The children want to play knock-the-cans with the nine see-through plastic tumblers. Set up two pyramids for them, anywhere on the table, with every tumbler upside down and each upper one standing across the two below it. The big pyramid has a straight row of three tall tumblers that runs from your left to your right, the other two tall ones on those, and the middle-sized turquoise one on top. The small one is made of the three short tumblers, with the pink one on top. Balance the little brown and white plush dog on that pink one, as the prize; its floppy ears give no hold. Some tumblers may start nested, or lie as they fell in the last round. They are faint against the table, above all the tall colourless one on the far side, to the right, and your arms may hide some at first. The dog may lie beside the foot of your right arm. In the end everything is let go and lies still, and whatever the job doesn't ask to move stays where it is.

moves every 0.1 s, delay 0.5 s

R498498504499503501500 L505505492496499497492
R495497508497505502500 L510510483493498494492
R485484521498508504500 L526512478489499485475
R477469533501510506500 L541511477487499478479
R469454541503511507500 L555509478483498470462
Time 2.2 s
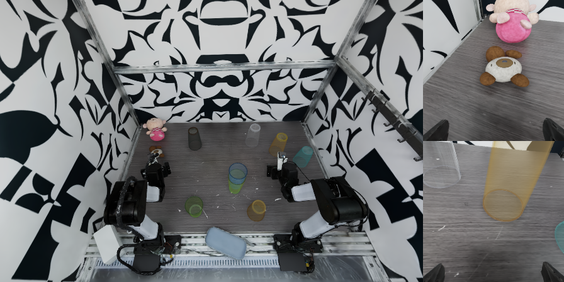C551 R583712381508548588599485499090 L416709379464541584593506537090

R466450540502512506500 L563508479479496466473
R464446538501512505500 L566501475475493465483
R463445536500512505500 L566498466472491466500
R467451540500511504500 L560494452467488470500
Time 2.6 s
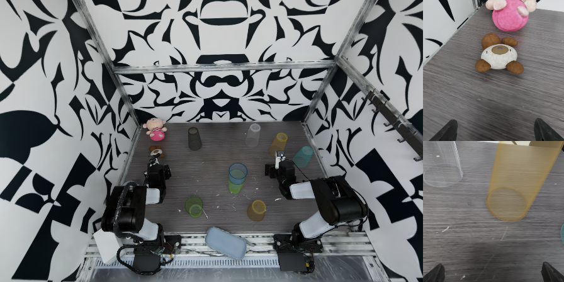C551 R578709386509550586599487497090 L423712374470551581594499535062

R471456546500509504500 L555490443464485474500
R483476548501507503500 L547484434461482480500
R493492548501505502500 L540479427460481486500
R502505536500504501500 L531474422458480494500
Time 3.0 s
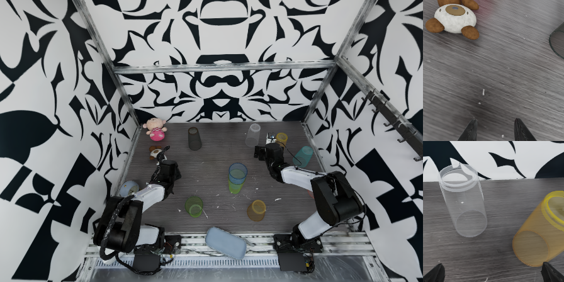C551 R563688401510544589599495491090 L445710370491571570590476536034

R506507528500503500500 L524472420456479500500
R508500517501503501500 L518472425458480506500
R505492511502502501500 L513471431461481510500
R501489508503501502500 L509481441468484512500
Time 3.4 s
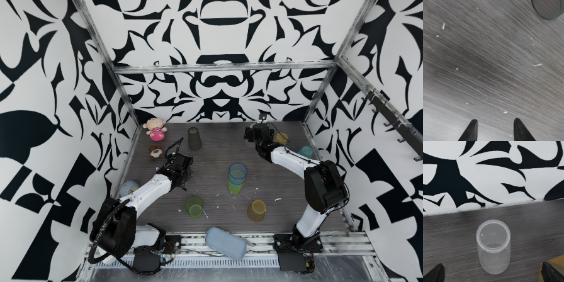C551 R553677417512542590599500487090 L465702358506588546579467552034

R500489507503501502500 L508490451474487512500
R500490506503501501500 L500504463481491511500
R500490506503501501500 L495511474487495509500
R500492505 L491508483491496506500
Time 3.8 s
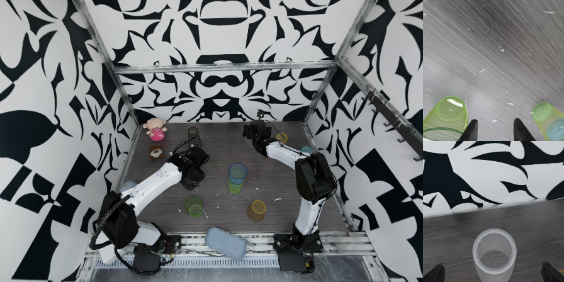C551 R555682422515544589599498484090 L478691342505599515570486570034

R501495503 L490505485493498505500
R502499502 L491503487494498505500
R502500501 L491502488494498505500
L492502488495499505500
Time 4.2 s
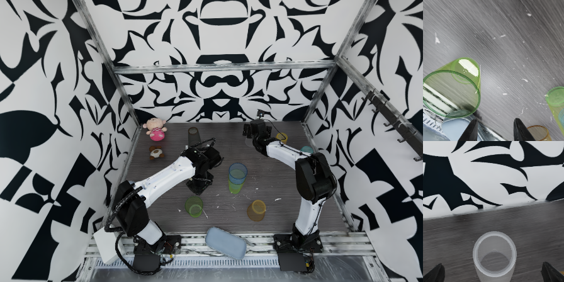C551 R554680423515543589599499484090 L483691333498600499565502576034

R501498501 L492502488495499505500
R500498501 L492502489495499505500
R500498501 L492502491495499504500
R500498501 L494501494497500503500
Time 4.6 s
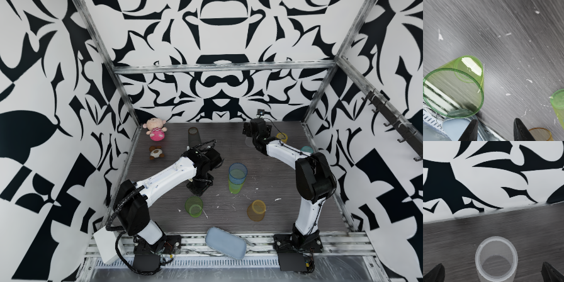C551 R554679424515542589599499484090 L483691333498600498564503577034

R501498501 L497501496
R500498500 L498500499
hold
hold
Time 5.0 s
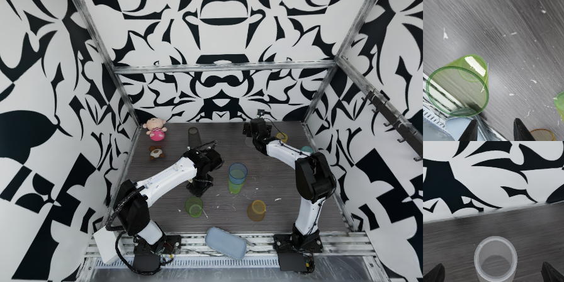C551 R555680424515542589599499484090 L481692331495600495563507577034

hold
hold
R499505506502499501500
R499512511503499502500
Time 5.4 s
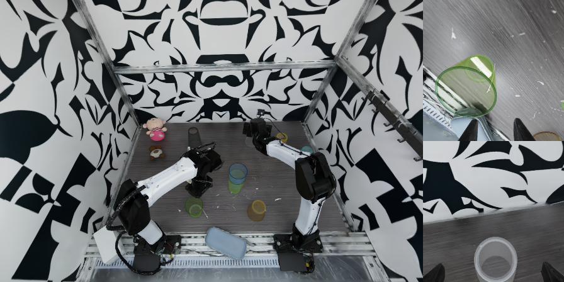C551 R555679424515542590599499484090 L480692330493600493563510577034

R501529517503499502500
R502544519
R502547516499499501500
R501544511498498500500
R499531506498497500500
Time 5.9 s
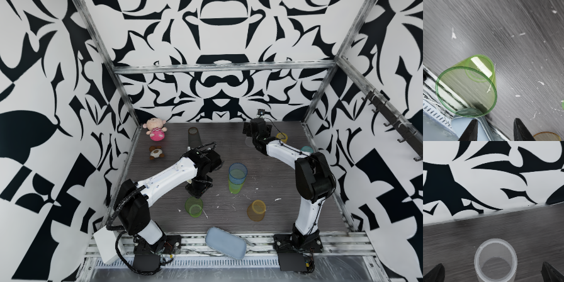C551 R555680425515540590599500483090 L480692330493600493563510577034

R499522504499497500500
R498514501499497500500
R498511499498497500500
R498509498498497499460
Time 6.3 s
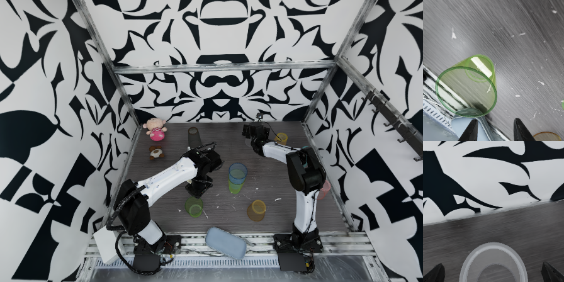C551 R556694431517541590598500481090 L480692330493600493563510577034

R498508498498497499460
R498510497497497499460
R498511496497497499460
R499503495497497499460
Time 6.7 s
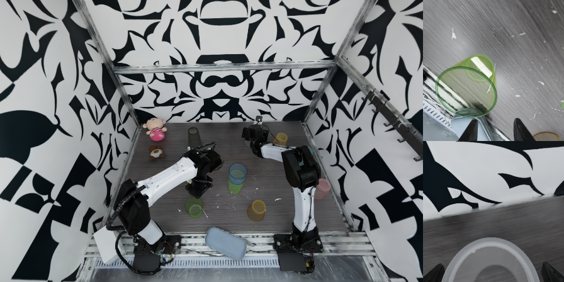C551 R557698432517541590598501481090 L480692330493600493563510577034

R500494494497497499460
R506485477497497499490
R512476461498498500490
R516474448
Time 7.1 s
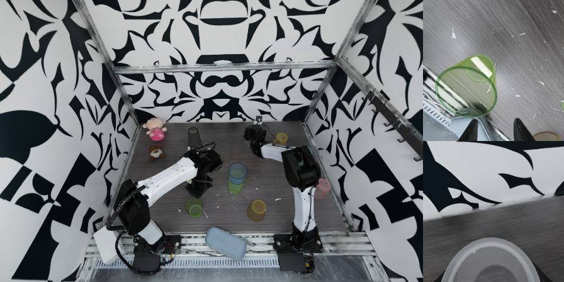C551 R557698432517540590598501481066 L480692330493600493563510577034

R516471449
R513475461
R510483469
R506490480
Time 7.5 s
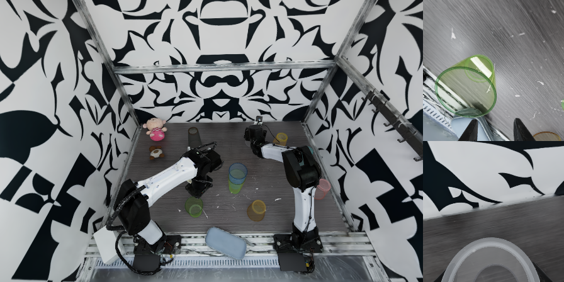C551 R558697428516542589598500482066 L481692330494600493563509577034

R503493487
R501492493
R501491494
R501490494
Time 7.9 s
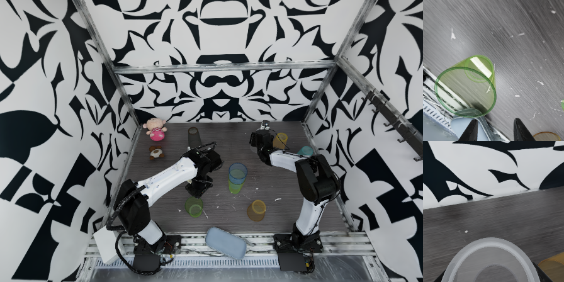C551 R563691415516542589598500482066 L481692330493600493563509577034

R501490494
R501491495
R500494497
R500500498
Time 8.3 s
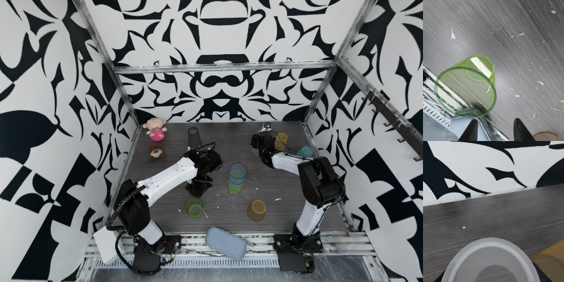C551 R563691414516543589598500482066 L481692330493600493563509577034

R500504498
R500504498
R500502499
hold
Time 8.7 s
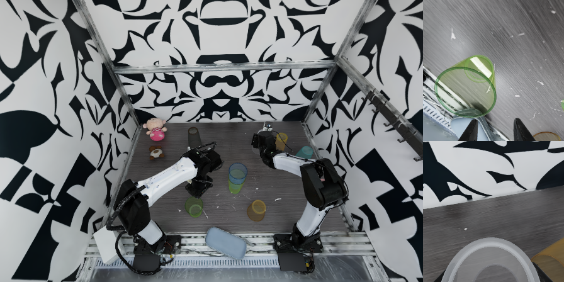C551 R563688413515541590598501483066 L481692330493600493563509577034

hold
hold
R503503504501499499490 L503509502501499498500
R506507507503499499490 L506517505502499497500
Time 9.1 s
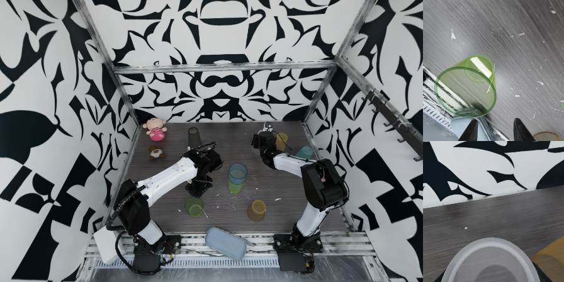C551 R563689412515542589599501483066 L481692330493600493563509577033

R509514507503499499490 L506528504502500497500
R510519506 L506534504502500497500
R505522506501500500490 L504532502501500498500
R502523505 L504528502500500499500
R499520504 L504521502
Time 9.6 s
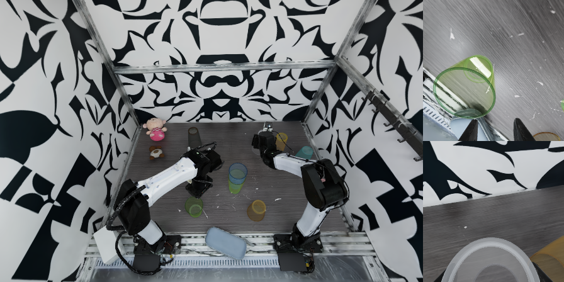C551 R564689412515542589599500484066 L481694330494600494563509577033

R499517503500500500490 L502518500499500500500
R499514503 L500511499
R499512504 L500507498
R499511504 L500504499499500500466
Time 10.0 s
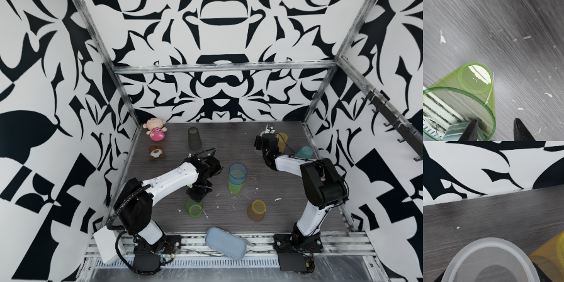C551 R567693413516541590599499483066 L480704330494600494563509577033

R499511503 L500503498499500500466
R499513502499500500519 L499502498498500501486
R500514502498500500519 L498502496498500501494
R500508496496500499518 L501495500499501500494
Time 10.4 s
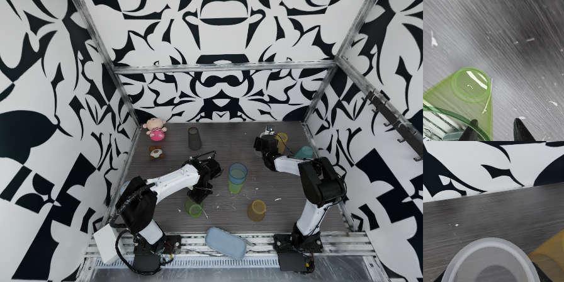C551 R567695413515541590599500483066 L480707330494600494563509577033

R501502491494501498500 L504488503501502498494
R497487482492499500500 L515484520511505490494
R493470475492498501500 L526481537521508481494
R474456479491491513500 L532472551532510474494
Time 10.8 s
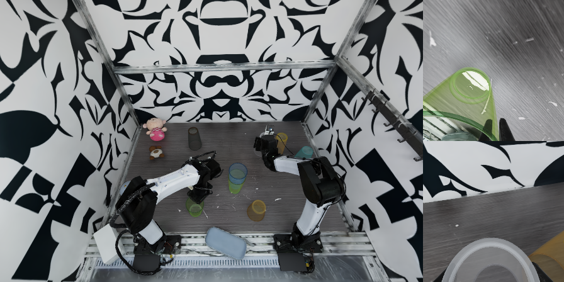C551 R567695413515541590599500483083 L480707330494600494563509577006

R453456487489483524500 L532464559539511471494
R437469494483478534500 L529455560542511473494
R430484492478474539500 L528448561545511474494
R433499485471475541505 L528438562548511475494
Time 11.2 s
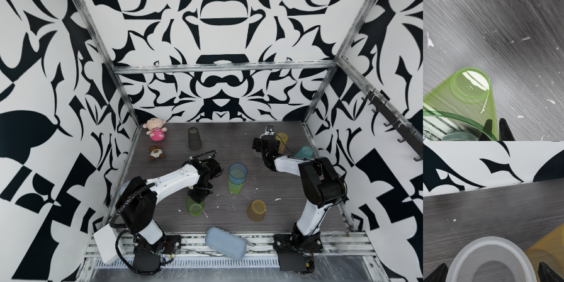C551 R568693410516545588599497483084 L483706332499600499567501574006

R437509480466477542505 L527431562550510476494
R444517476461479541500 L527423562553510478494
R451519472457481540500 L528417560555509479494
R458513469456484539500 L528418556556509481494
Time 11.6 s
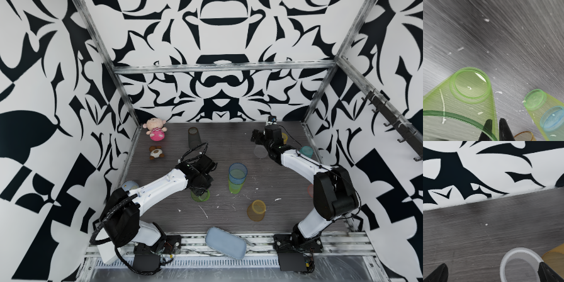C551 R555675409489549586597523500084 L488698345524592531569461561006

R461506467455485538500 L528418553556508483494
R468501468457487535500 L529427548553508485494
R474498470459488532500 L529437544550507488494
R481497475464490526500 L527448537545506490494
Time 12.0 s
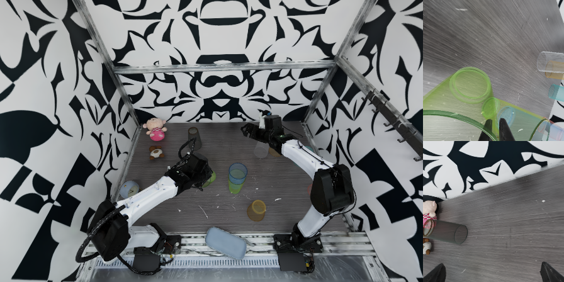C551 R539674406451558565580559508089 L493687359543569559565431533006

R485496479468492522500 L525451532542505491494
R489497484475493517500 L524453530536504491494
R492499487480495513500 L522456529531503491494
R495502491486496508500 L519459526524502491494
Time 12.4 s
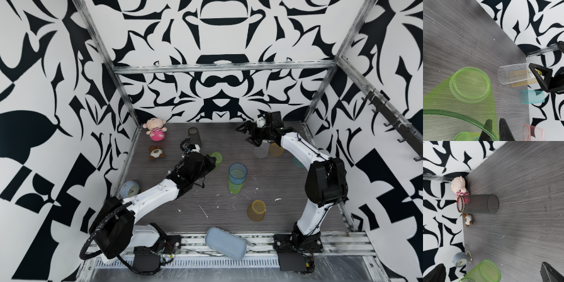C551 R530673401425554538556583491089 L500679371553540575561420500006

R496504495490497504500 L518457525519502491494
R497504496492498503500 L514449520518502490494
R497505497492498502500 L510447514517502489494
R498506496492498502500 L508451509516502490494
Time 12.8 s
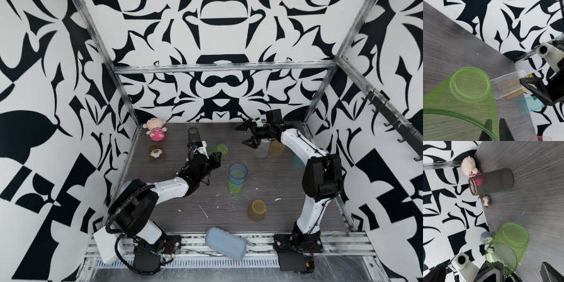C551 R528671398415547524542588477089 L506683379556525579562424481006

R498505496493498502500 L507454508515502491494
R498506496493498502500 L507455508514502491494
R498506496493498502500 L507456507514502491494
R498505496494499502500 L506459507513501491494
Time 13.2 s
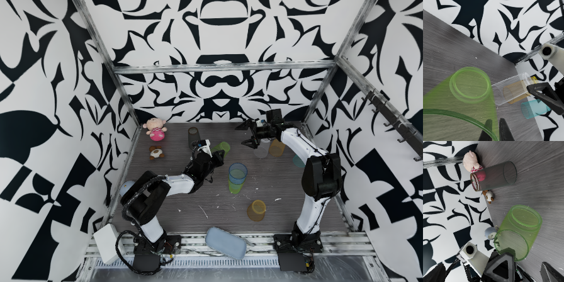C551 R527671397414546522540588475089 L509684383556522580562425478006

R499503497495499501500 L505467504511501493494
R499501498 L503476502508500494494
L501484501506500496494
L501490500503500497494
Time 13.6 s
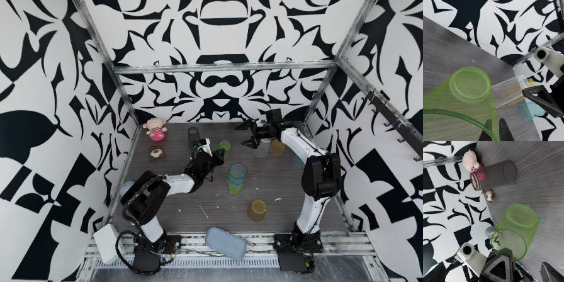C551 R527671397414546521540588473089 L509681384557519580560424475006

L500495500
hold
hold
hold
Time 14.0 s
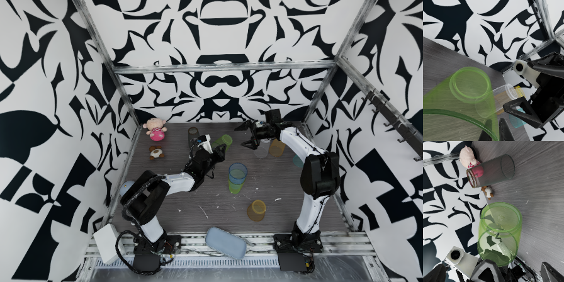C551 R527672396413546518539587469089 L511674385558509581556424468006

hold
R491502504501500501500
R481505507501500502500
R467511509500499503500
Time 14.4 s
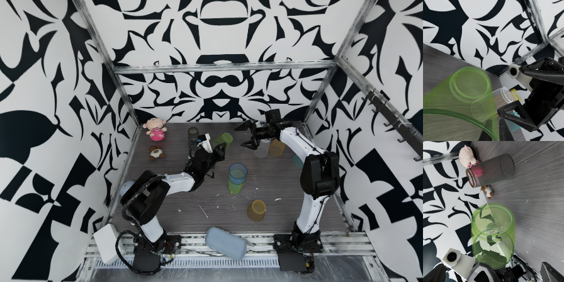C551 R527672396413546518539587469089 L511673386558507581555423467006

R455516509
R455516507
R462513507503500500500
R475507508504501499500
R483506508504502499500
R489503507504502499500
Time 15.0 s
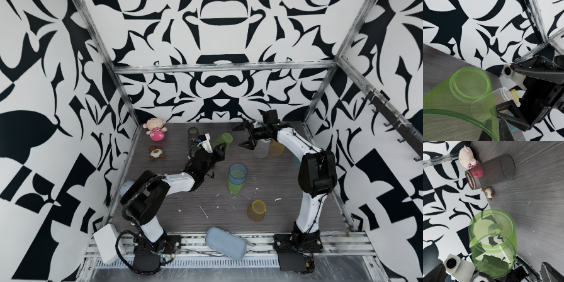C551 R520676398412544515537586467089 L511673386558507581555423467006

R493500506504502499500
R495499505504502499460
R496499505504501499460
R496500504504501498460
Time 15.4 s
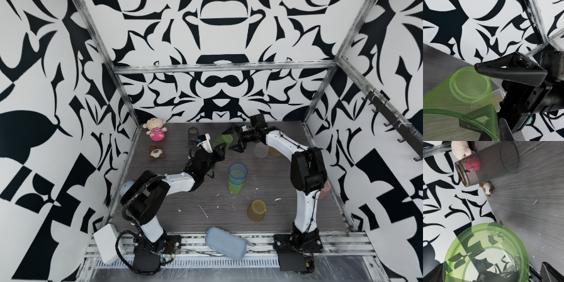C551 R511681398411544512538586466089 L511673386558507581555423467006

R496500504503501498460
R496500504503501498460
R497500504503501499490
R498500503503501499490
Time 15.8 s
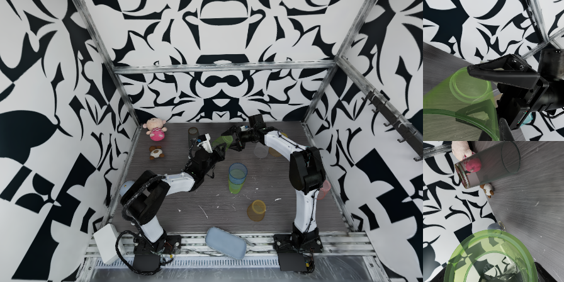C551 R510681398411543513537586466072 L511673385558508581555423468006

R498500503503501499490 L500499500501500500524
R499500502503501499490 L500499500501500500524
R500500500 L496499493501500501519
R502500497499498500490 L491500487
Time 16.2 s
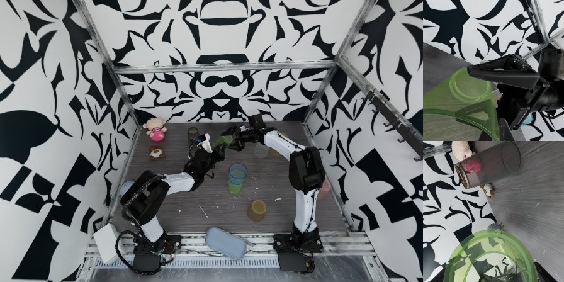C551 R509681398411543513537586467072 L510673386558508581555423468006

R513498493498497500490 L483510475498500506500
R522496490498496499490 L477522465495501511500
R541490486499496498490 L491528470492504524500
R557480484501496497490 L509534479488507535500
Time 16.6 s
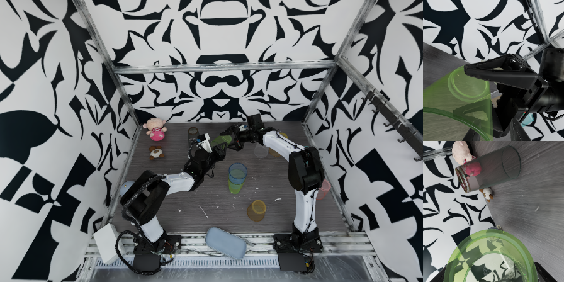C551 R508681399412545516539587469072 L510673386558508581555423468029

R573467478506497496490 L520533484487511542500
R578454469511496496490 L521528483487512544500
R577451458516495494490 L512525475488514544500
R575460449517494491490 L505524468488515545500
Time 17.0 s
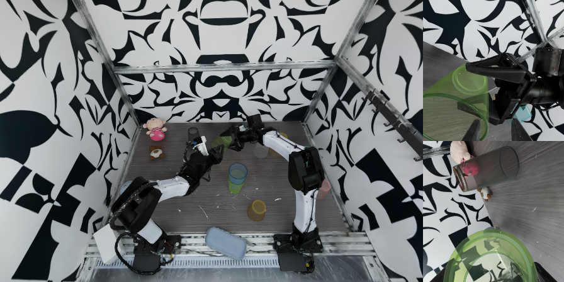C551 R511683399414548515542585470072 L505671379558510581558426467029

R570477440517493486490 L497521461489517545500
R568490436517493482490 L492514457490518544500
R562500432520491478490 L487510456492518541500
R557505431522489475490 L484508457493518538500
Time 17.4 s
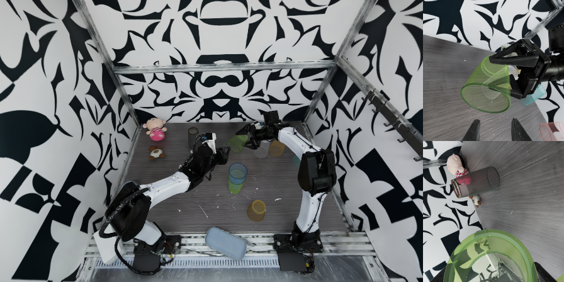C551 R536675398419554524549584478072 L514669375560532573575446462029

R540514436527481475490 L484511463494516532500
R526522442531475476490 L486512470495514528500
R504531454533468481490 L492519482496509521500
R491535466535464485490 L498524492496506516500
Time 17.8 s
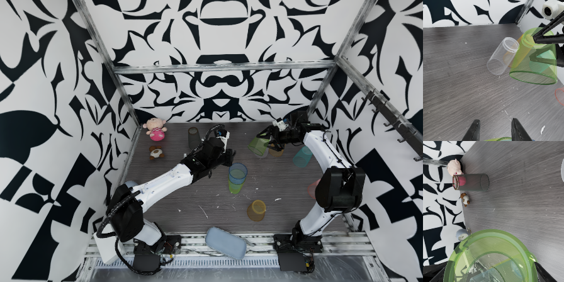C551 R559669384429561535565576497072 L518664366557555561581471450029

R477532477537461491490 L499528497496503512500
R468529482538459496490 L499528498495501510500
R458523481538458501490 L497522498496500508500
R452520478538458505490 L497520497496500507500
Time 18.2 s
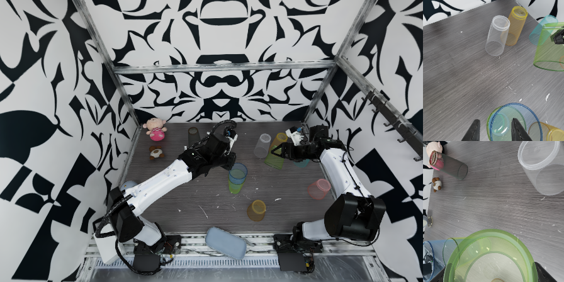C551 R570675367439568541579553530072 L516659358553566553577487438029

R452517474534461509490 L497519498496500507500
R454516471530463512490 L497519498496500507500
R461513470523469513490 L498517498497500506500
R467510468517474513490 L498511498498500504500
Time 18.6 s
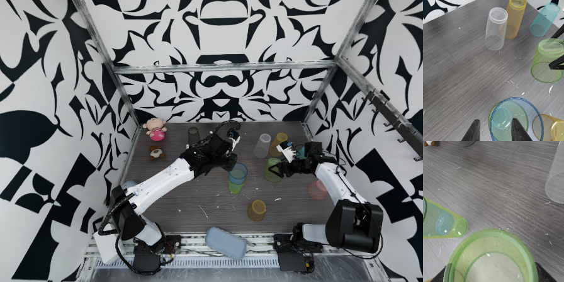C551 R564689361433564538566528570072 L517661358552568552577490436029

R475506470510481512490 L498505499
R481504471503485511490 L499503499
R487501477499490510490
R491499480496494509490
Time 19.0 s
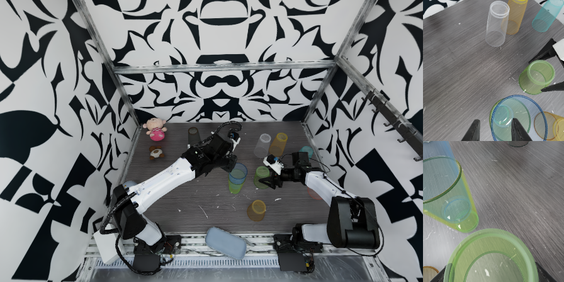C551 R551699355420553528535504594072 L517664357549572550577492437029

R494497481495496509490
R495497481494496509490
R495497481493496509490
R495497482493496508490
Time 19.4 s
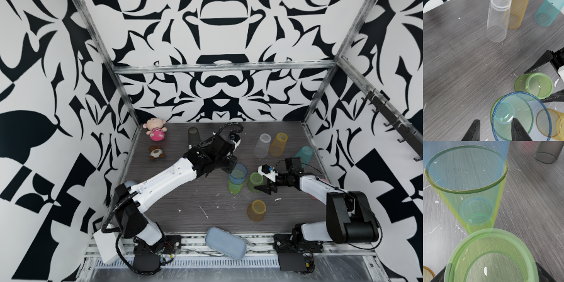C551 R546702351415548522521493598072 L516665357548573550577493437029

R496497484493497508490
R497496487494498506490
R497497491496498505490
R498497495497499503490
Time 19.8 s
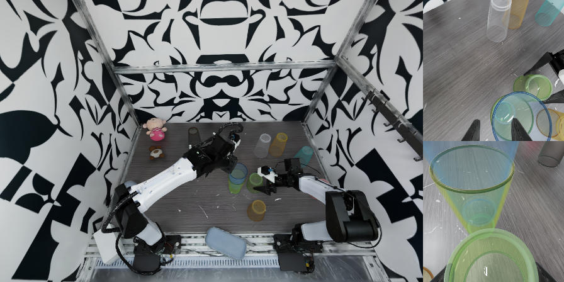C551 R545702350414547521520492598072 L516665357548573550577493437029

R499497499
hold
hold
R501499502
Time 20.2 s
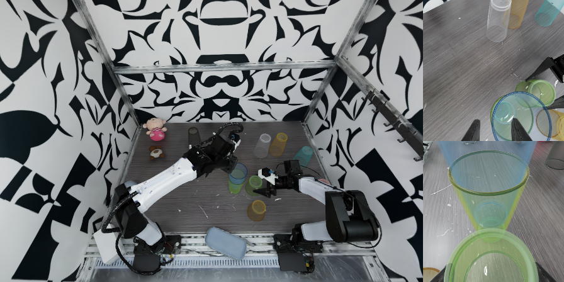C551 R544702346411543516517498599072 L516665357548573550577493437029

R501499502
R501499502
R501499502
R501499502
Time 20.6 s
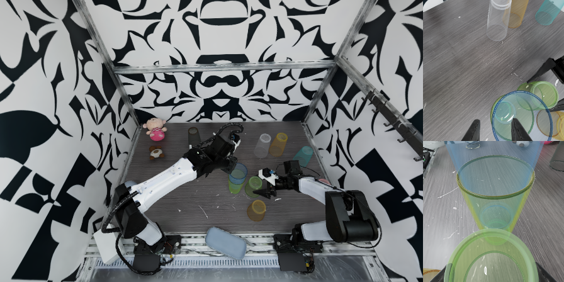C551 R544701345410542515516500599072 L516666357547573549577493437029

R501499502
R501499502
R502505501503500500490
R503511500506500501490
R503516497505500501490
R502521493
R501519495501499501490
R500516497
R499513497500499501490
R499511496
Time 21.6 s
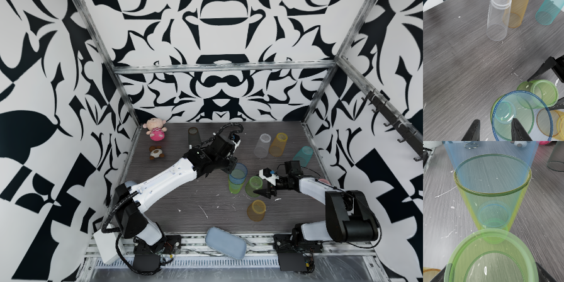C551 R545703346411542517518497598072 L516666357547573549577493437029

R499509496
R499507495
R499506495
R499506495
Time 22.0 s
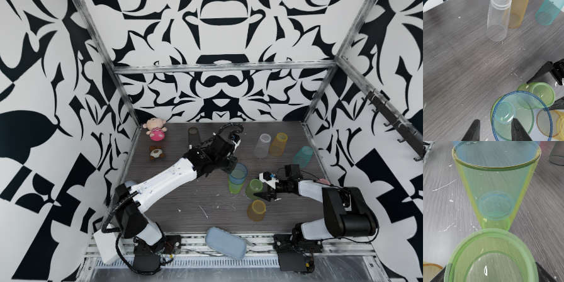C551 R545707345411542517518497598072 L516666357547573549577493437029

R499506494498499501518
R499507492497498501518
R501503490496498501517
R503498488494498500500
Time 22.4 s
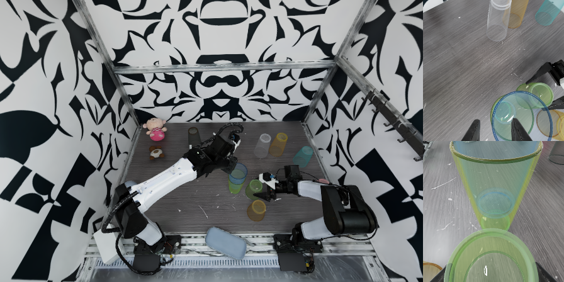C551 R545708345411542518518497598072 L516666357547573549577493437029

R507487487493499500500
R509476487493498500500
R512461495493501500500
R513454499490504501500
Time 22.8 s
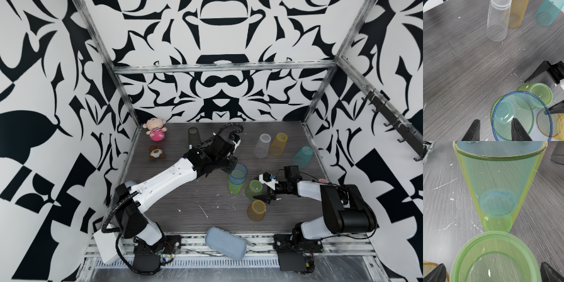C551 R545709344410541516517498599089 L516666357547573549577493437029

R508459515476512503500
R502466530462518505500
R496472539453521507500
R494476543449523508500
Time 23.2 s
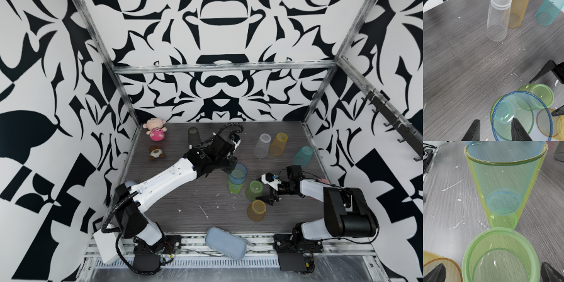C551 R548703343410541515517501599089 L516666357547573549577493437029

R490478541448523508500
R489478541448524507500
R488477542449524507500
R488477543450525507500
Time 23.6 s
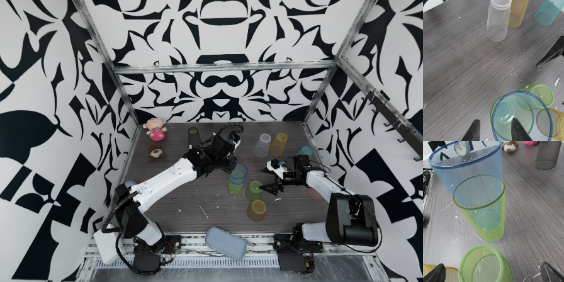C551 R551690352410540519530522593089 L516666357547573549577493437029

R488478543450525507500
R487479544451525507500
R485478545452525507500
R483477544453525507500
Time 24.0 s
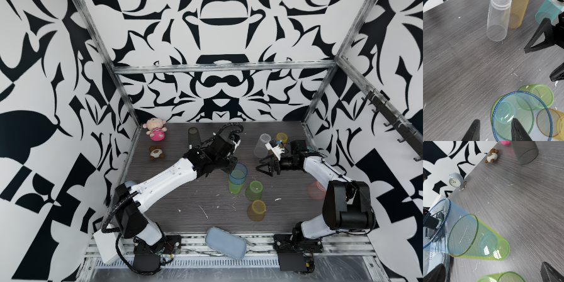C551 R547681365410539518541564565089 L516666357547573549577493437029

R482476543454524508500
R481476543455524509500
R482477540459522508500
R482479537463520508500
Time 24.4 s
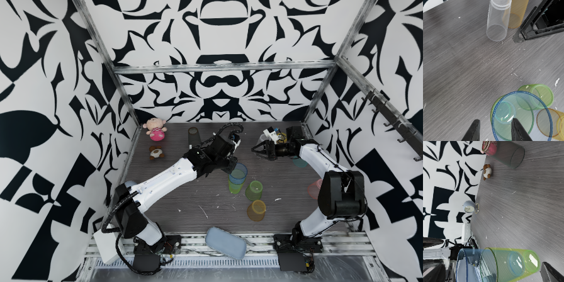C551 R543672378409538519541589519089 L516666357547573549577493437029

R484481531471517506500
R485484527476515505500
R488488522485511502500
R490490520492508500500
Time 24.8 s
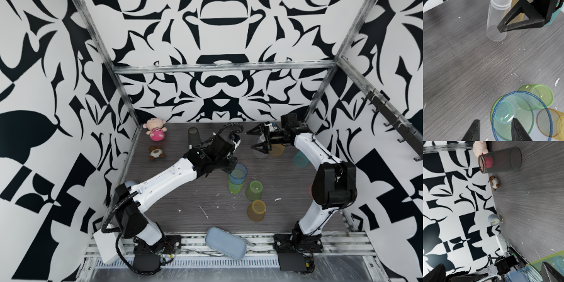C551 R537664390409536519530591471089 L516666357547573549577493437029

R494494516497506499500
R496497513500505498500
R497499510502504497500
R497499510503504497500
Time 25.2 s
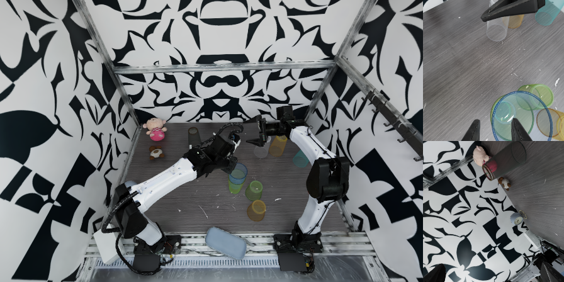C551 R533659396408534520518581444089 L516666357547573549577493437029

R497499510504504497500
R497499510504503496500
R498499508504503497500
R499498507503502498500
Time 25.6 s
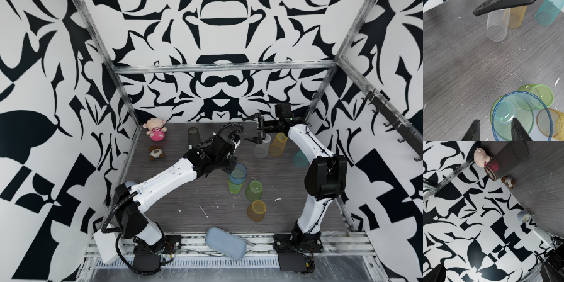C551 R532658397408534520515577439089 L516666357547573549577493437029

R500499504
R500499502
hold
hold
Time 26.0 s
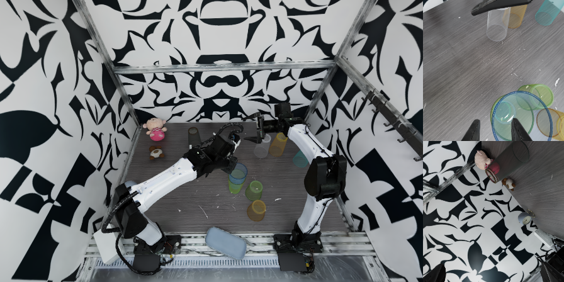C551 R531658399409535522516578440089 L516666357547573549577493437029

hold
hold
hold
hold
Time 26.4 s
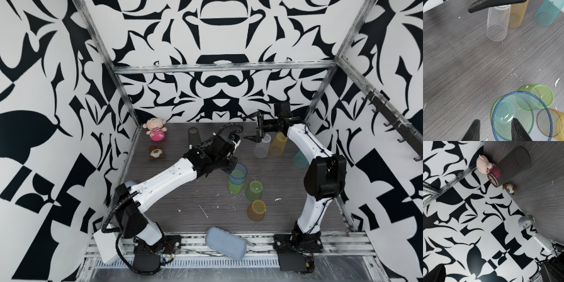C551 R532658400410536524516579440089 L516666357547573549577493437029

L502505502501500499500
L505509505503500498500
L505521504
L505526504
L503525503502500499500
L502519503502500499500
L502512503
L501511502501500499500
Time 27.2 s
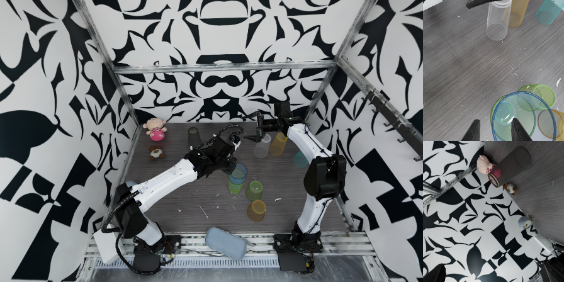C551 R531658400410536524516579441089 L517670357547573550577493437029

L499508501
L497508499499500502500
L496508498499500503470
L495508498499500503470
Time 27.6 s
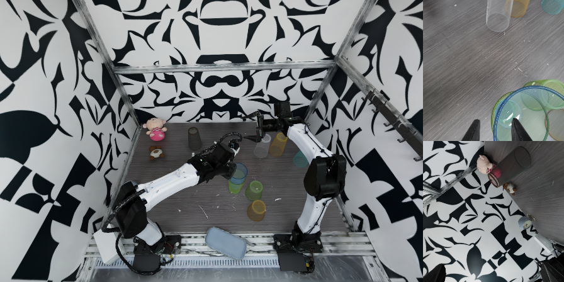C551 R531658400410536524516579441089 L517679357547573549577493436029

L495508497498500504487
L495509497498500504490
L495508497498500504490
L495508497498500504490
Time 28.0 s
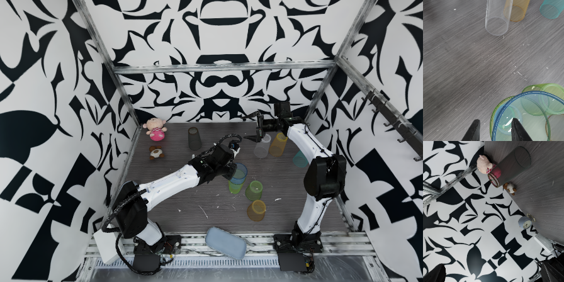C551 R531658400410536524516579441089 L518679358549571551577493437013

L495509497498500504490
L494510497498500504490
L493506496497500505490
L492503495497500505490
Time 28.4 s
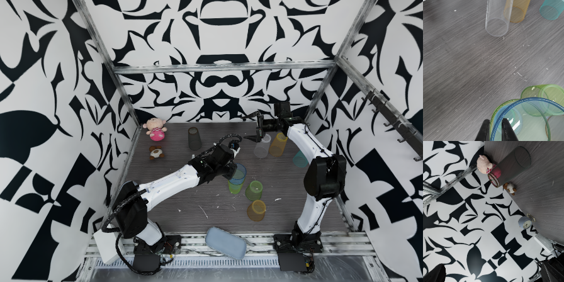C551 R531658400410536524516579441089 L518679358549571551577493436010

L491496494496500506490
L490489493496500507490
L491476493496500506490
L495463496498500503490
L501451500
L506442504503500496490
L507444505504500495490
L507450505504500495490
L507458505504500495490
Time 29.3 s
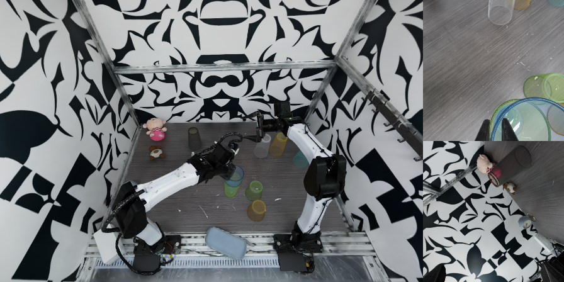C551 R531658400410536524516579441089 L513677355541579546577496437010

L508462505504500495490
L509465506505500494490
L510466507505500493490
L509471507505500493490
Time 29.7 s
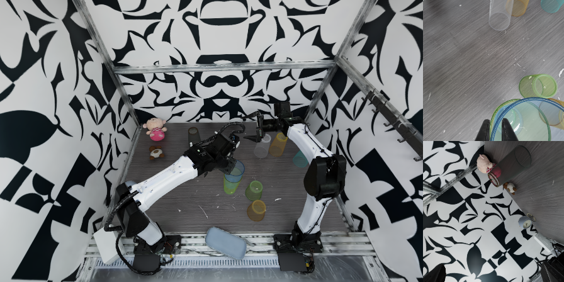C551 R531658400410536524516579441089 L514664355542578546577496437010

L509475507505500493490
L509478507505500493490
L509478507505500493490
L509478507505500493490
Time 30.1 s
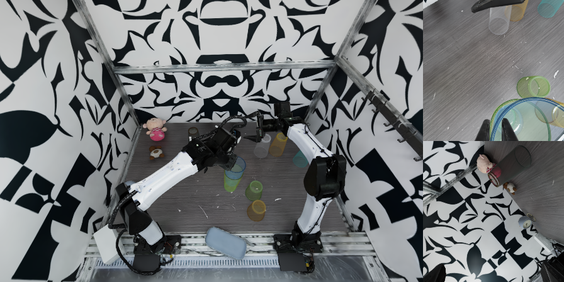C551 R531658400410536524516579441089 L514658355542578546577496437010

L509478507505500493490
L509480507505500493490
L507485506504500494490
L506491504503500496490
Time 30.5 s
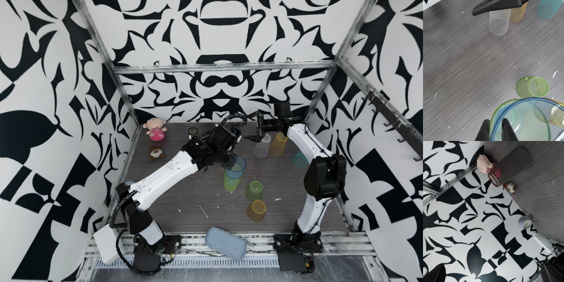C551 R531658400410536524516579441089 L514658355542578546577496437010

L503494502502500497490
L502495502
L501497501
L500498500
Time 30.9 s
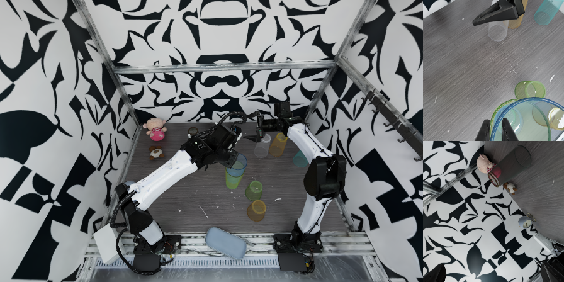C551 R531658400410536524516579441089 L516654356545575548577495437010

hold
hold
hold
R501495498497501499500 L496492498500498498490
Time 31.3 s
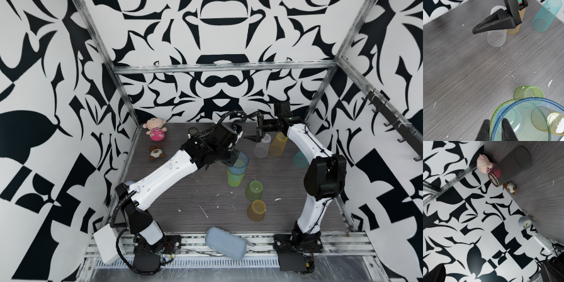C551 R531658400410536524516579441089 L516653357546574550577494437010

R502490496494501498500 L492485497501496497490
R506476492491504496500 L488476506505488488490
R510466488488508494500 L483468514508481480490
R521465474485515491500 L480475525509474471490
R532468462482522488500 L481487534507470465490
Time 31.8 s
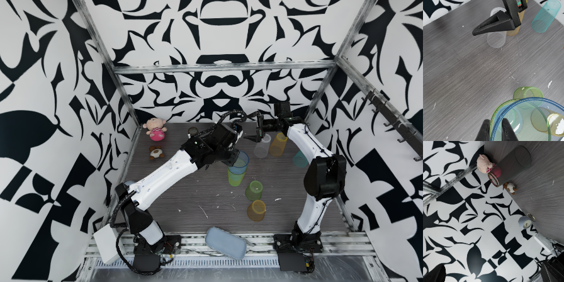C551 R531658400410536524516579441089 L517652357546573550577494437010

R540482449482527487500 L485500537503469461490
R544487443486529487500 L490504535501470458490
R540510451490525490500 L492500529501474455490
R534530466492521492500 L490493525502476452490
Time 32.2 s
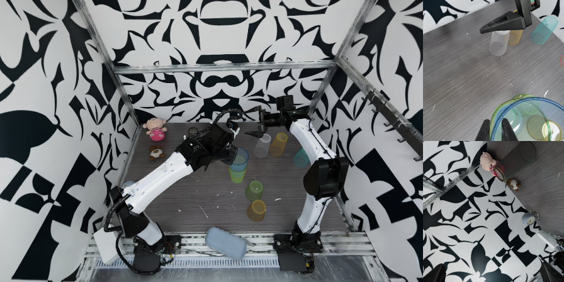C551 R532646399411539525515576437089 L514646358550564559583486445010

R524545484493515494500 L486488520502478451490
R517546495495511495500 L483486516502480450490
R513534499499508496500 L483487511502483454490
R512523499501506497500 L482489507502485458490
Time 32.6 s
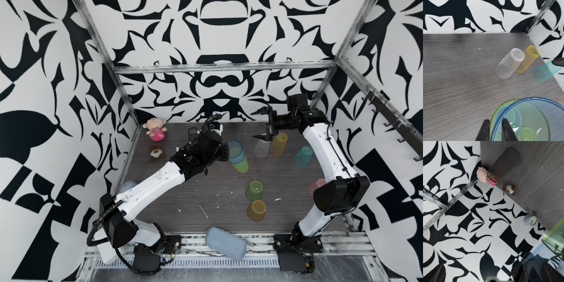C551 R541639381422550537508567426089 L509654367548550572586459471010

R510510499503505498500 L484490504502489465490
R510503499502504498500 L484491502502491470490
R509500500502504498500 L486493502502493478490
R509500500502504498500 L488495500502495484490
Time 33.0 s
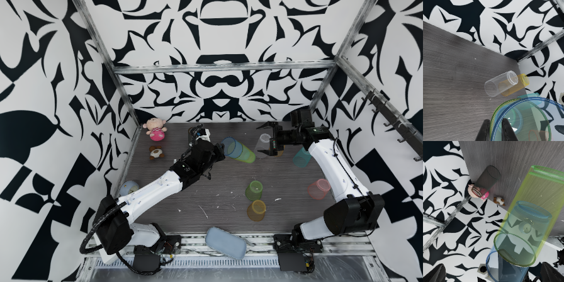C551 R545654375428558537504558418089 L505658372548533581568428489010

R509500499502504498500 L491494500502496489490
R509500499502504498500 L493494500502497492490
R509500499501504498500 L494492501503498493490
R507500499501504498500 L494493500503498494490
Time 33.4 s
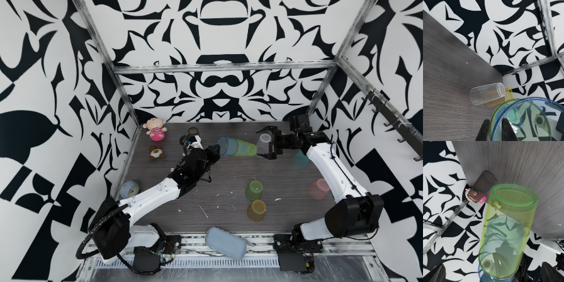C551 R545657375428558538504558419089 L501660372547523585549413497010

R505501500500503499500 L494494500503498495490
R502503500 L495495499502498496490
R501502501 L496495500502498497490
L497495501501499498490
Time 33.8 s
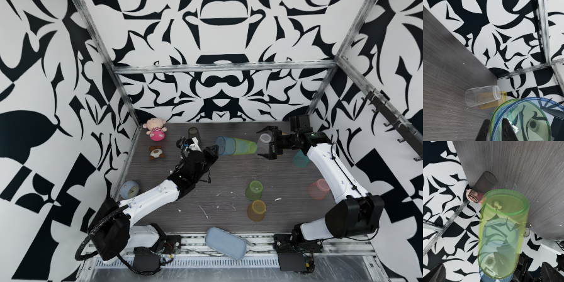C551 R546657374429558540503559419089 L500660372547521586544410498010

L498498501
hold
hold
L501502499
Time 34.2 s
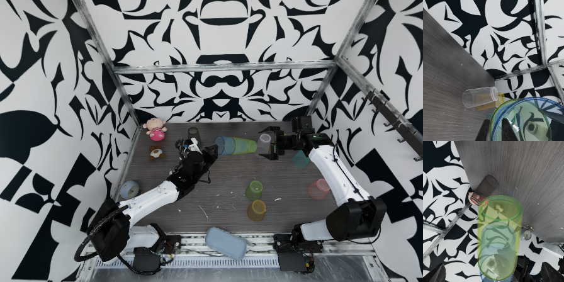C551 R547657374430559541502559419089 L499659372547518587541409497010

hold
hold
hold
hold
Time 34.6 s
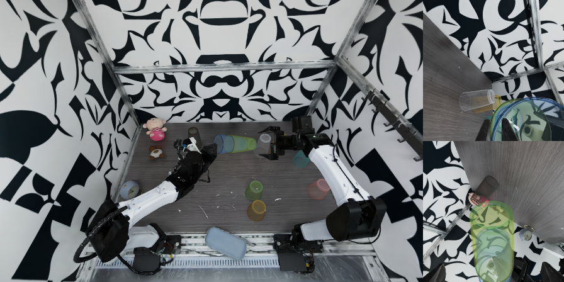C551 R547657374430559542501559419089 L499658373546517587540408497010

R494503508502501500500
R488506517503503499500
R478515522503503499500
R469525524
R470530521499500500500
R474528518
R482519513499500500500
R484514509
R489510505
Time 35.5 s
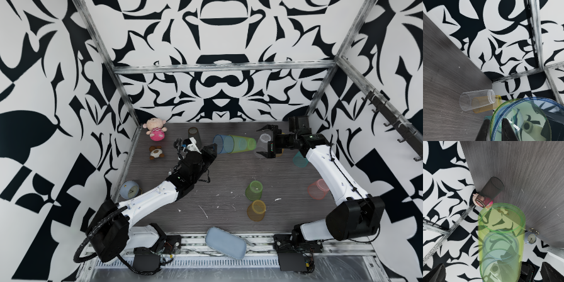C551 R543659379431557545500562421089 L499658373546517587540408497010

R492509503499499499500
R495509501498499499460
R496508501498499499460
R496507501499500499460
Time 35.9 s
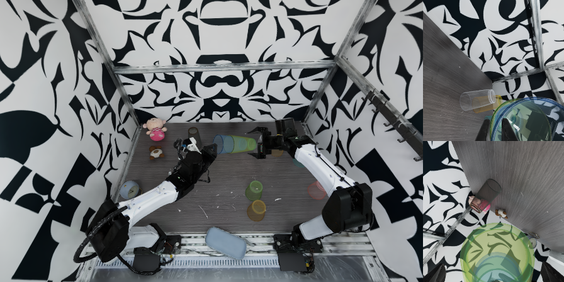C551 R537666382431558543500560420089 L499658372546517587540408497010

R497506502500500499460
R497506502500500499460
R497506502500500499460
R497505502
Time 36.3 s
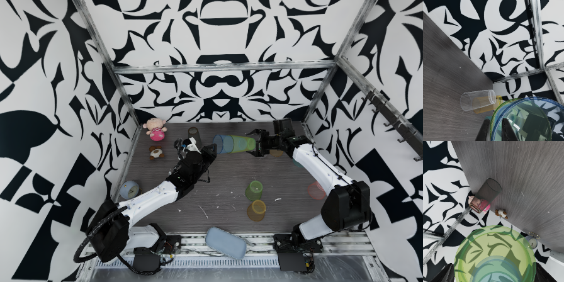C551 R535667382431558543501559420065 L498658373545517588540408497010

R498504502
R498502501 L502499499
L503499498
R501502500 L499499496500502500490
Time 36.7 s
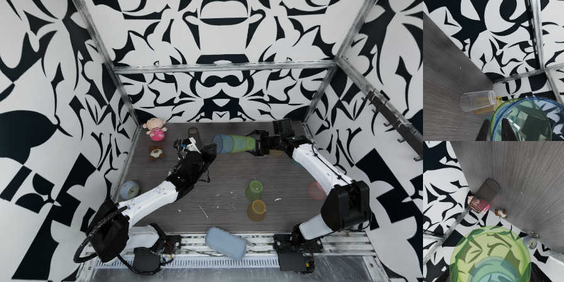C551 R535667383431558542501559419065 L498659373545517588540408498010

R502502501 L495498494
R504503501 L487496490499503501490
R507503503 L481493487498504501490
R511504504 L473489484498504501490
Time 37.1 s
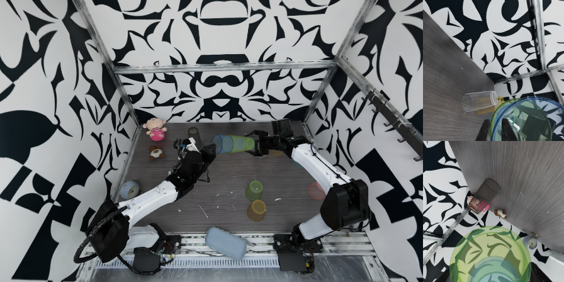C551 R535668383431558542500559419065 L497659373544518588541409498010

R516505507501501497490 L465486484498502501490
R516506506 L465487485
R512504503 L469491487498502501491
R510503500 L475495490498502501491
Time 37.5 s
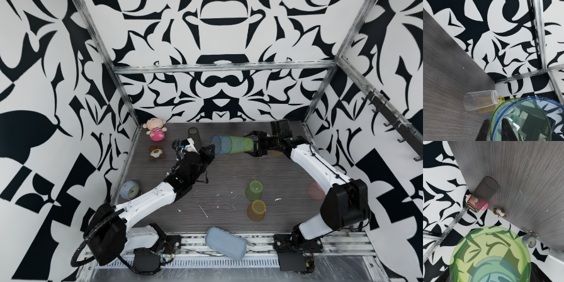C551 R532668381428558540502558419065 L495658370546519587542409498010

R510502499 L478496493
R511500499 L483500496498500502491
R511500499 L485504499497498503491
R509499498 L491507501497498503491
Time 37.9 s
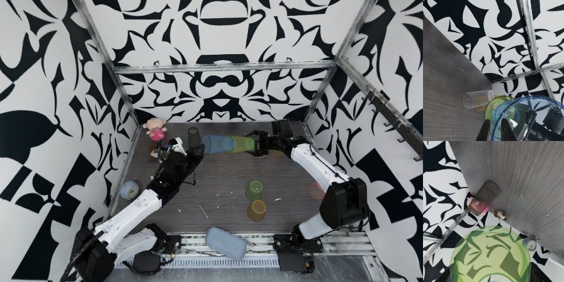C551 R535670384431559543502560420065 L483650366546517587540408496009

R506498496 L493508503497498503491
R504497495 L495509504496498503491
R504496495498499502490 L496510504496498504491
R504497495498499502490 L496509504496498504491
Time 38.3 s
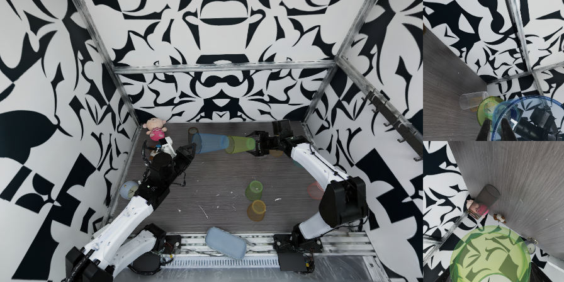C551 R537671385432560543502560420065 L477645363548513587537407493009

R504496495498499502490 L496508504497498503491
R503496495498499502490 L496506504498498503491
R501496495 L498503504
R499494496 L499501503
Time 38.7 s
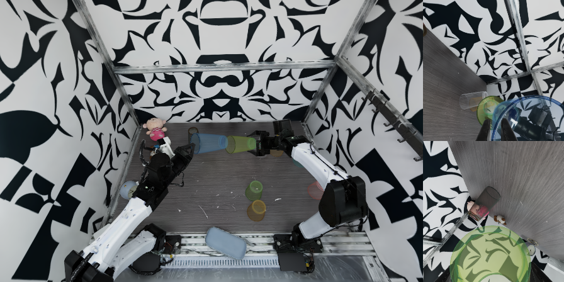C551 R538671386433560543502560420065 L476645363548513587537407494009

R498494497 L499499502
R499494499 L499497501
R500494500 L499497501
R500494500 L499498500
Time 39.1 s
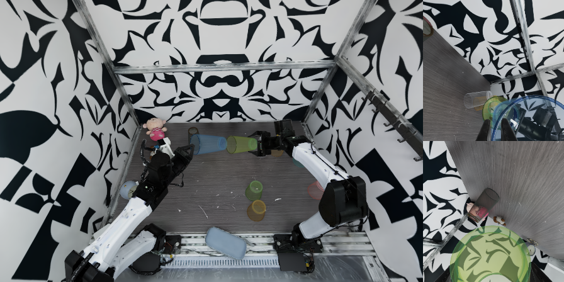C551 R539672385433561542502558419065 L475647363547516587540408496009

R500495500
R500495501
R500495501
R500497501
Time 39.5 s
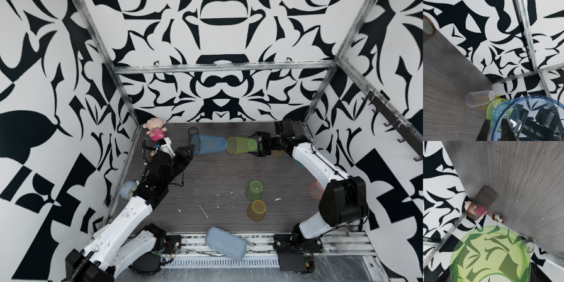C551 R539672384432560541502557418065 L475647364546517587540409497009

R500498501
R500498501
R500498501
R500498501
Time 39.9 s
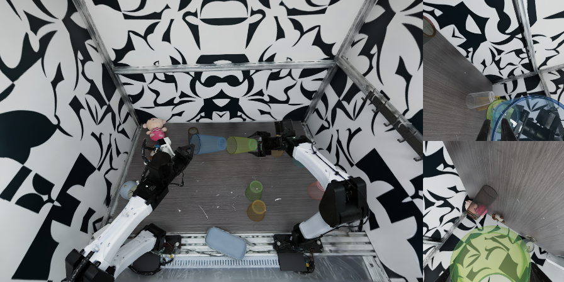C551 R539671384431560541502558419065 L475647364546517587540409497009

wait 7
R503494507504501495490
R506490512507501490490
R508492528516502479490
R510500540523502470490
R509517549526503461490
R509530555527503456490
R510534556527504453490
R511528556529505451490
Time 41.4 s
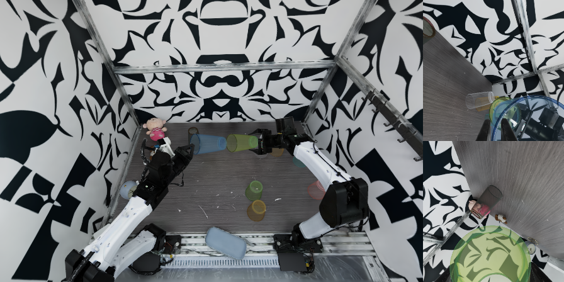C551 R540665388435559548504565425065 L475647364546517587540408496009

R511519552530506450490
R511514548530507450490
R512512540527510449490
R514513533525512448490
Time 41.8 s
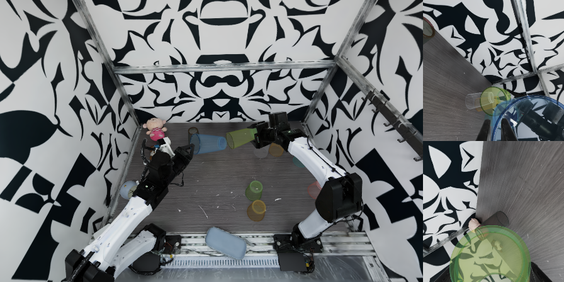C551 R541669399458566563531575442065 L475647364546516587540408496009

R514517521521515447490
R515520511518518447490
R514523498513520450490
R513523490510521453490
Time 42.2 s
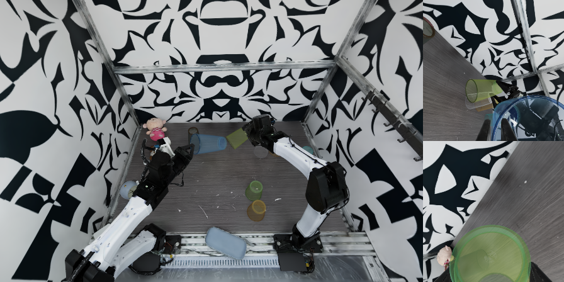C551 R540674411487559580564566462065 L475647364546516587540408496009

R512522484507520460490
R512522481505518466490
R510523482502515475490
R508525484500511482490
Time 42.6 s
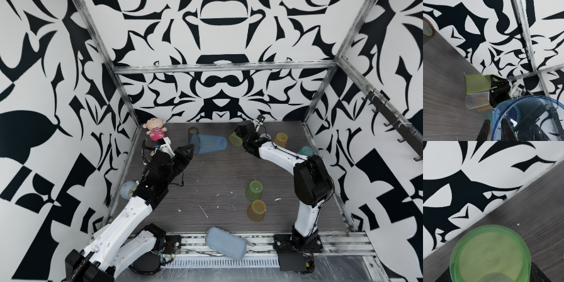C551 R540678416518541589587536466065 L475647364546516587540408496009

R507522488499509488490
R507521490499507491490
R507521491498506493490
R506522492498505494490
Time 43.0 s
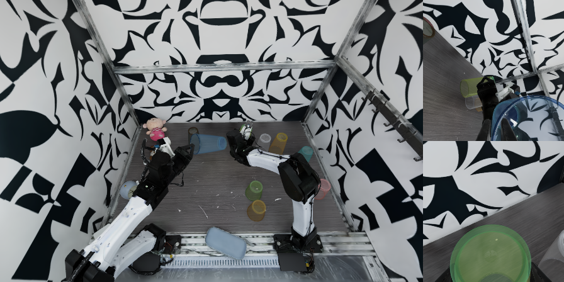C551 R539682413539526589590510458065 L475647364546516587540408496009

R506523492498505494490
R506523492497505494490
R505521493497504494490
R503513495498502496490
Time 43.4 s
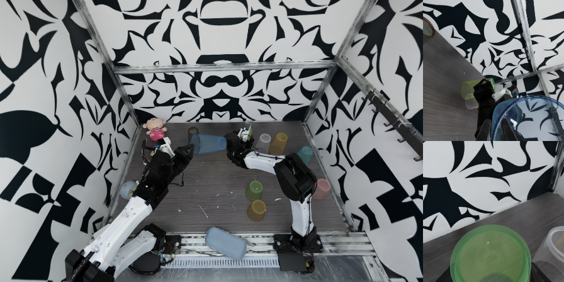C551 R539682412543522588589506455065 L475647364546516587540408496009

R502504497
R501498499
R500497500
hold
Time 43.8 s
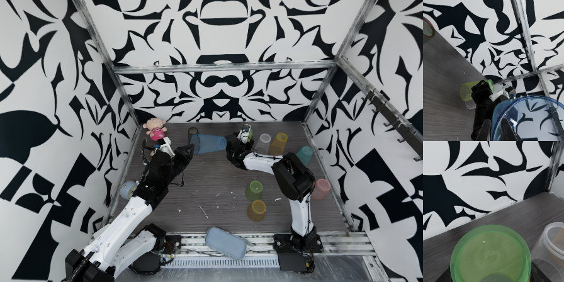C551 R540687411547522586588501452065 L475647364546516587540408496009

hold
hold
R501502500502500502490 L499488509506494497491
R503506501504500504490 L498477518512488494491
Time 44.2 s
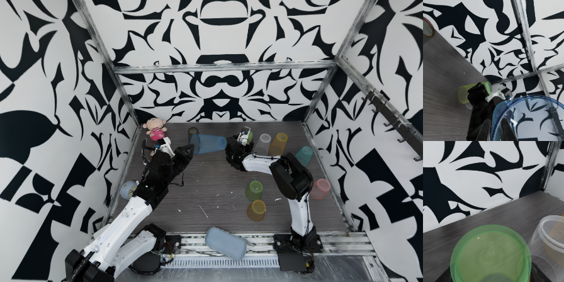C551 R541688410548521585587499451065 L475647364546516587540408496009

R505511500504500504490 L504468525517481489491
R507514499503500503490 L510466528520477485491
R507516500 L517472522519474480491
R506517501 L519477515518472475491
R504515502 L518488503514474473491
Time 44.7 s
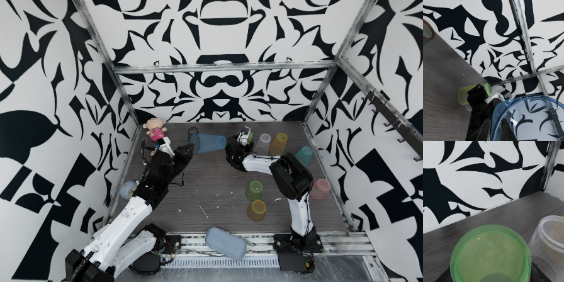C551 R541688410548520585587501451065 L475644366543512590539408494009

R503513503499499500490 L516497494511476473491
R502511503 L510504488507480476491
R502510503 L509511485503484479491
R503509503 L506513487501489485491
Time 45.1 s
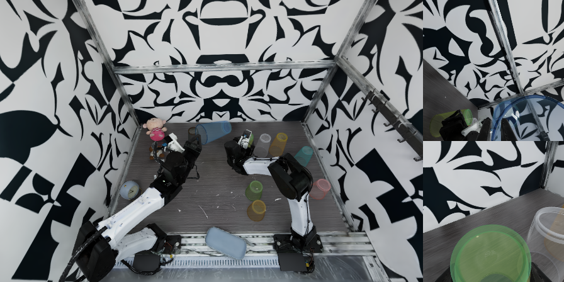C551 R542692408548519586587503451065 L485640373526493596530406486009

R503509503 L507515490499493491491
R502508503 L505514495498496497491
R502507503 L505513499
R503508503498500499521 L505512501497500503491
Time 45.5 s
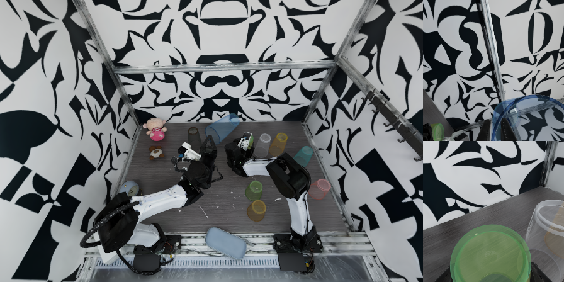C551 R542694408547519586587504451065 L494642370507482598512403481009

R504509502497500499521 L506512502497501504491
R500502499497499500519 L508512502497502505491
R497495496496498501500 L508512501497502505491
R491485493496491510500 L508512501497502505491
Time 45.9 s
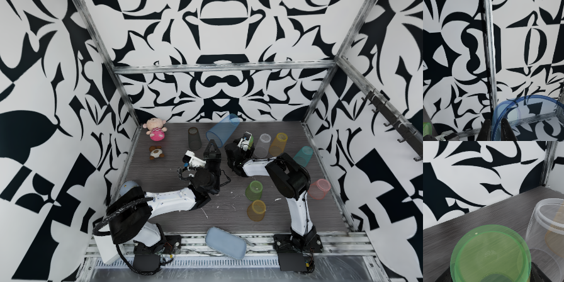C551 R542695408547519586587504451065 L495643367499480598503402481009

R486474492497485519500 L508512502497502505491
R485464488497478534500 L508512502497502505491
R484463484497473545500 L507511501498502505491
R486472475493472550500 L505507500499501504491
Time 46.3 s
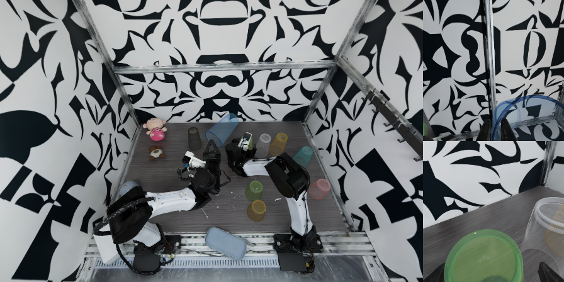C551 R543696408548520586587502451084 L495643367498480598502402480009

R487480468490472550500 L503503500
R482481461488472550500 L502501500
R479478456488471550500
R479468453488472550505
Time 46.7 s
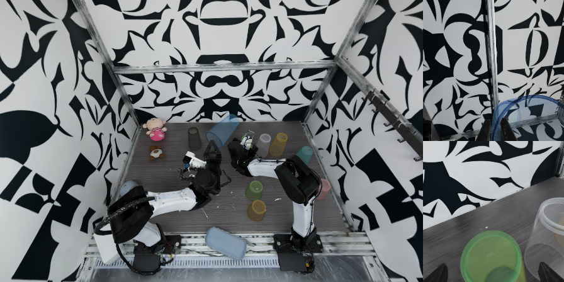C551 R540687404527529592591522465084 L496645368499482598505402482009

R480460451489472550505
R481450450491473548500
R483445449493472547500
R486438450495472543500
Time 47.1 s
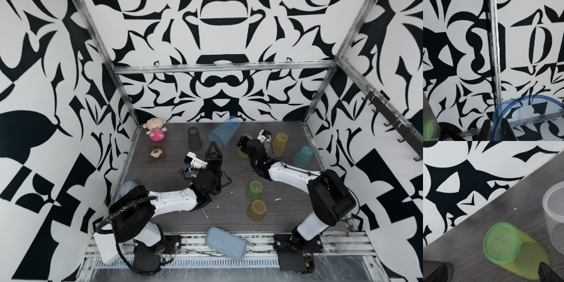C551 R541679395490539591577561482084 L497646368500483599506402483009

R489432450497472539500
R486429457501474534500
R483430462503476529500
R473444481504481521500
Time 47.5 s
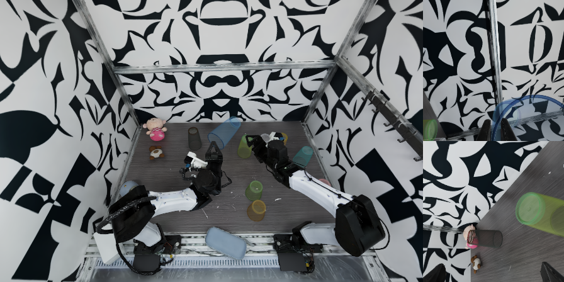C551 R541664383455530584544590492089 L497646368500483599507402483009

R468452497505486515500
R468463504506490509500
R470475504505492505500
R482480499504495504500
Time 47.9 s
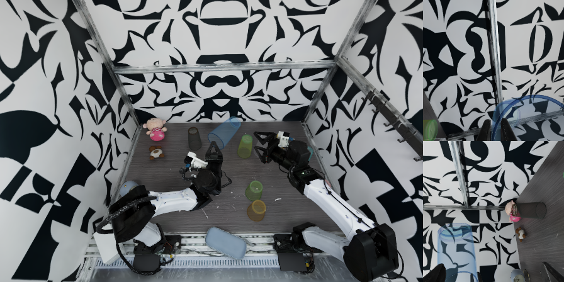C551 R540647372433511573512599496089 L497646368500483598507402483009

R491478498505497504500
R496475497506498504500
R497475497506498503500
R497477497505498503500
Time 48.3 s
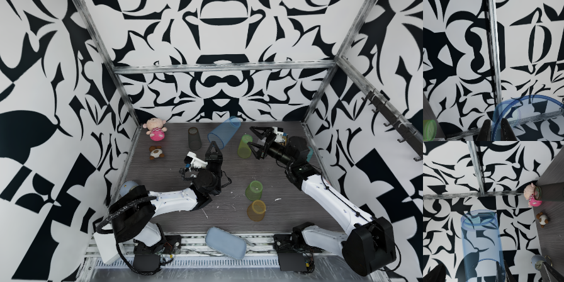C551 R532642374425505566503600496089 L497646368500482598507402482009

R497478497505498503500
R497482497504498502500
R497489496503498501500
R498495497
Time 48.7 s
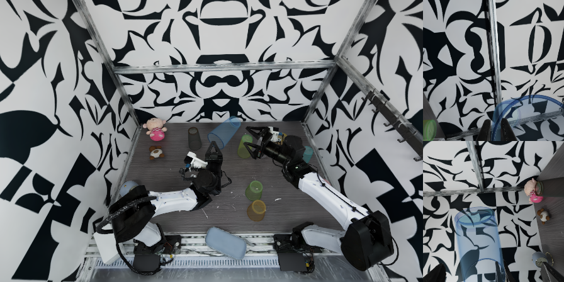C551 R530642374424504565502600496089 L497646368500482598507402482009

R499498497
R500499498
R500499498
R500499498
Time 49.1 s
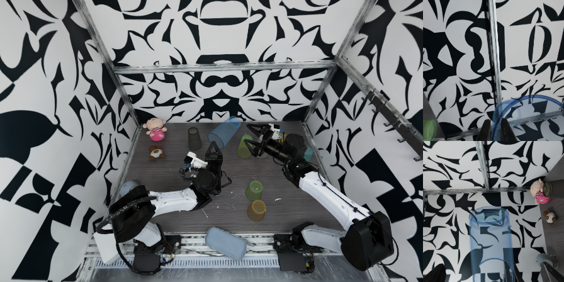C551 R530637374424500565500600500089 L497646368500482598507402482009

hold
hold
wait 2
R494497507
R487495514502502500500
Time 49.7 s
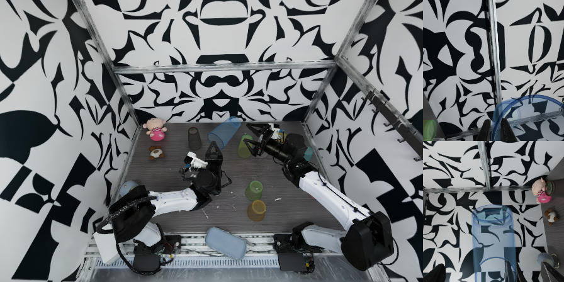C551 R529637374423500564500600500089 L497646368500482598507402482009

R475496525
R466502533501502499500
R469507534
R475508530499503498500
R483505522500503499500
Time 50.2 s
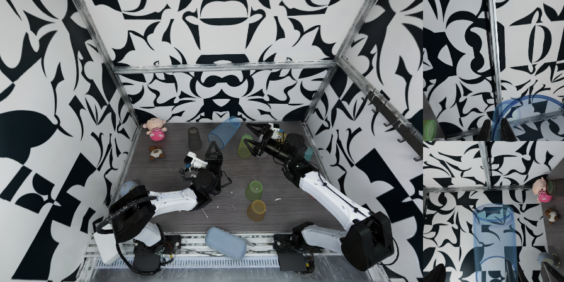C551 R528635374422498563499600502089 L497646368500482598507402482009

R487503518
R492505513
R496506510
R499507509500502498460
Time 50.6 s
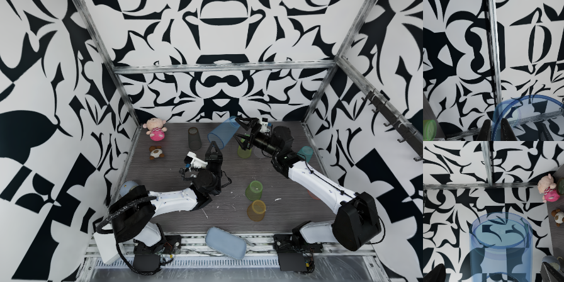C551 R517635381421499561500600501089 L497646368500482598507402482009

R499506508500502498460
R499504508500502499460
R500503508501502499460 L501502500
R500503507501503499460 L501502500
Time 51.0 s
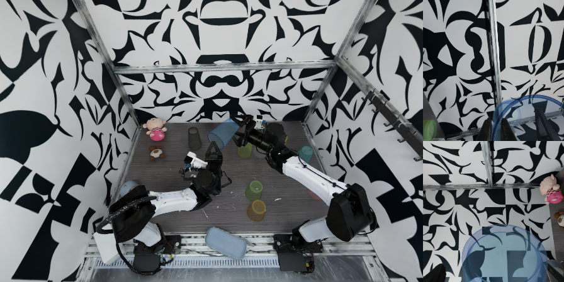C551 R513635384421498562499600502089 L497646368500482598507402482009

R501502506501503499460 L502502500
R502502506501503499490 L502501500
R502501505501503499490 L502501499
R502501505501503499490 L502501499499501501521
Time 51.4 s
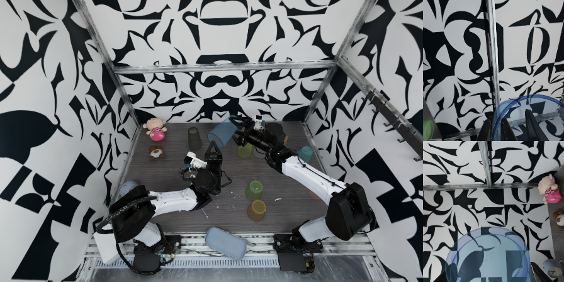C551 R513635384421499561500600501066 L496645368500482598505402482009

R503501504501503499490 L502500499499501501521
R502500503 L497499492500501502517
R499497495501497500490 L490496487501500502500
R504495491505494497490 L480496483502500509500
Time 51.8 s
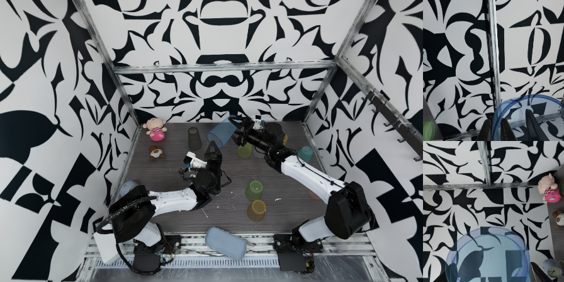C551 R512636385421500561500600501066 L496646368499482598506402482009

R510495489510493494490 L473494482504499516500
R521497495519493487490 L468497495506497529515
R531499500526493481490 L468500507508495541515
R540502507533493476490 L468504517509494547524
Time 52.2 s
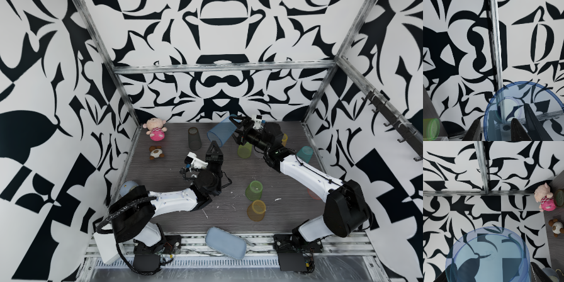C551 R514637388425501566503600502066 L497647366501484599509402484028

R542506510536492472490 L469505518509494550516
R543511513537491470490 L474508518509496549527
R541517515536491468490 L477510519508497549519
R542517514536491468490 L480518523506499548523
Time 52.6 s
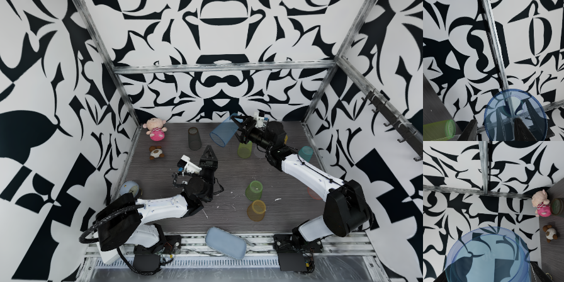C551 R520637391425500566514598516066 L489648363504482598533407481043

R543511511537491469490 L482525527504501547513
R546507508538491470490 L483537534500503544507
R547508507537491470490 L484543538497505541500
R546511504533492472490 L486538549496505533500
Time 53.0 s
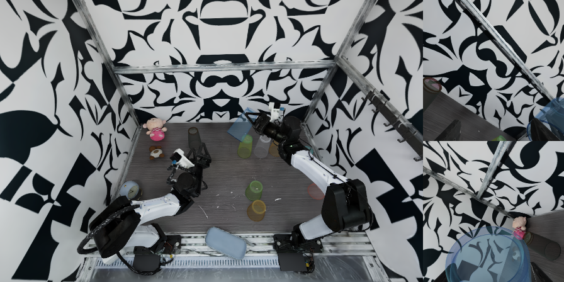C551 R538639400426499567541579546066 L478655370507481598575436482076

R544513501528492475490 L489529559497505526500
R536512497522492479490 L495510568501503516500
R530512496517492483490 L497499569503502509500
R520510494511493489490 L499493559504501504500
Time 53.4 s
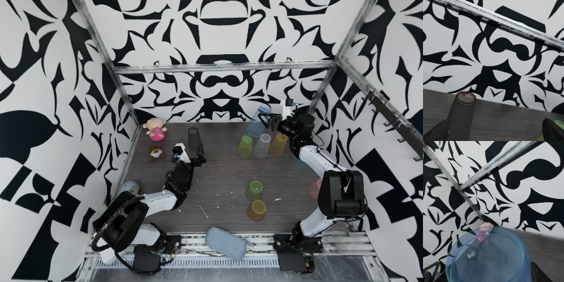C551 R557643408426499567561541568066 L470670382514492599596477485089

R514510493506493493490 L498491551505499501500
R506509493500494497490 L497490538505498500500
R500507493497494500490 L495489530505498499500
R497506493495494502490 L493488519505497499500
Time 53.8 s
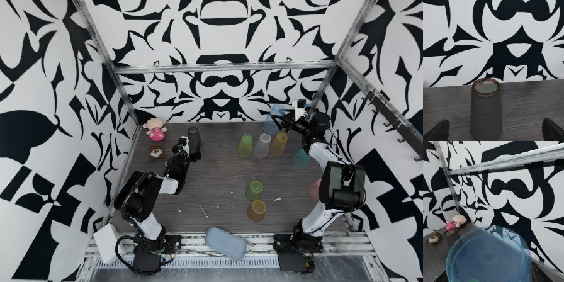C551 R573646411426499568568506573066 L467682401517504598598498483089

R496507493494494503490 L491486512506497498500
R496508493493494503490 L492486508505497498500
R497508493493495503490 L492486507505497498500
R498508494493496503490 L492486507505497498500
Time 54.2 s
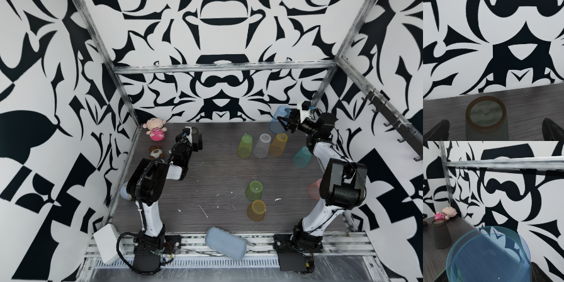C551 R578647412426498567567494574066 L469684414519505598598500481089

R499507496493497503490 L491485507506497498500
R500507497494498502490 L492487506505497498500
R500505499496499502490 L494490504504498498500
R500503499 L497492502503499499500
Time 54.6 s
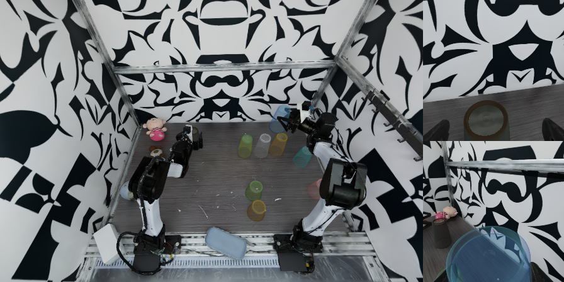C551 R577647411425498566566493575066 L469684416519505598598500481089

L499494501
L499497500
hold
hold
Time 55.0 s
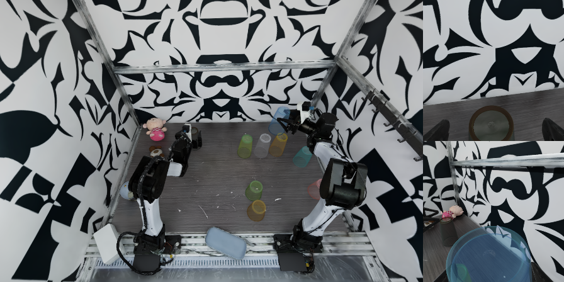C551 R577648410423499563563498577066 L467682417517502598598500483089

hold
hold
hold
hold
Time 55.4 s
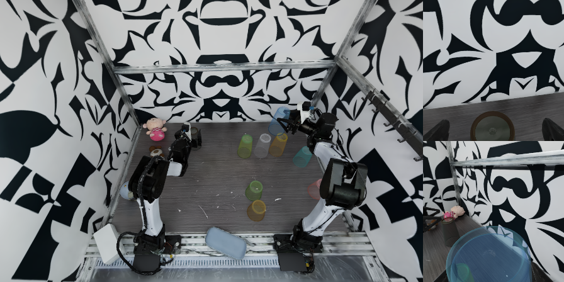C551 R577648410423499563563499577066 L467680418517500598598500483089

hold
hold
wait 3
R501507501 L500506504502500499500
R501515501501500499490 L501511509504500499500
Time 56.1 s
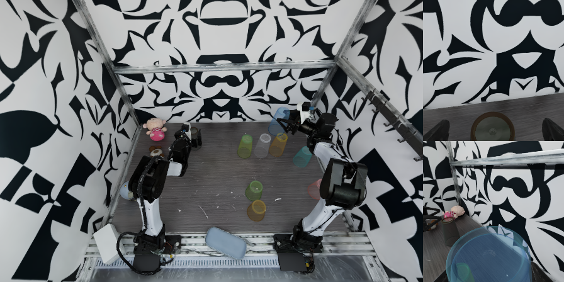C551 R577649410423500563563500577066 L467680418517500598598500483089

R502523501 L502527517504500499500
R502527501499500499490 L503536522503500499500
R502523500 L502533521
R501518500500500499490 L502527517502500499500
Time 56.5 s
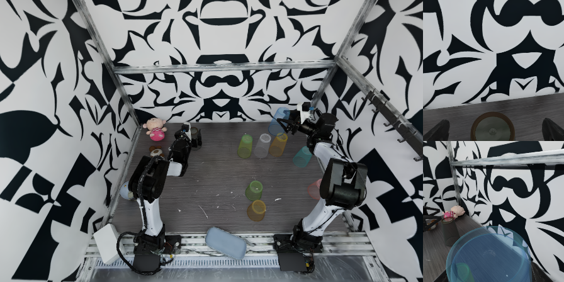C551 R577649410423499563563499577066 L467680418517499598598500483089

R501512500 L501514512503500499500
R500510500 L501507509503500499500
R500508500 L501501505503500499500
R500508500 L500500503
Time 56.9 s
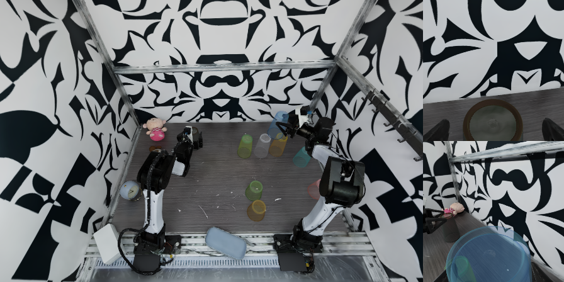C551 R578657410423501564564502577066 L468695424517501599599500483089

R500505500501500499490 L500498502502500499460
R500503500 L500497502502500499460
L500499501501500500460
L500500501500500500460
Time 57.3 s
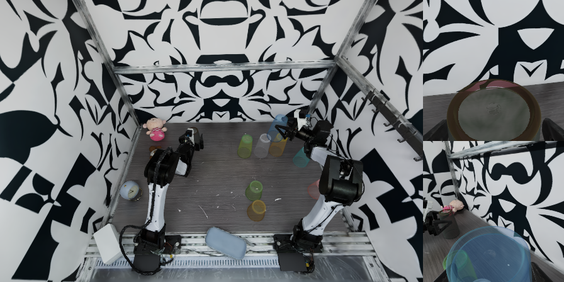C551 R578661410423501564564502577066 L468701427516501599599500484089

R499503500500499499519 L500495501498500500460
R499503500499499499519 L499489501497500500460
R502498497497499500518 L508476505
R505492494495498501500 L517462508498499500490
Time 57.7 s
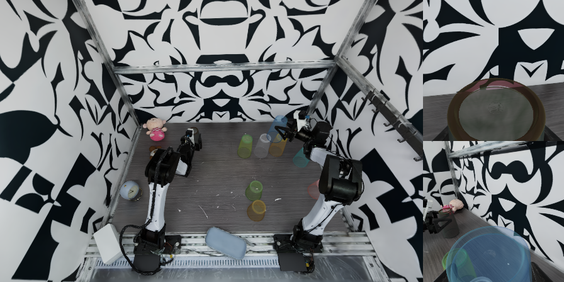C551 R578662410423501564564502577066 L468701427516500599599500484069

R512475488493498502500 L535445510501500499490
R517456483494498502500 L550430511505501498490
R529438476496505500500 L561424507506503497490
R537431470497511498500 L562425503505502497490
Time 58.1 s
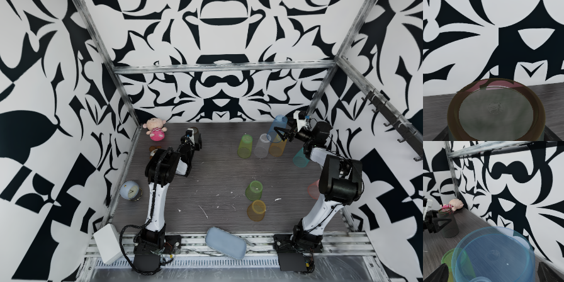C551 R578662410423501564564501577084 L468701427516502599599500484069

R545461460493521497505 L559432498503501498490
R550493456488529496505 L558436495502501498490
R547529451482532497500 L561441490500501499490
R544550449478533498500 L564443487499502500490
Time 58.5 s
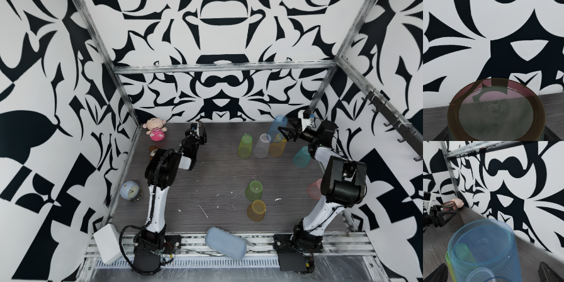C551 R585656407425504566566507575085 L481687432518499598598500482069

R539559447476531497500 L566449482497502501490
R535559444477529496500 L567458478496503502490
R531558440477527494500 L567471474494503504490
R528560437476525494500 L568485471493503506490
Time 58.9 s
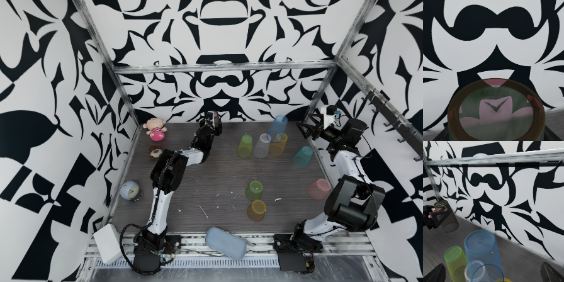C551 R601645393445510583584505555089 L502670433521496598598498479069

R526557434475523493500 L564496469492503507490
R524555432473521493500 L559498467493503507490
R521548434475518492500 L547502469495503505490
R519542438476515493500 L538502472498502503490
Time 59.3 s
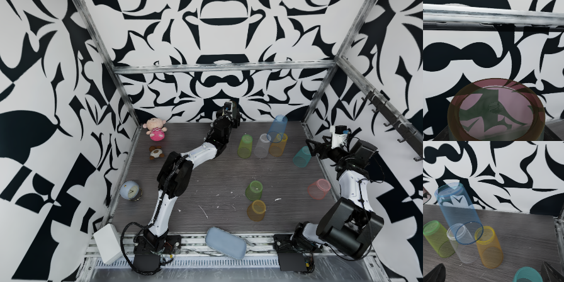C551 R614662376475530592597511523089 L525650426526492596596496474069

R513539451482510495500 L523509480498501503490
R508537463486507497500 L514513488
R498535476491503500500 L506510494
R493529486494501502500 L502507496
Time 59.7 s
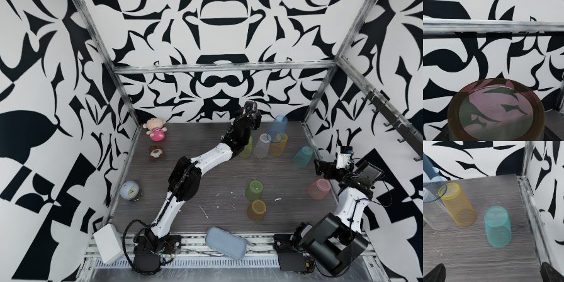C551 R624676356503550587600504495089 L547647416532497595595497468069

R493516493497500501500 L501505497
R496505497 L502504496
R498498499 L502504496
R498497500 L502504496
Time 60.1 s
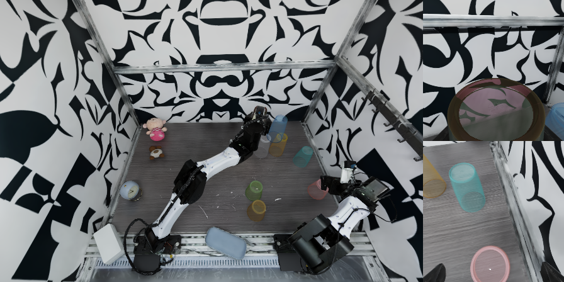C551 R629688343515562577598498483089 L553649411533498594594498467069

R498498500 L503504496
R497498500 L503503496
R497499500 L502500496
R497499500 L502499497
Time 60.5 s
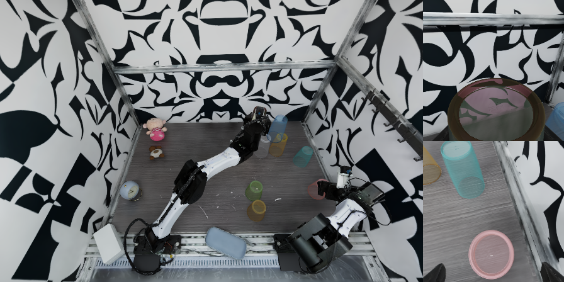C551 R628692342514565575598499482089 L552650411532499595595498468069

R498501500 L501498498
R498502499 L500496499
R498502499 L499496500
R498502499 L499496500
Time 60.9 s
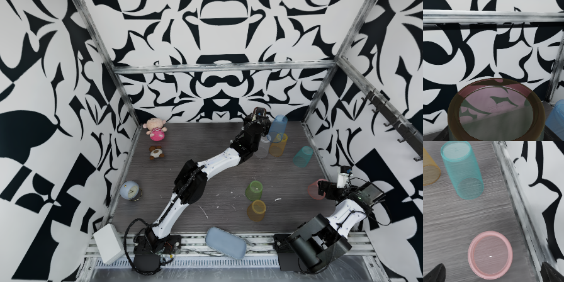C551 R628691342515564575598498482089 L553651411532499595595499468069

R498502500 L499496500
R498501500 L499496500
L499496500
L499497500
L499497500
L499497500
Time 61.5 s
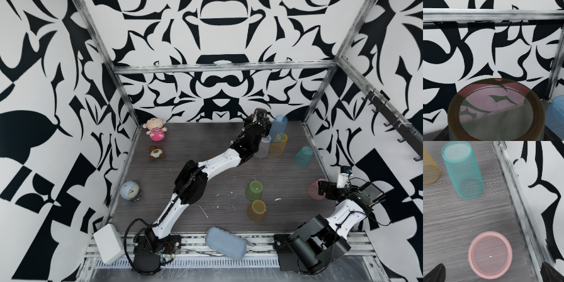C551 R628691341515564575598497482089 L553652410532500595595500468069

R505503505502500498500 L502503501501501499490
R510506509504501496500 L504509502502501498490
R511518514504501496500 L507519503
R510527518504501496500 L510532504
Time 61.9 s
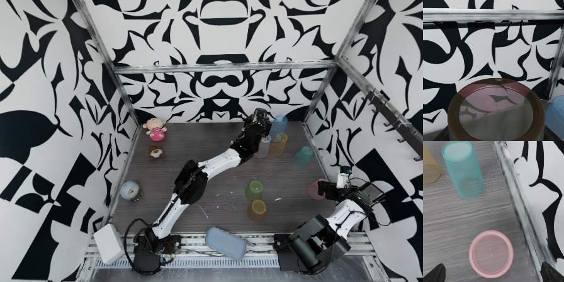C551 R628692341515564575598498482089 L553652410532500595595500468069

R509529517504501497500 L511539504
R510526515503501497500 L511543503498501503490
R511516513503502496500 L508538502498501503490
R510511512503501496500 L506530500498501502490
R507508509503501497500 L505523500
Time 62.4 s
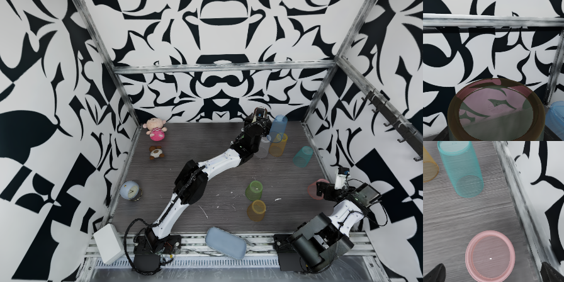C551 R628699343514564575599499483089 L553650411532495595595497468069

R505507507502501498500 L505522500
R504503505 L505521500
R503500504501501499500 L505523500498501503490
R504499503501501499460 L505523500497500503490
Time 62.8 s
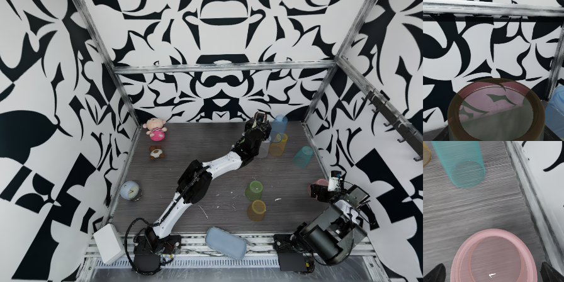C551 R628709346512565575599500484089 L555659411532497595595498468069

R504499503501501499460 L505522500497501503490
R502501502500501500460 L505521500497500503490
R500502501500501501460 L505521501497500503490
R499496500499501502460 L504519501498500503490
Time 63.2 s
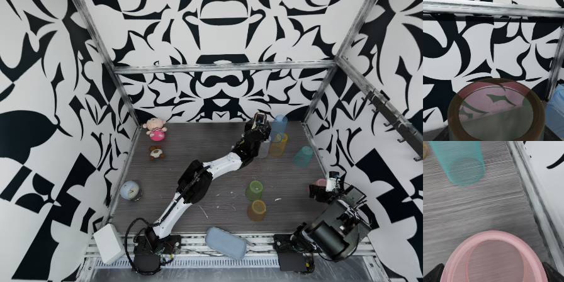C551 R628711346512565575599500484089 L555659411532495595595497467069

R498490499498502502490 L503513500
R484479507497496499490 L500504500
R472468517497491496490
R457455524500484492490 L499498500
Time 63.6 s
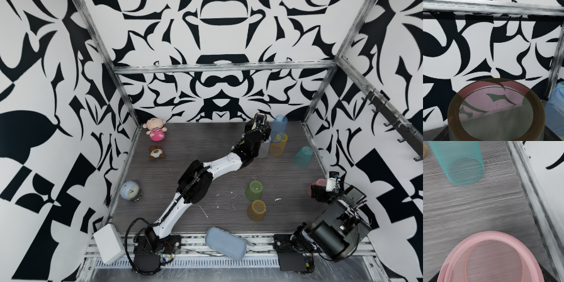C551 R628711346512565575599500484074 L555661411532496595595498467069

R450449524502482490490 L499498500
R444448515503482490490 L499498500
R441449508503482491490 L499498500
R440450497504482493490 L499498500
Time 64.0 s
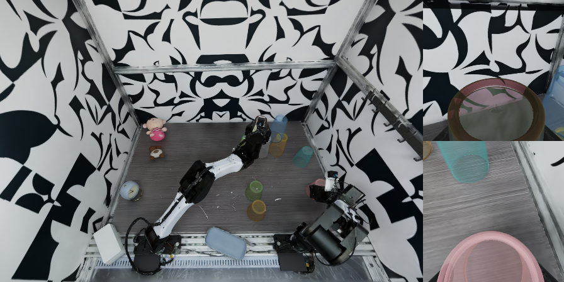C551 R622709348508567573599499490074 L556665411533498594594499467069

R439451490505482494490 L499498500
R438455480504481498490 L500498500
R437457473503480500490 L499498500
R438462466499479504490 L499498500
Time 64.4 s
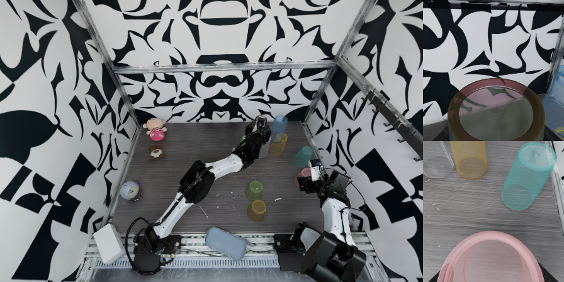C551 R602694354496564577598488516074 L556665411533498594594499467069

R438465461497478507490
R443472463492479510490
R447477466490480511490
R454483478492485509490
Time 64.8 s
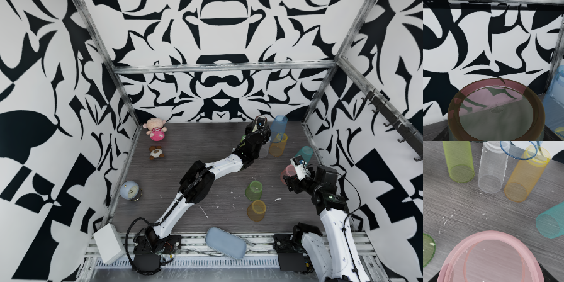C551 R579681348477561576589482542074 L556665411533498594594499467069

R456489488494488508490
R466496498496493506490
R476498506499497504490
R486494512503501504490
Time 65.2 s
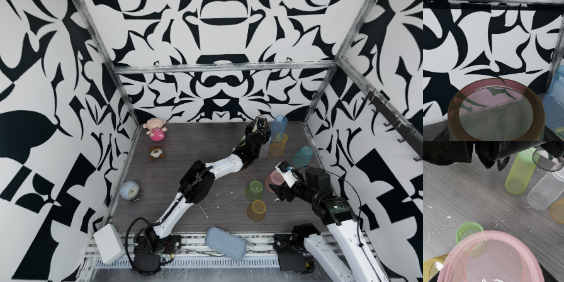C551 R559673336452563562574490567074 L556665411533498594594499467069

R492492512505502504490
R495490510505502504490
R495488510505502504490
R495488510505502503490
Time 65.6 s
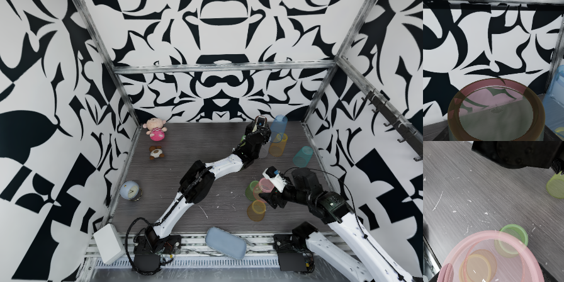C551 R547675329442567546562501578074 L556665411533498594594499467069

R496488509505502503490
R496490508505502503490
R497492506503501502490
R498494504
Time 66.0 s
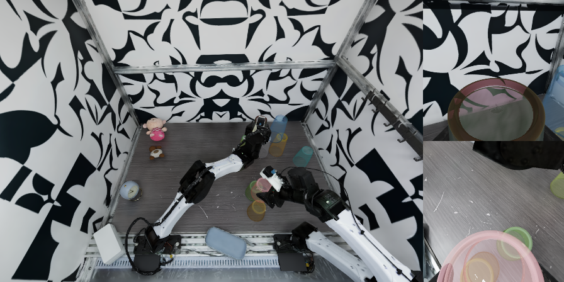C551 R546676330442567546563501578074 L556665411533498594594499467069

R499496502
R500497501
R500496500
R500496500
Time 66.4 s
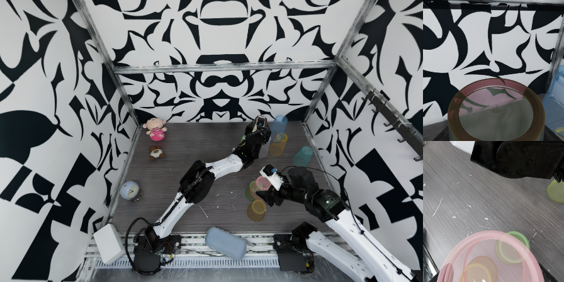C551 R545674332441564549564500577074 L556665411533498594594499467069

R500496500
R500497500
R500498500
hold
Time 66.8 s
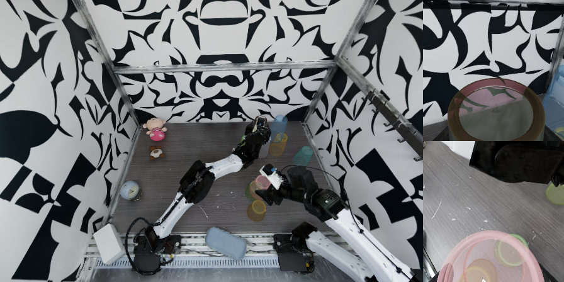C551 R545674332441564549564500577074 L556665411533498594594499467069

hold
hold
hold
hold
R500508500501500500490 L500499500500500500520
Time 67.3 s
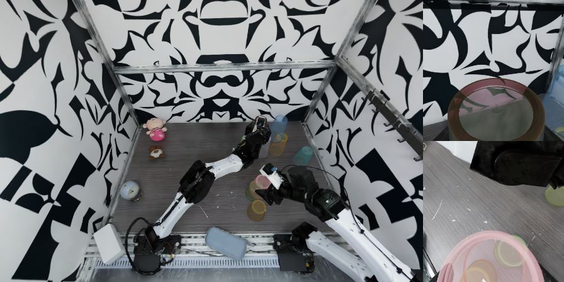C551 R545673333441564550564499577074 L556665411533498594594500467069

R500516500502500501490 L500499500500500500520
R502525499 L497493494500500500518
R503535498499500499490 L494487487
R503532498 L489479472498499501500
R502527499 L488472459498499502500
R501523499 L473475459492498508500
R501519499 L459482467487496513500
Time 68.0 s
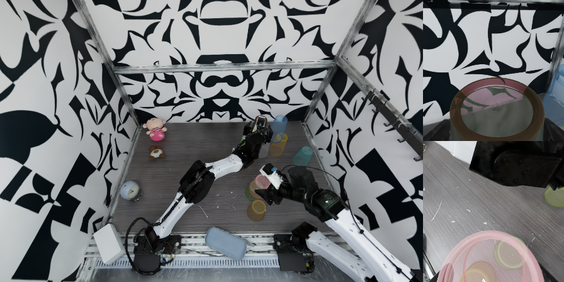C551 R545676333441563550564499577074 L556665411533499594594500467087

R500515499500499500490 L436495482481492518500
R500514499 L421508492477489520500
R500513498 L413520494475488522500
R501512498 L412527490474488522500
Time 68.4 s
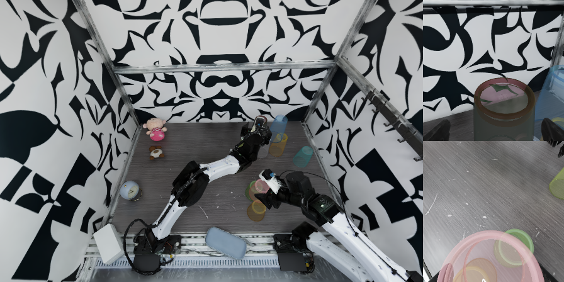C551 R546684332441564550564500576074 L551658400532503595595502467087

R501510498 L415533486474489520500
R500509498 L418534484474489518500
R501511497498499499516 L420539488475489515500
R501513495497498498516 L422541492475490512500
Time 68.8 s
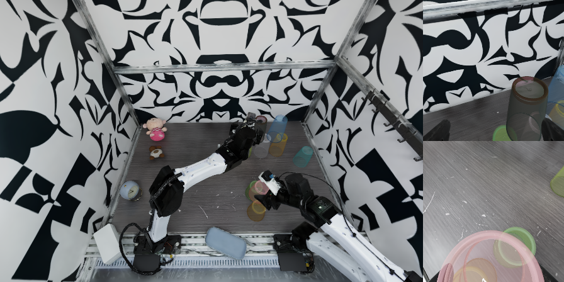C551 R546686332441564550564499576074 L528647395523521595596510474087

R504506491496498497515 L425547498475490508500
R507500486494497496500 L427548503475489505500
R509474486497497498500 L431550509477489501500
R509447489501498501500 L435551513478489498500
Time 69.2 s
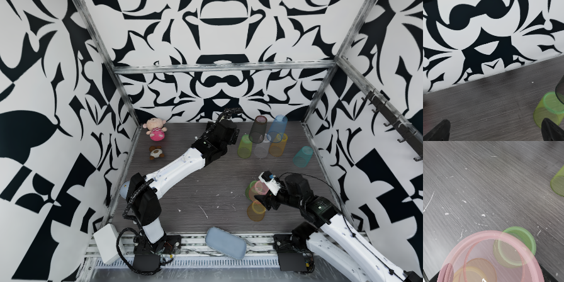C551 R546686332441564550565499576074 L500649391507542591596521484087

R511438520510506508500 L437553518480490494500
R514447549516513513500 L440554523482490492500
R524468565516518512500 L441561525482490491500
R527473571518518512500 L442568525482491490500
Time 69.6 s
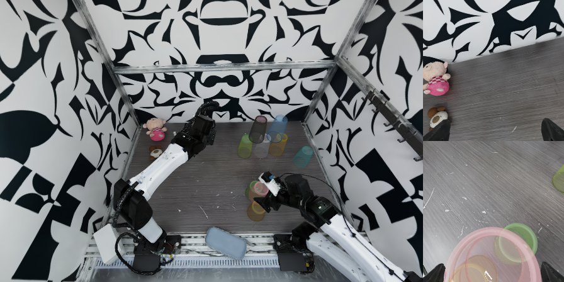C551 R547685331442566549564500577089 L474657393491559580597524493087

R534478570518516511500 L441567521484492488500
R539483568518514510500 L440564518486492487500
R546491565516512508500 L443562513489492488500
R550496560515510507500 L447561511491492488500
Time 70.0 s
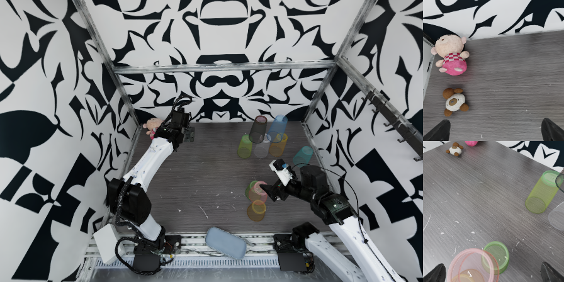C551 R553665343445551566575496566089 L449667399484570570598516506087

R556503552514509506500 L457559507493494490500
R559508545514508505500 L465556506494495492500
R563513535513507503500 L479550504495498494500
R565519528512506502500 L489545503495499496500
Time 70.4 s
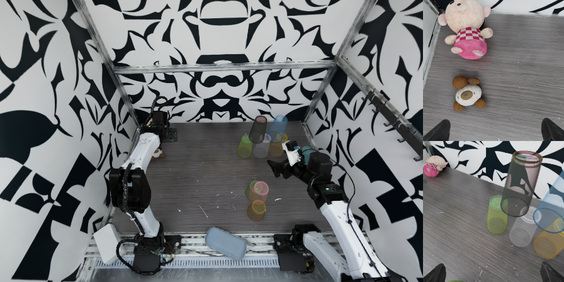C551 R568661365458536583588494547089 L426682404483580557598507520087

R563524517510506502500 L497535502495501497500
R559529509508505502500 L500528501495501498500
R548528501506504502500 L500524502496501498500
R540527497504503502500 L500523501496501499500
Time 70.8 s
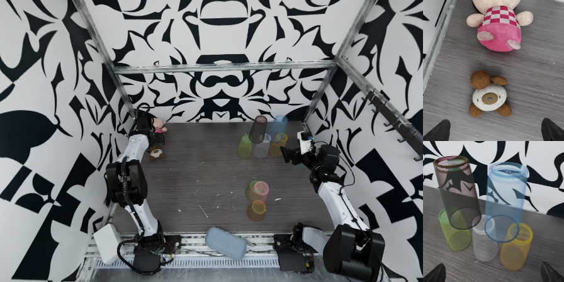C551 R590667382470527592595495532089 L412694404483584552596501529087

R527524494502502503500 L500524501495501499500
R519523493500502504500 L500523500495501499500
R508518493499500504500 L500523501495501498500
R501513495498499503500 L500520500496501499500
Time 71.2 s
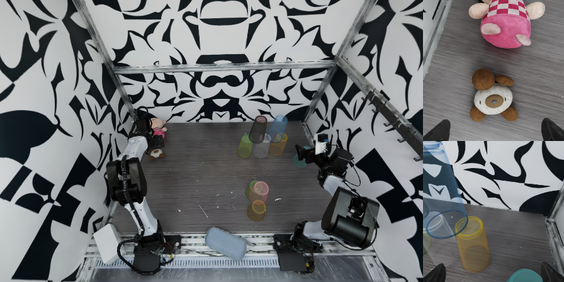C551 R613678388481521596598496521089 L411697404484584552596500529087

R497510495498499503500 L500512500
R496510496498499503500 L500504500
R496510496497499503500
R496511496497499504500
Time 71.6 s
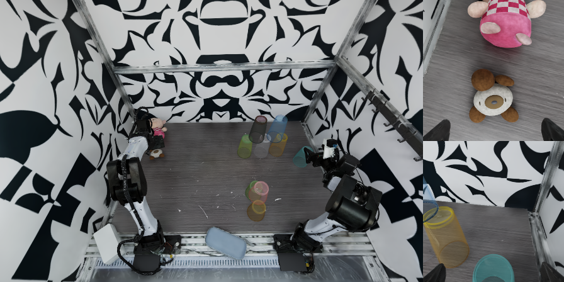C551 R623683387485519597599496517089 L411700404485585550596500528087

R496511496497499504500
R498510497497500503500
R499506498
R500503499
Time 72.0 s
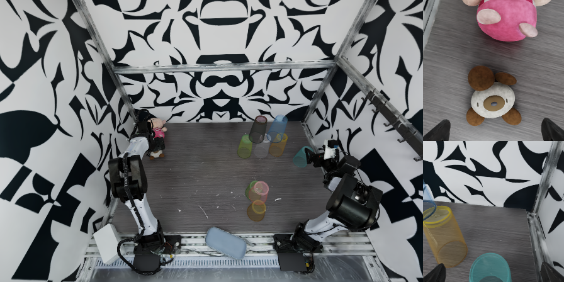C551 R623683387484518597598495517089 L411703404486586549596500528087

R501502499
R501502499
R500502499
hold
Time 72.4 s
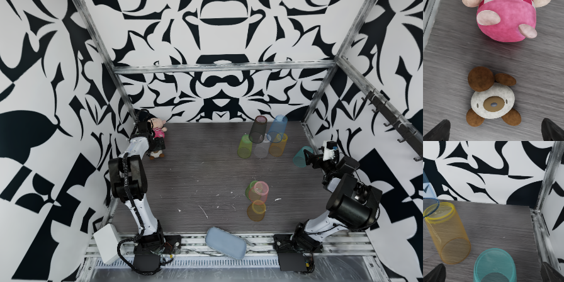C551 R622685386483519597598498518089 L411703404486586549596500528087

hold
hold
hold
hold
R502503506503500498500 L498506505502499500500
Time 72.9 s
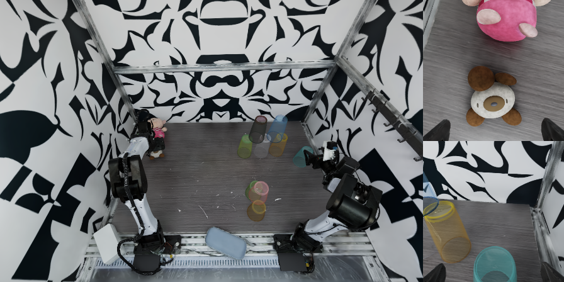C551 R622685386483520596598499518089 L411703404486586548596500528087

R503507512505501496500 L496513511504499500500
R501522519505501497500 L496529513503499500500
R500532522504501497500 L496540513
R497532521504501497500 L498541510
R497525518504501497500 L498534508501499500500
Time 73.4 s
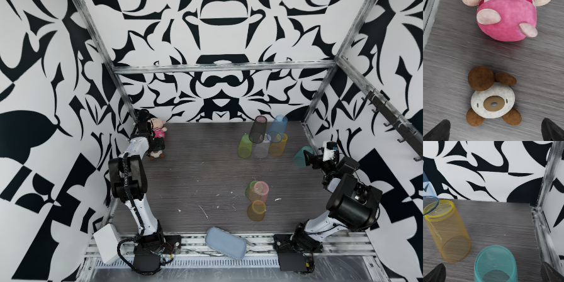C551 R622686386483520596598499518089 L411703404486586549596500528087

R500512514505501496500 L498521508
R500506512504501496500 L498513508502499500500
R501499509504501497500 L499507505
R501496508504500497500 L499505503
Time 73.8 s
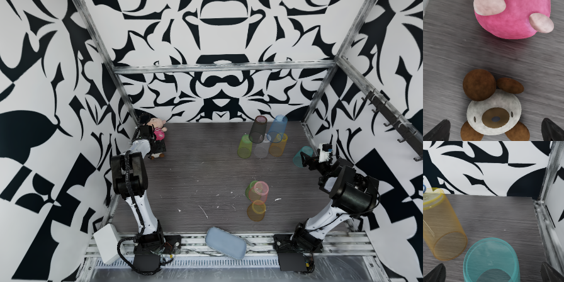C551 R622699390482523596598502518089 L410716405486587548596500528087

R502493508504500497460 L499502502
R502493507504500497460
R502495507503500498460
R501496506502500498460
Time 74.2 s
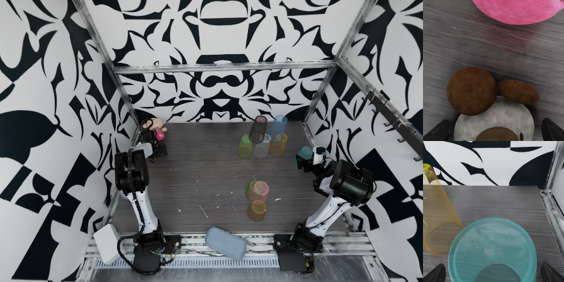C551 R621706392482524596598502518089 L410722406486587548596501528087

R500492505500500499460 L500502500500500500460
R500488504498500501460 L500502500500500500460
R501473504496501502490 L501502498499500499460
R502458503495502502490 L501503497498500499460
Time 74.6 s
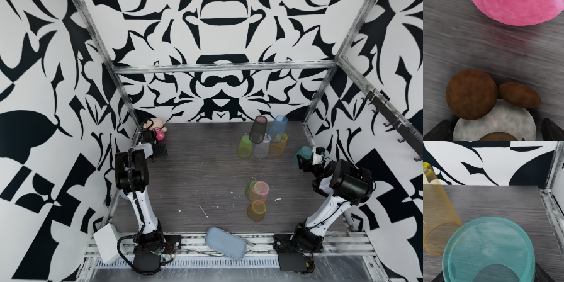C551 R621706392482523596598502518070 L410722407485586548596500528087

R507437512495507500490 L502495494496500499460
R511426521496511498490 L502488491495500499460
R511423527495515498490 L519480484490505499490
R509427527493519498490 L535471479488510500490
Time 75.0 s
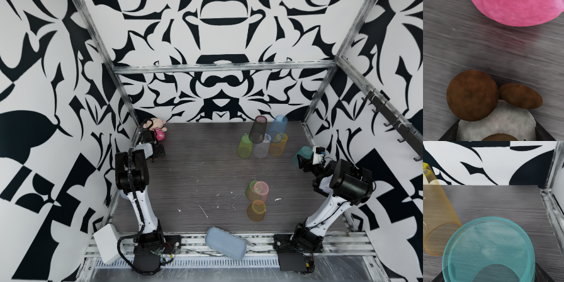C551 R621706392482525595598505517070 L410722407485586549596500528061

R505429521492521498490 L555465470484517501490
R502426515493523498490 L571460464483523501490
R498420504495523497490 L574458459483526502490
R496415496497524496490 L569457454483527503490
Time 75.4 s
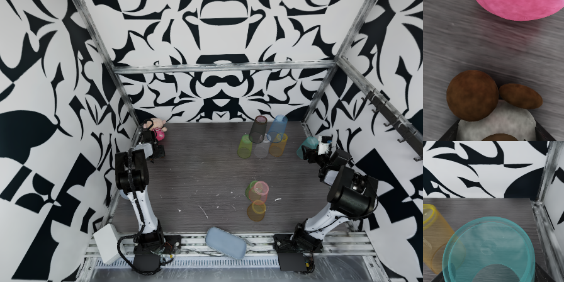C551 R622683398489526596599502511070 L410723405486588545596501528061

R487413489500523496490 L563457447483526504490
R480412485502522496490 L559456443483527504490
R465418485505518497490 L557454441485527504490
R456422487507515498490 L555452441487527504490
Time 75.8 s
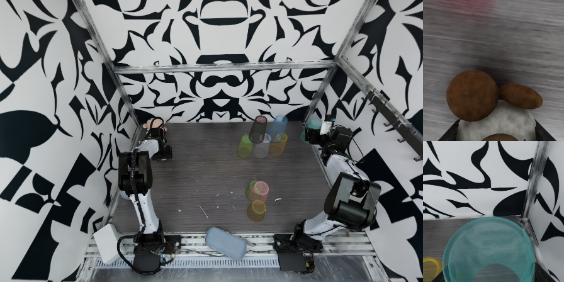C551 R621661407506532594600500494070 L429717397494595532600503509061

R445436492509510499490 L555450444490527504490
R439445497510506500490 L556449447492528503490
R441463503509503502490 L558449452496527502490
R444477509507501502490 L559449455499526500490
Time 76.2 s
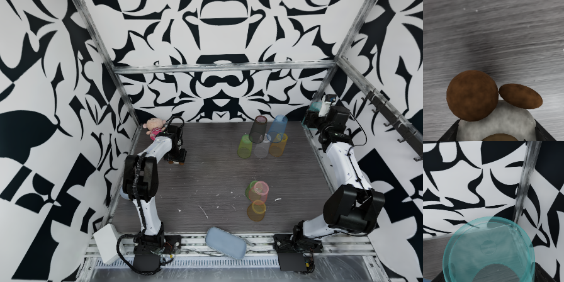C551 R611637407521532593598496479070 L450708383498598517598505481061

R454488509506501502490 L562449458502525498490
R460490508505500502490 L563449462505524495490
R473485504507500502490 L565449464507522492490
R481479502508501502490 L566451466508520490490
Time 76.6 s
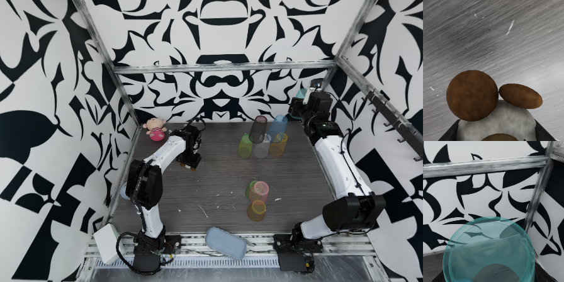C551 R586621408520525595598497480070 L471697369500599511588505453061

R492476500509502502490 L567453464508519488490
R497474500509502502490 L568456464507518487490
R501474501509502502490 L567461460506517487490
R502474501509502502490 L567465458505516487490
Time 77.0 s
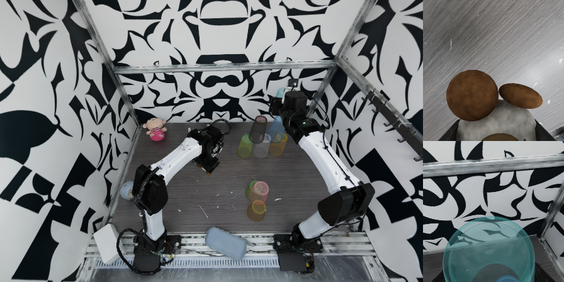C551 R569626411515528595599497485070 L494685359508599515573505431061

R502474501509502502490 L562468455504515487490
R502474501509502502490 L560469455504515486490
R501476501508502502490 L551475461504512487490
R501482500506502502490 L545480467503510487490
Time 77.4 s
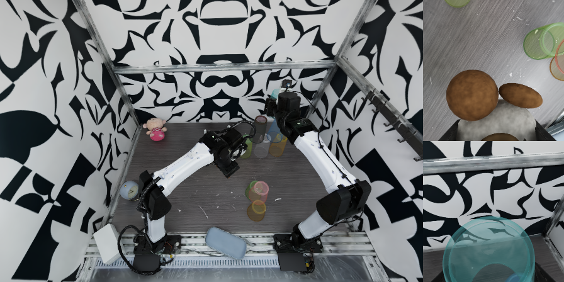C551 R567626411515528595599496486070 L517671349525594521556504418061

R500491500503501501490 L532490478502507491490
L523497486501505494490
R499502500 L514496493501503496490
R499503500 L508495495501502497490
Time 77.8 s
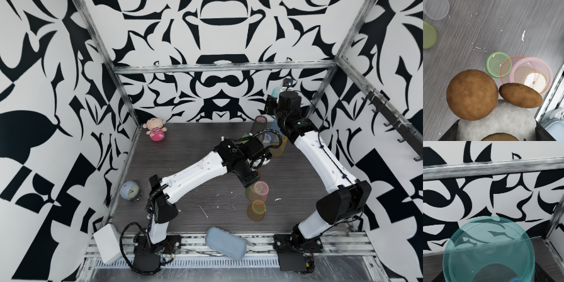C551 R567622411516523596599498484070 L536665334539590519541502409061

R499502500 L505494495
R499502500 L504494494
R499503500 L503494494
R500502500 L503494494
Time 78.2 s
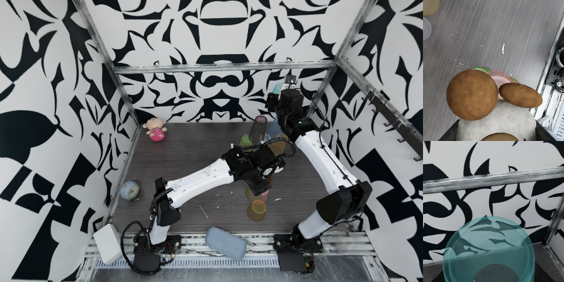C551 R568619411517520597599500483070 L543665330545588518536501407061

L502494495
L501495497
L500495499
L500495500
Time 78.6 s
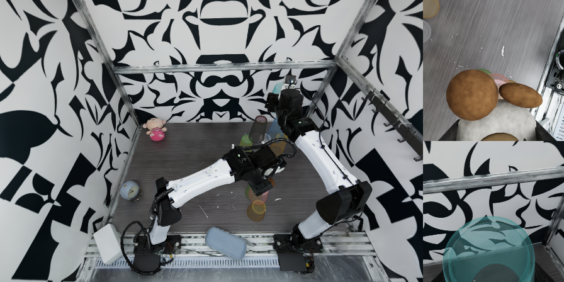C551 R567619411517520597599500483070 L544665330545587518536501407061

L500495500
L500495500
L500495500
L500495500
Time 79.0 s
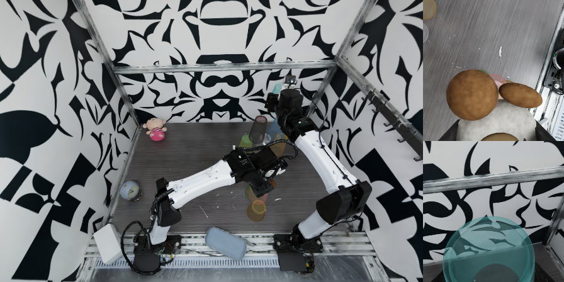C551 R567620411517520597599500483070 L544665328546587518535501406061

L500495500
L500496500
L500496500
L499497500
L499497500
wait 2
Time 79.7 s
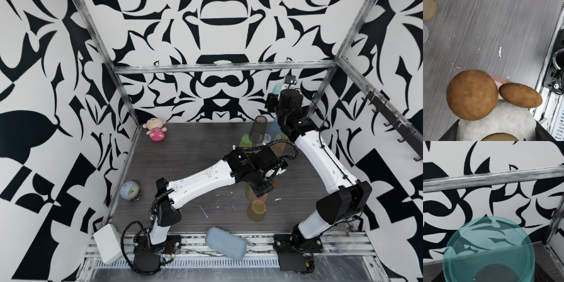C551 R567620411517521596599500483070 L544665328546587518535501406061

hold
hold
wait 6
L502504501500500499490
L505507502501500497490
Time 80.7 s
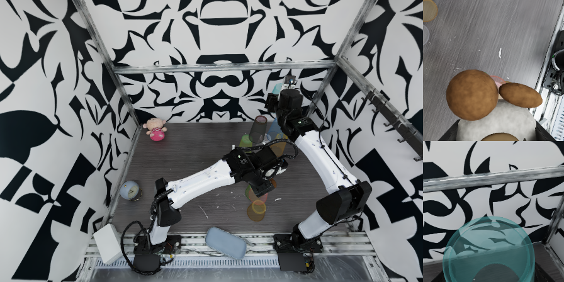C551 R567620411517521596599500483070 L544664328547587518535501406061

L504515502501500497490
L502523502
L502527501
L502526502500499499490
L502522502500499499490
L502518502
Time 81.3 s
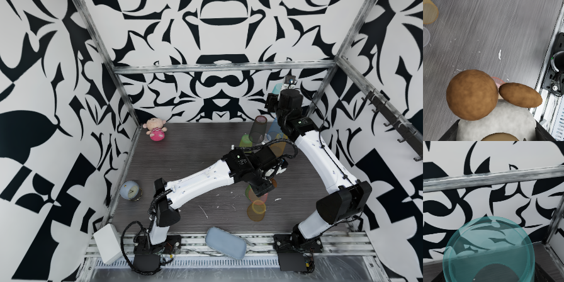C551 R567620411517521596599500483070 L544664328549585518535500406061

L502515502500500500490
L501515501
L501514501
L499516500
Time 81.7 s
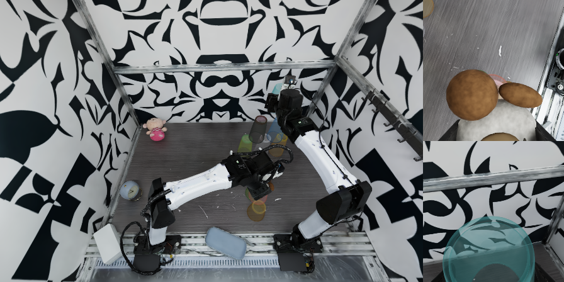C551 R567620411517521596599500483070 L543672328548586518535500406061

L499513500
L499511500499499501490
L499508500
L499508500
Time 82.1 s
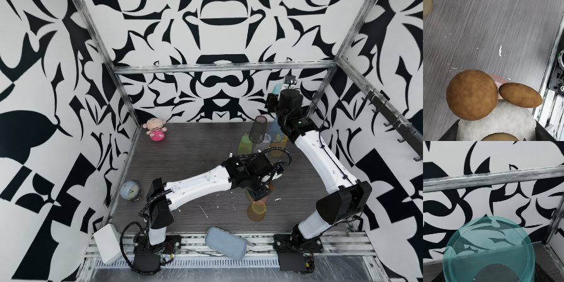C551 R567620411517521596599500483070 L544674328548586518535500406061

L499508500
L499508500
L499507500
L499505500
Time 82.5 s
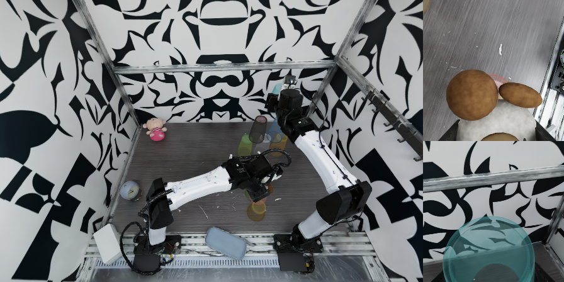C551 R567620411517521596599500483070 L544675328548586518535500406061

L498505500499500502523
L496505499499500503523
L491498497498500505520
L485492495497500507500
R499498500 L484470494498501505500
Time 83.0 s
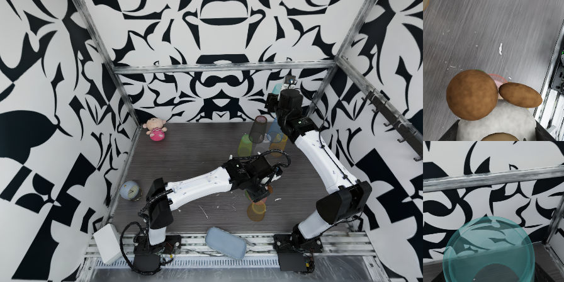C551 R567620411517521596599500483070 L544677328548586518535500406061

R499497500501500501490 L487449494499502503500
R499505499502500501490 L469449499500503500500
R499514498502500502490 L448462504500503500500
R499525496 L426489503499503505507
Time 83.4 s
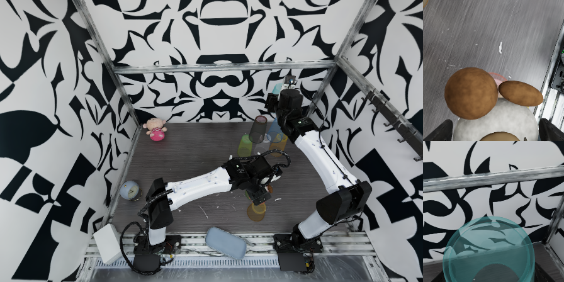C551 R567620411517521596599500483070 L542677327546587517535500406082

R499530492500500502490 L421494502500502505507
R500519489502500503490 L434498496500503504500
R500507487504500503490 L446502493500503503500
R500499488506500503490 L462507494499503504500
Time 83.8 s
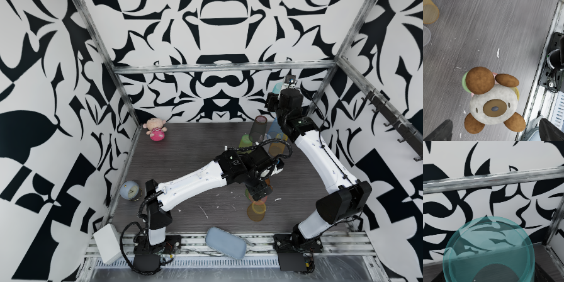C551 R567621412517520597599500483070 L537659327551585517534499406082

R500498490506500503490 L471511495498502504500
R500499492505500502490 L485509497498502504500
R500501492503500502490 L492509499498502504500
R500501492 L497506500499502503500
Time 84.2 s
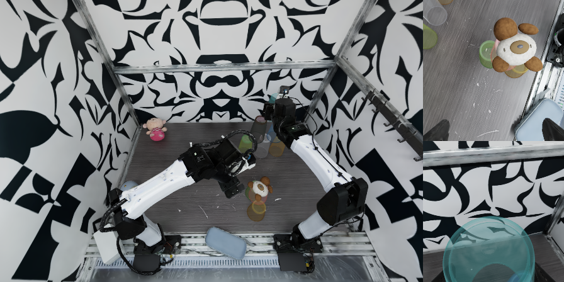C551 R567634412517526595599498483070 L513655328550584519536500407089

R500501492 L498507500499502503500
R500501492 L498507500499502503500
R500501492 L498506500499502503500
R500503492500500500517 L498505500499501503500
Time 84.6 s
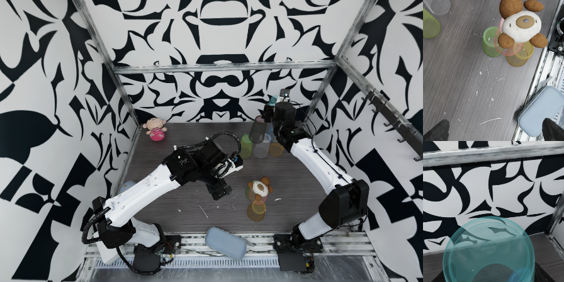C551 R567635411516523596599500483070 L506656326549585519536500407089

R501504492499500499517 L499505500
R501500491497500499515 L500504500
R501496488494501498500 L501503501
R502478480494502498500 L501502501
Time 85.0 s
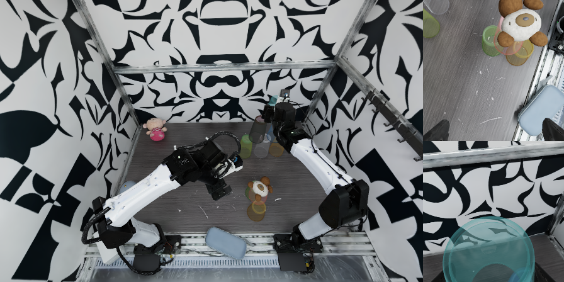C551 R567635411516523596599501483070 L506656327549585519536500407089

R503458472495503498500
R501450455498504499500
R499454441499504499500 L501498501
R498471439498503499500 L501498501
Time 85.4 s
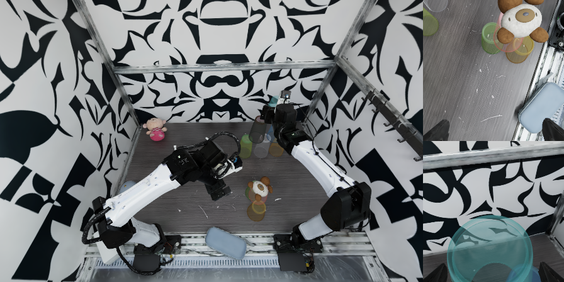C551 R567635409516523596599501484085 L505657326547586518535500406089

R500482446497503498500 L501498501
R503491462497503498500 L501498501
R502496474497503498500 L501498501
R504500486497503498500 L501498501
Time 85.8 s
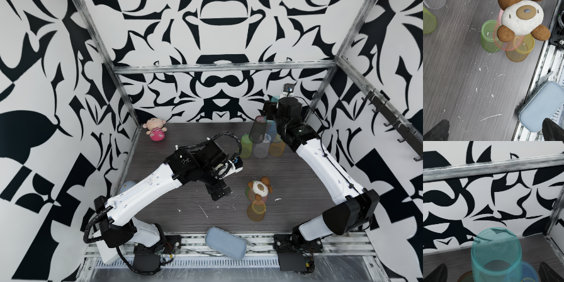C551 R564620398515522596599502484085 L505658326547587517535500406089

R504502493497503498500 L501498501
R506502497498503498500 L501498501
R505501497498503498500
R505501497498502498500
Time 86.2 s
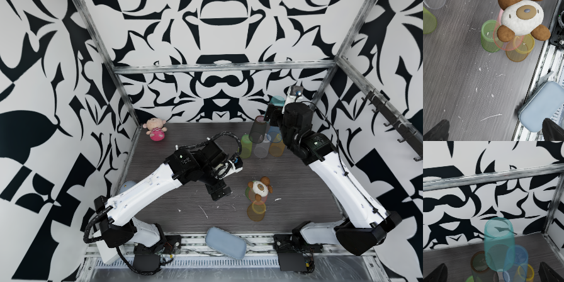C551 R561612384513520597599503486085 L505658326547587517535500406089

R505501498498502498500
R504501498
R503500499
hold
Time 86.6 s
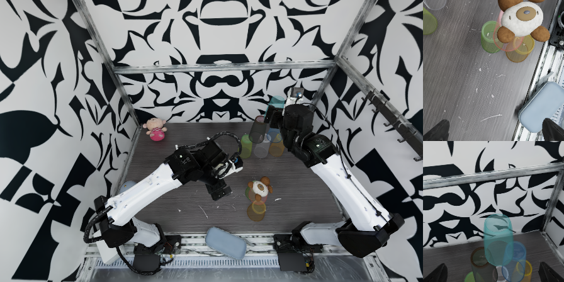C551 R561612382514521597599503485085 L505658326547587517535500406089

hold
hold
hold
hold
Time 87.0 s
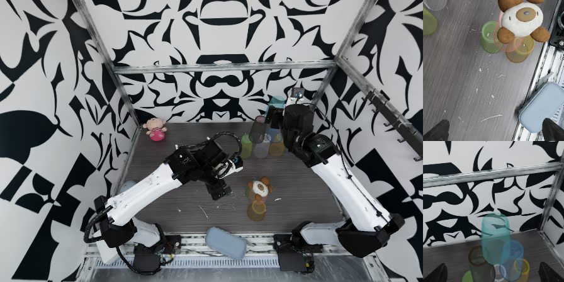C551 R562612382515522596599501484085 L505658326547587517535500406089

hold
hold
hold
hold
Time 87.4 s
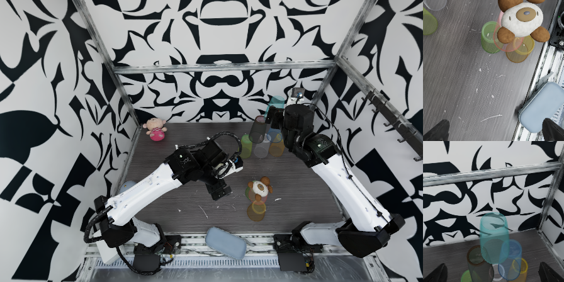C551 R563612382516523596599501484085 L505658326547587517535500406089

hold
hold
hold
hold
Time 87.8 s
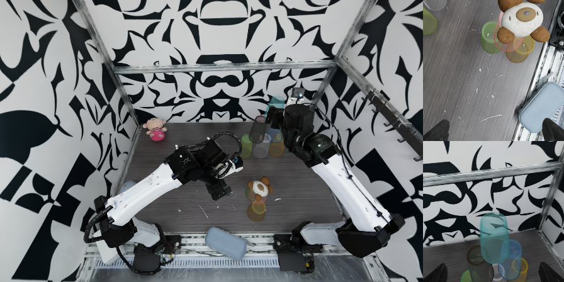C551 R563612382516523596599501484085 L505658326547587517535500406089

hold
hold
hold
hold
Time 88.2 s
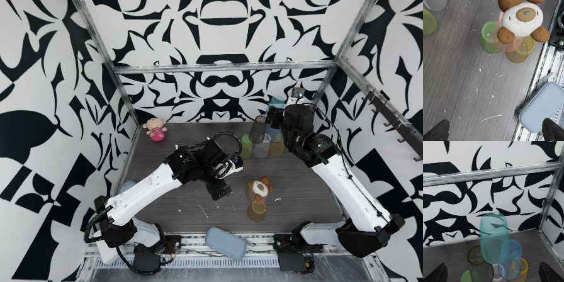C551 R563612382516523596599501484085 L505658326547587517535500406089

done
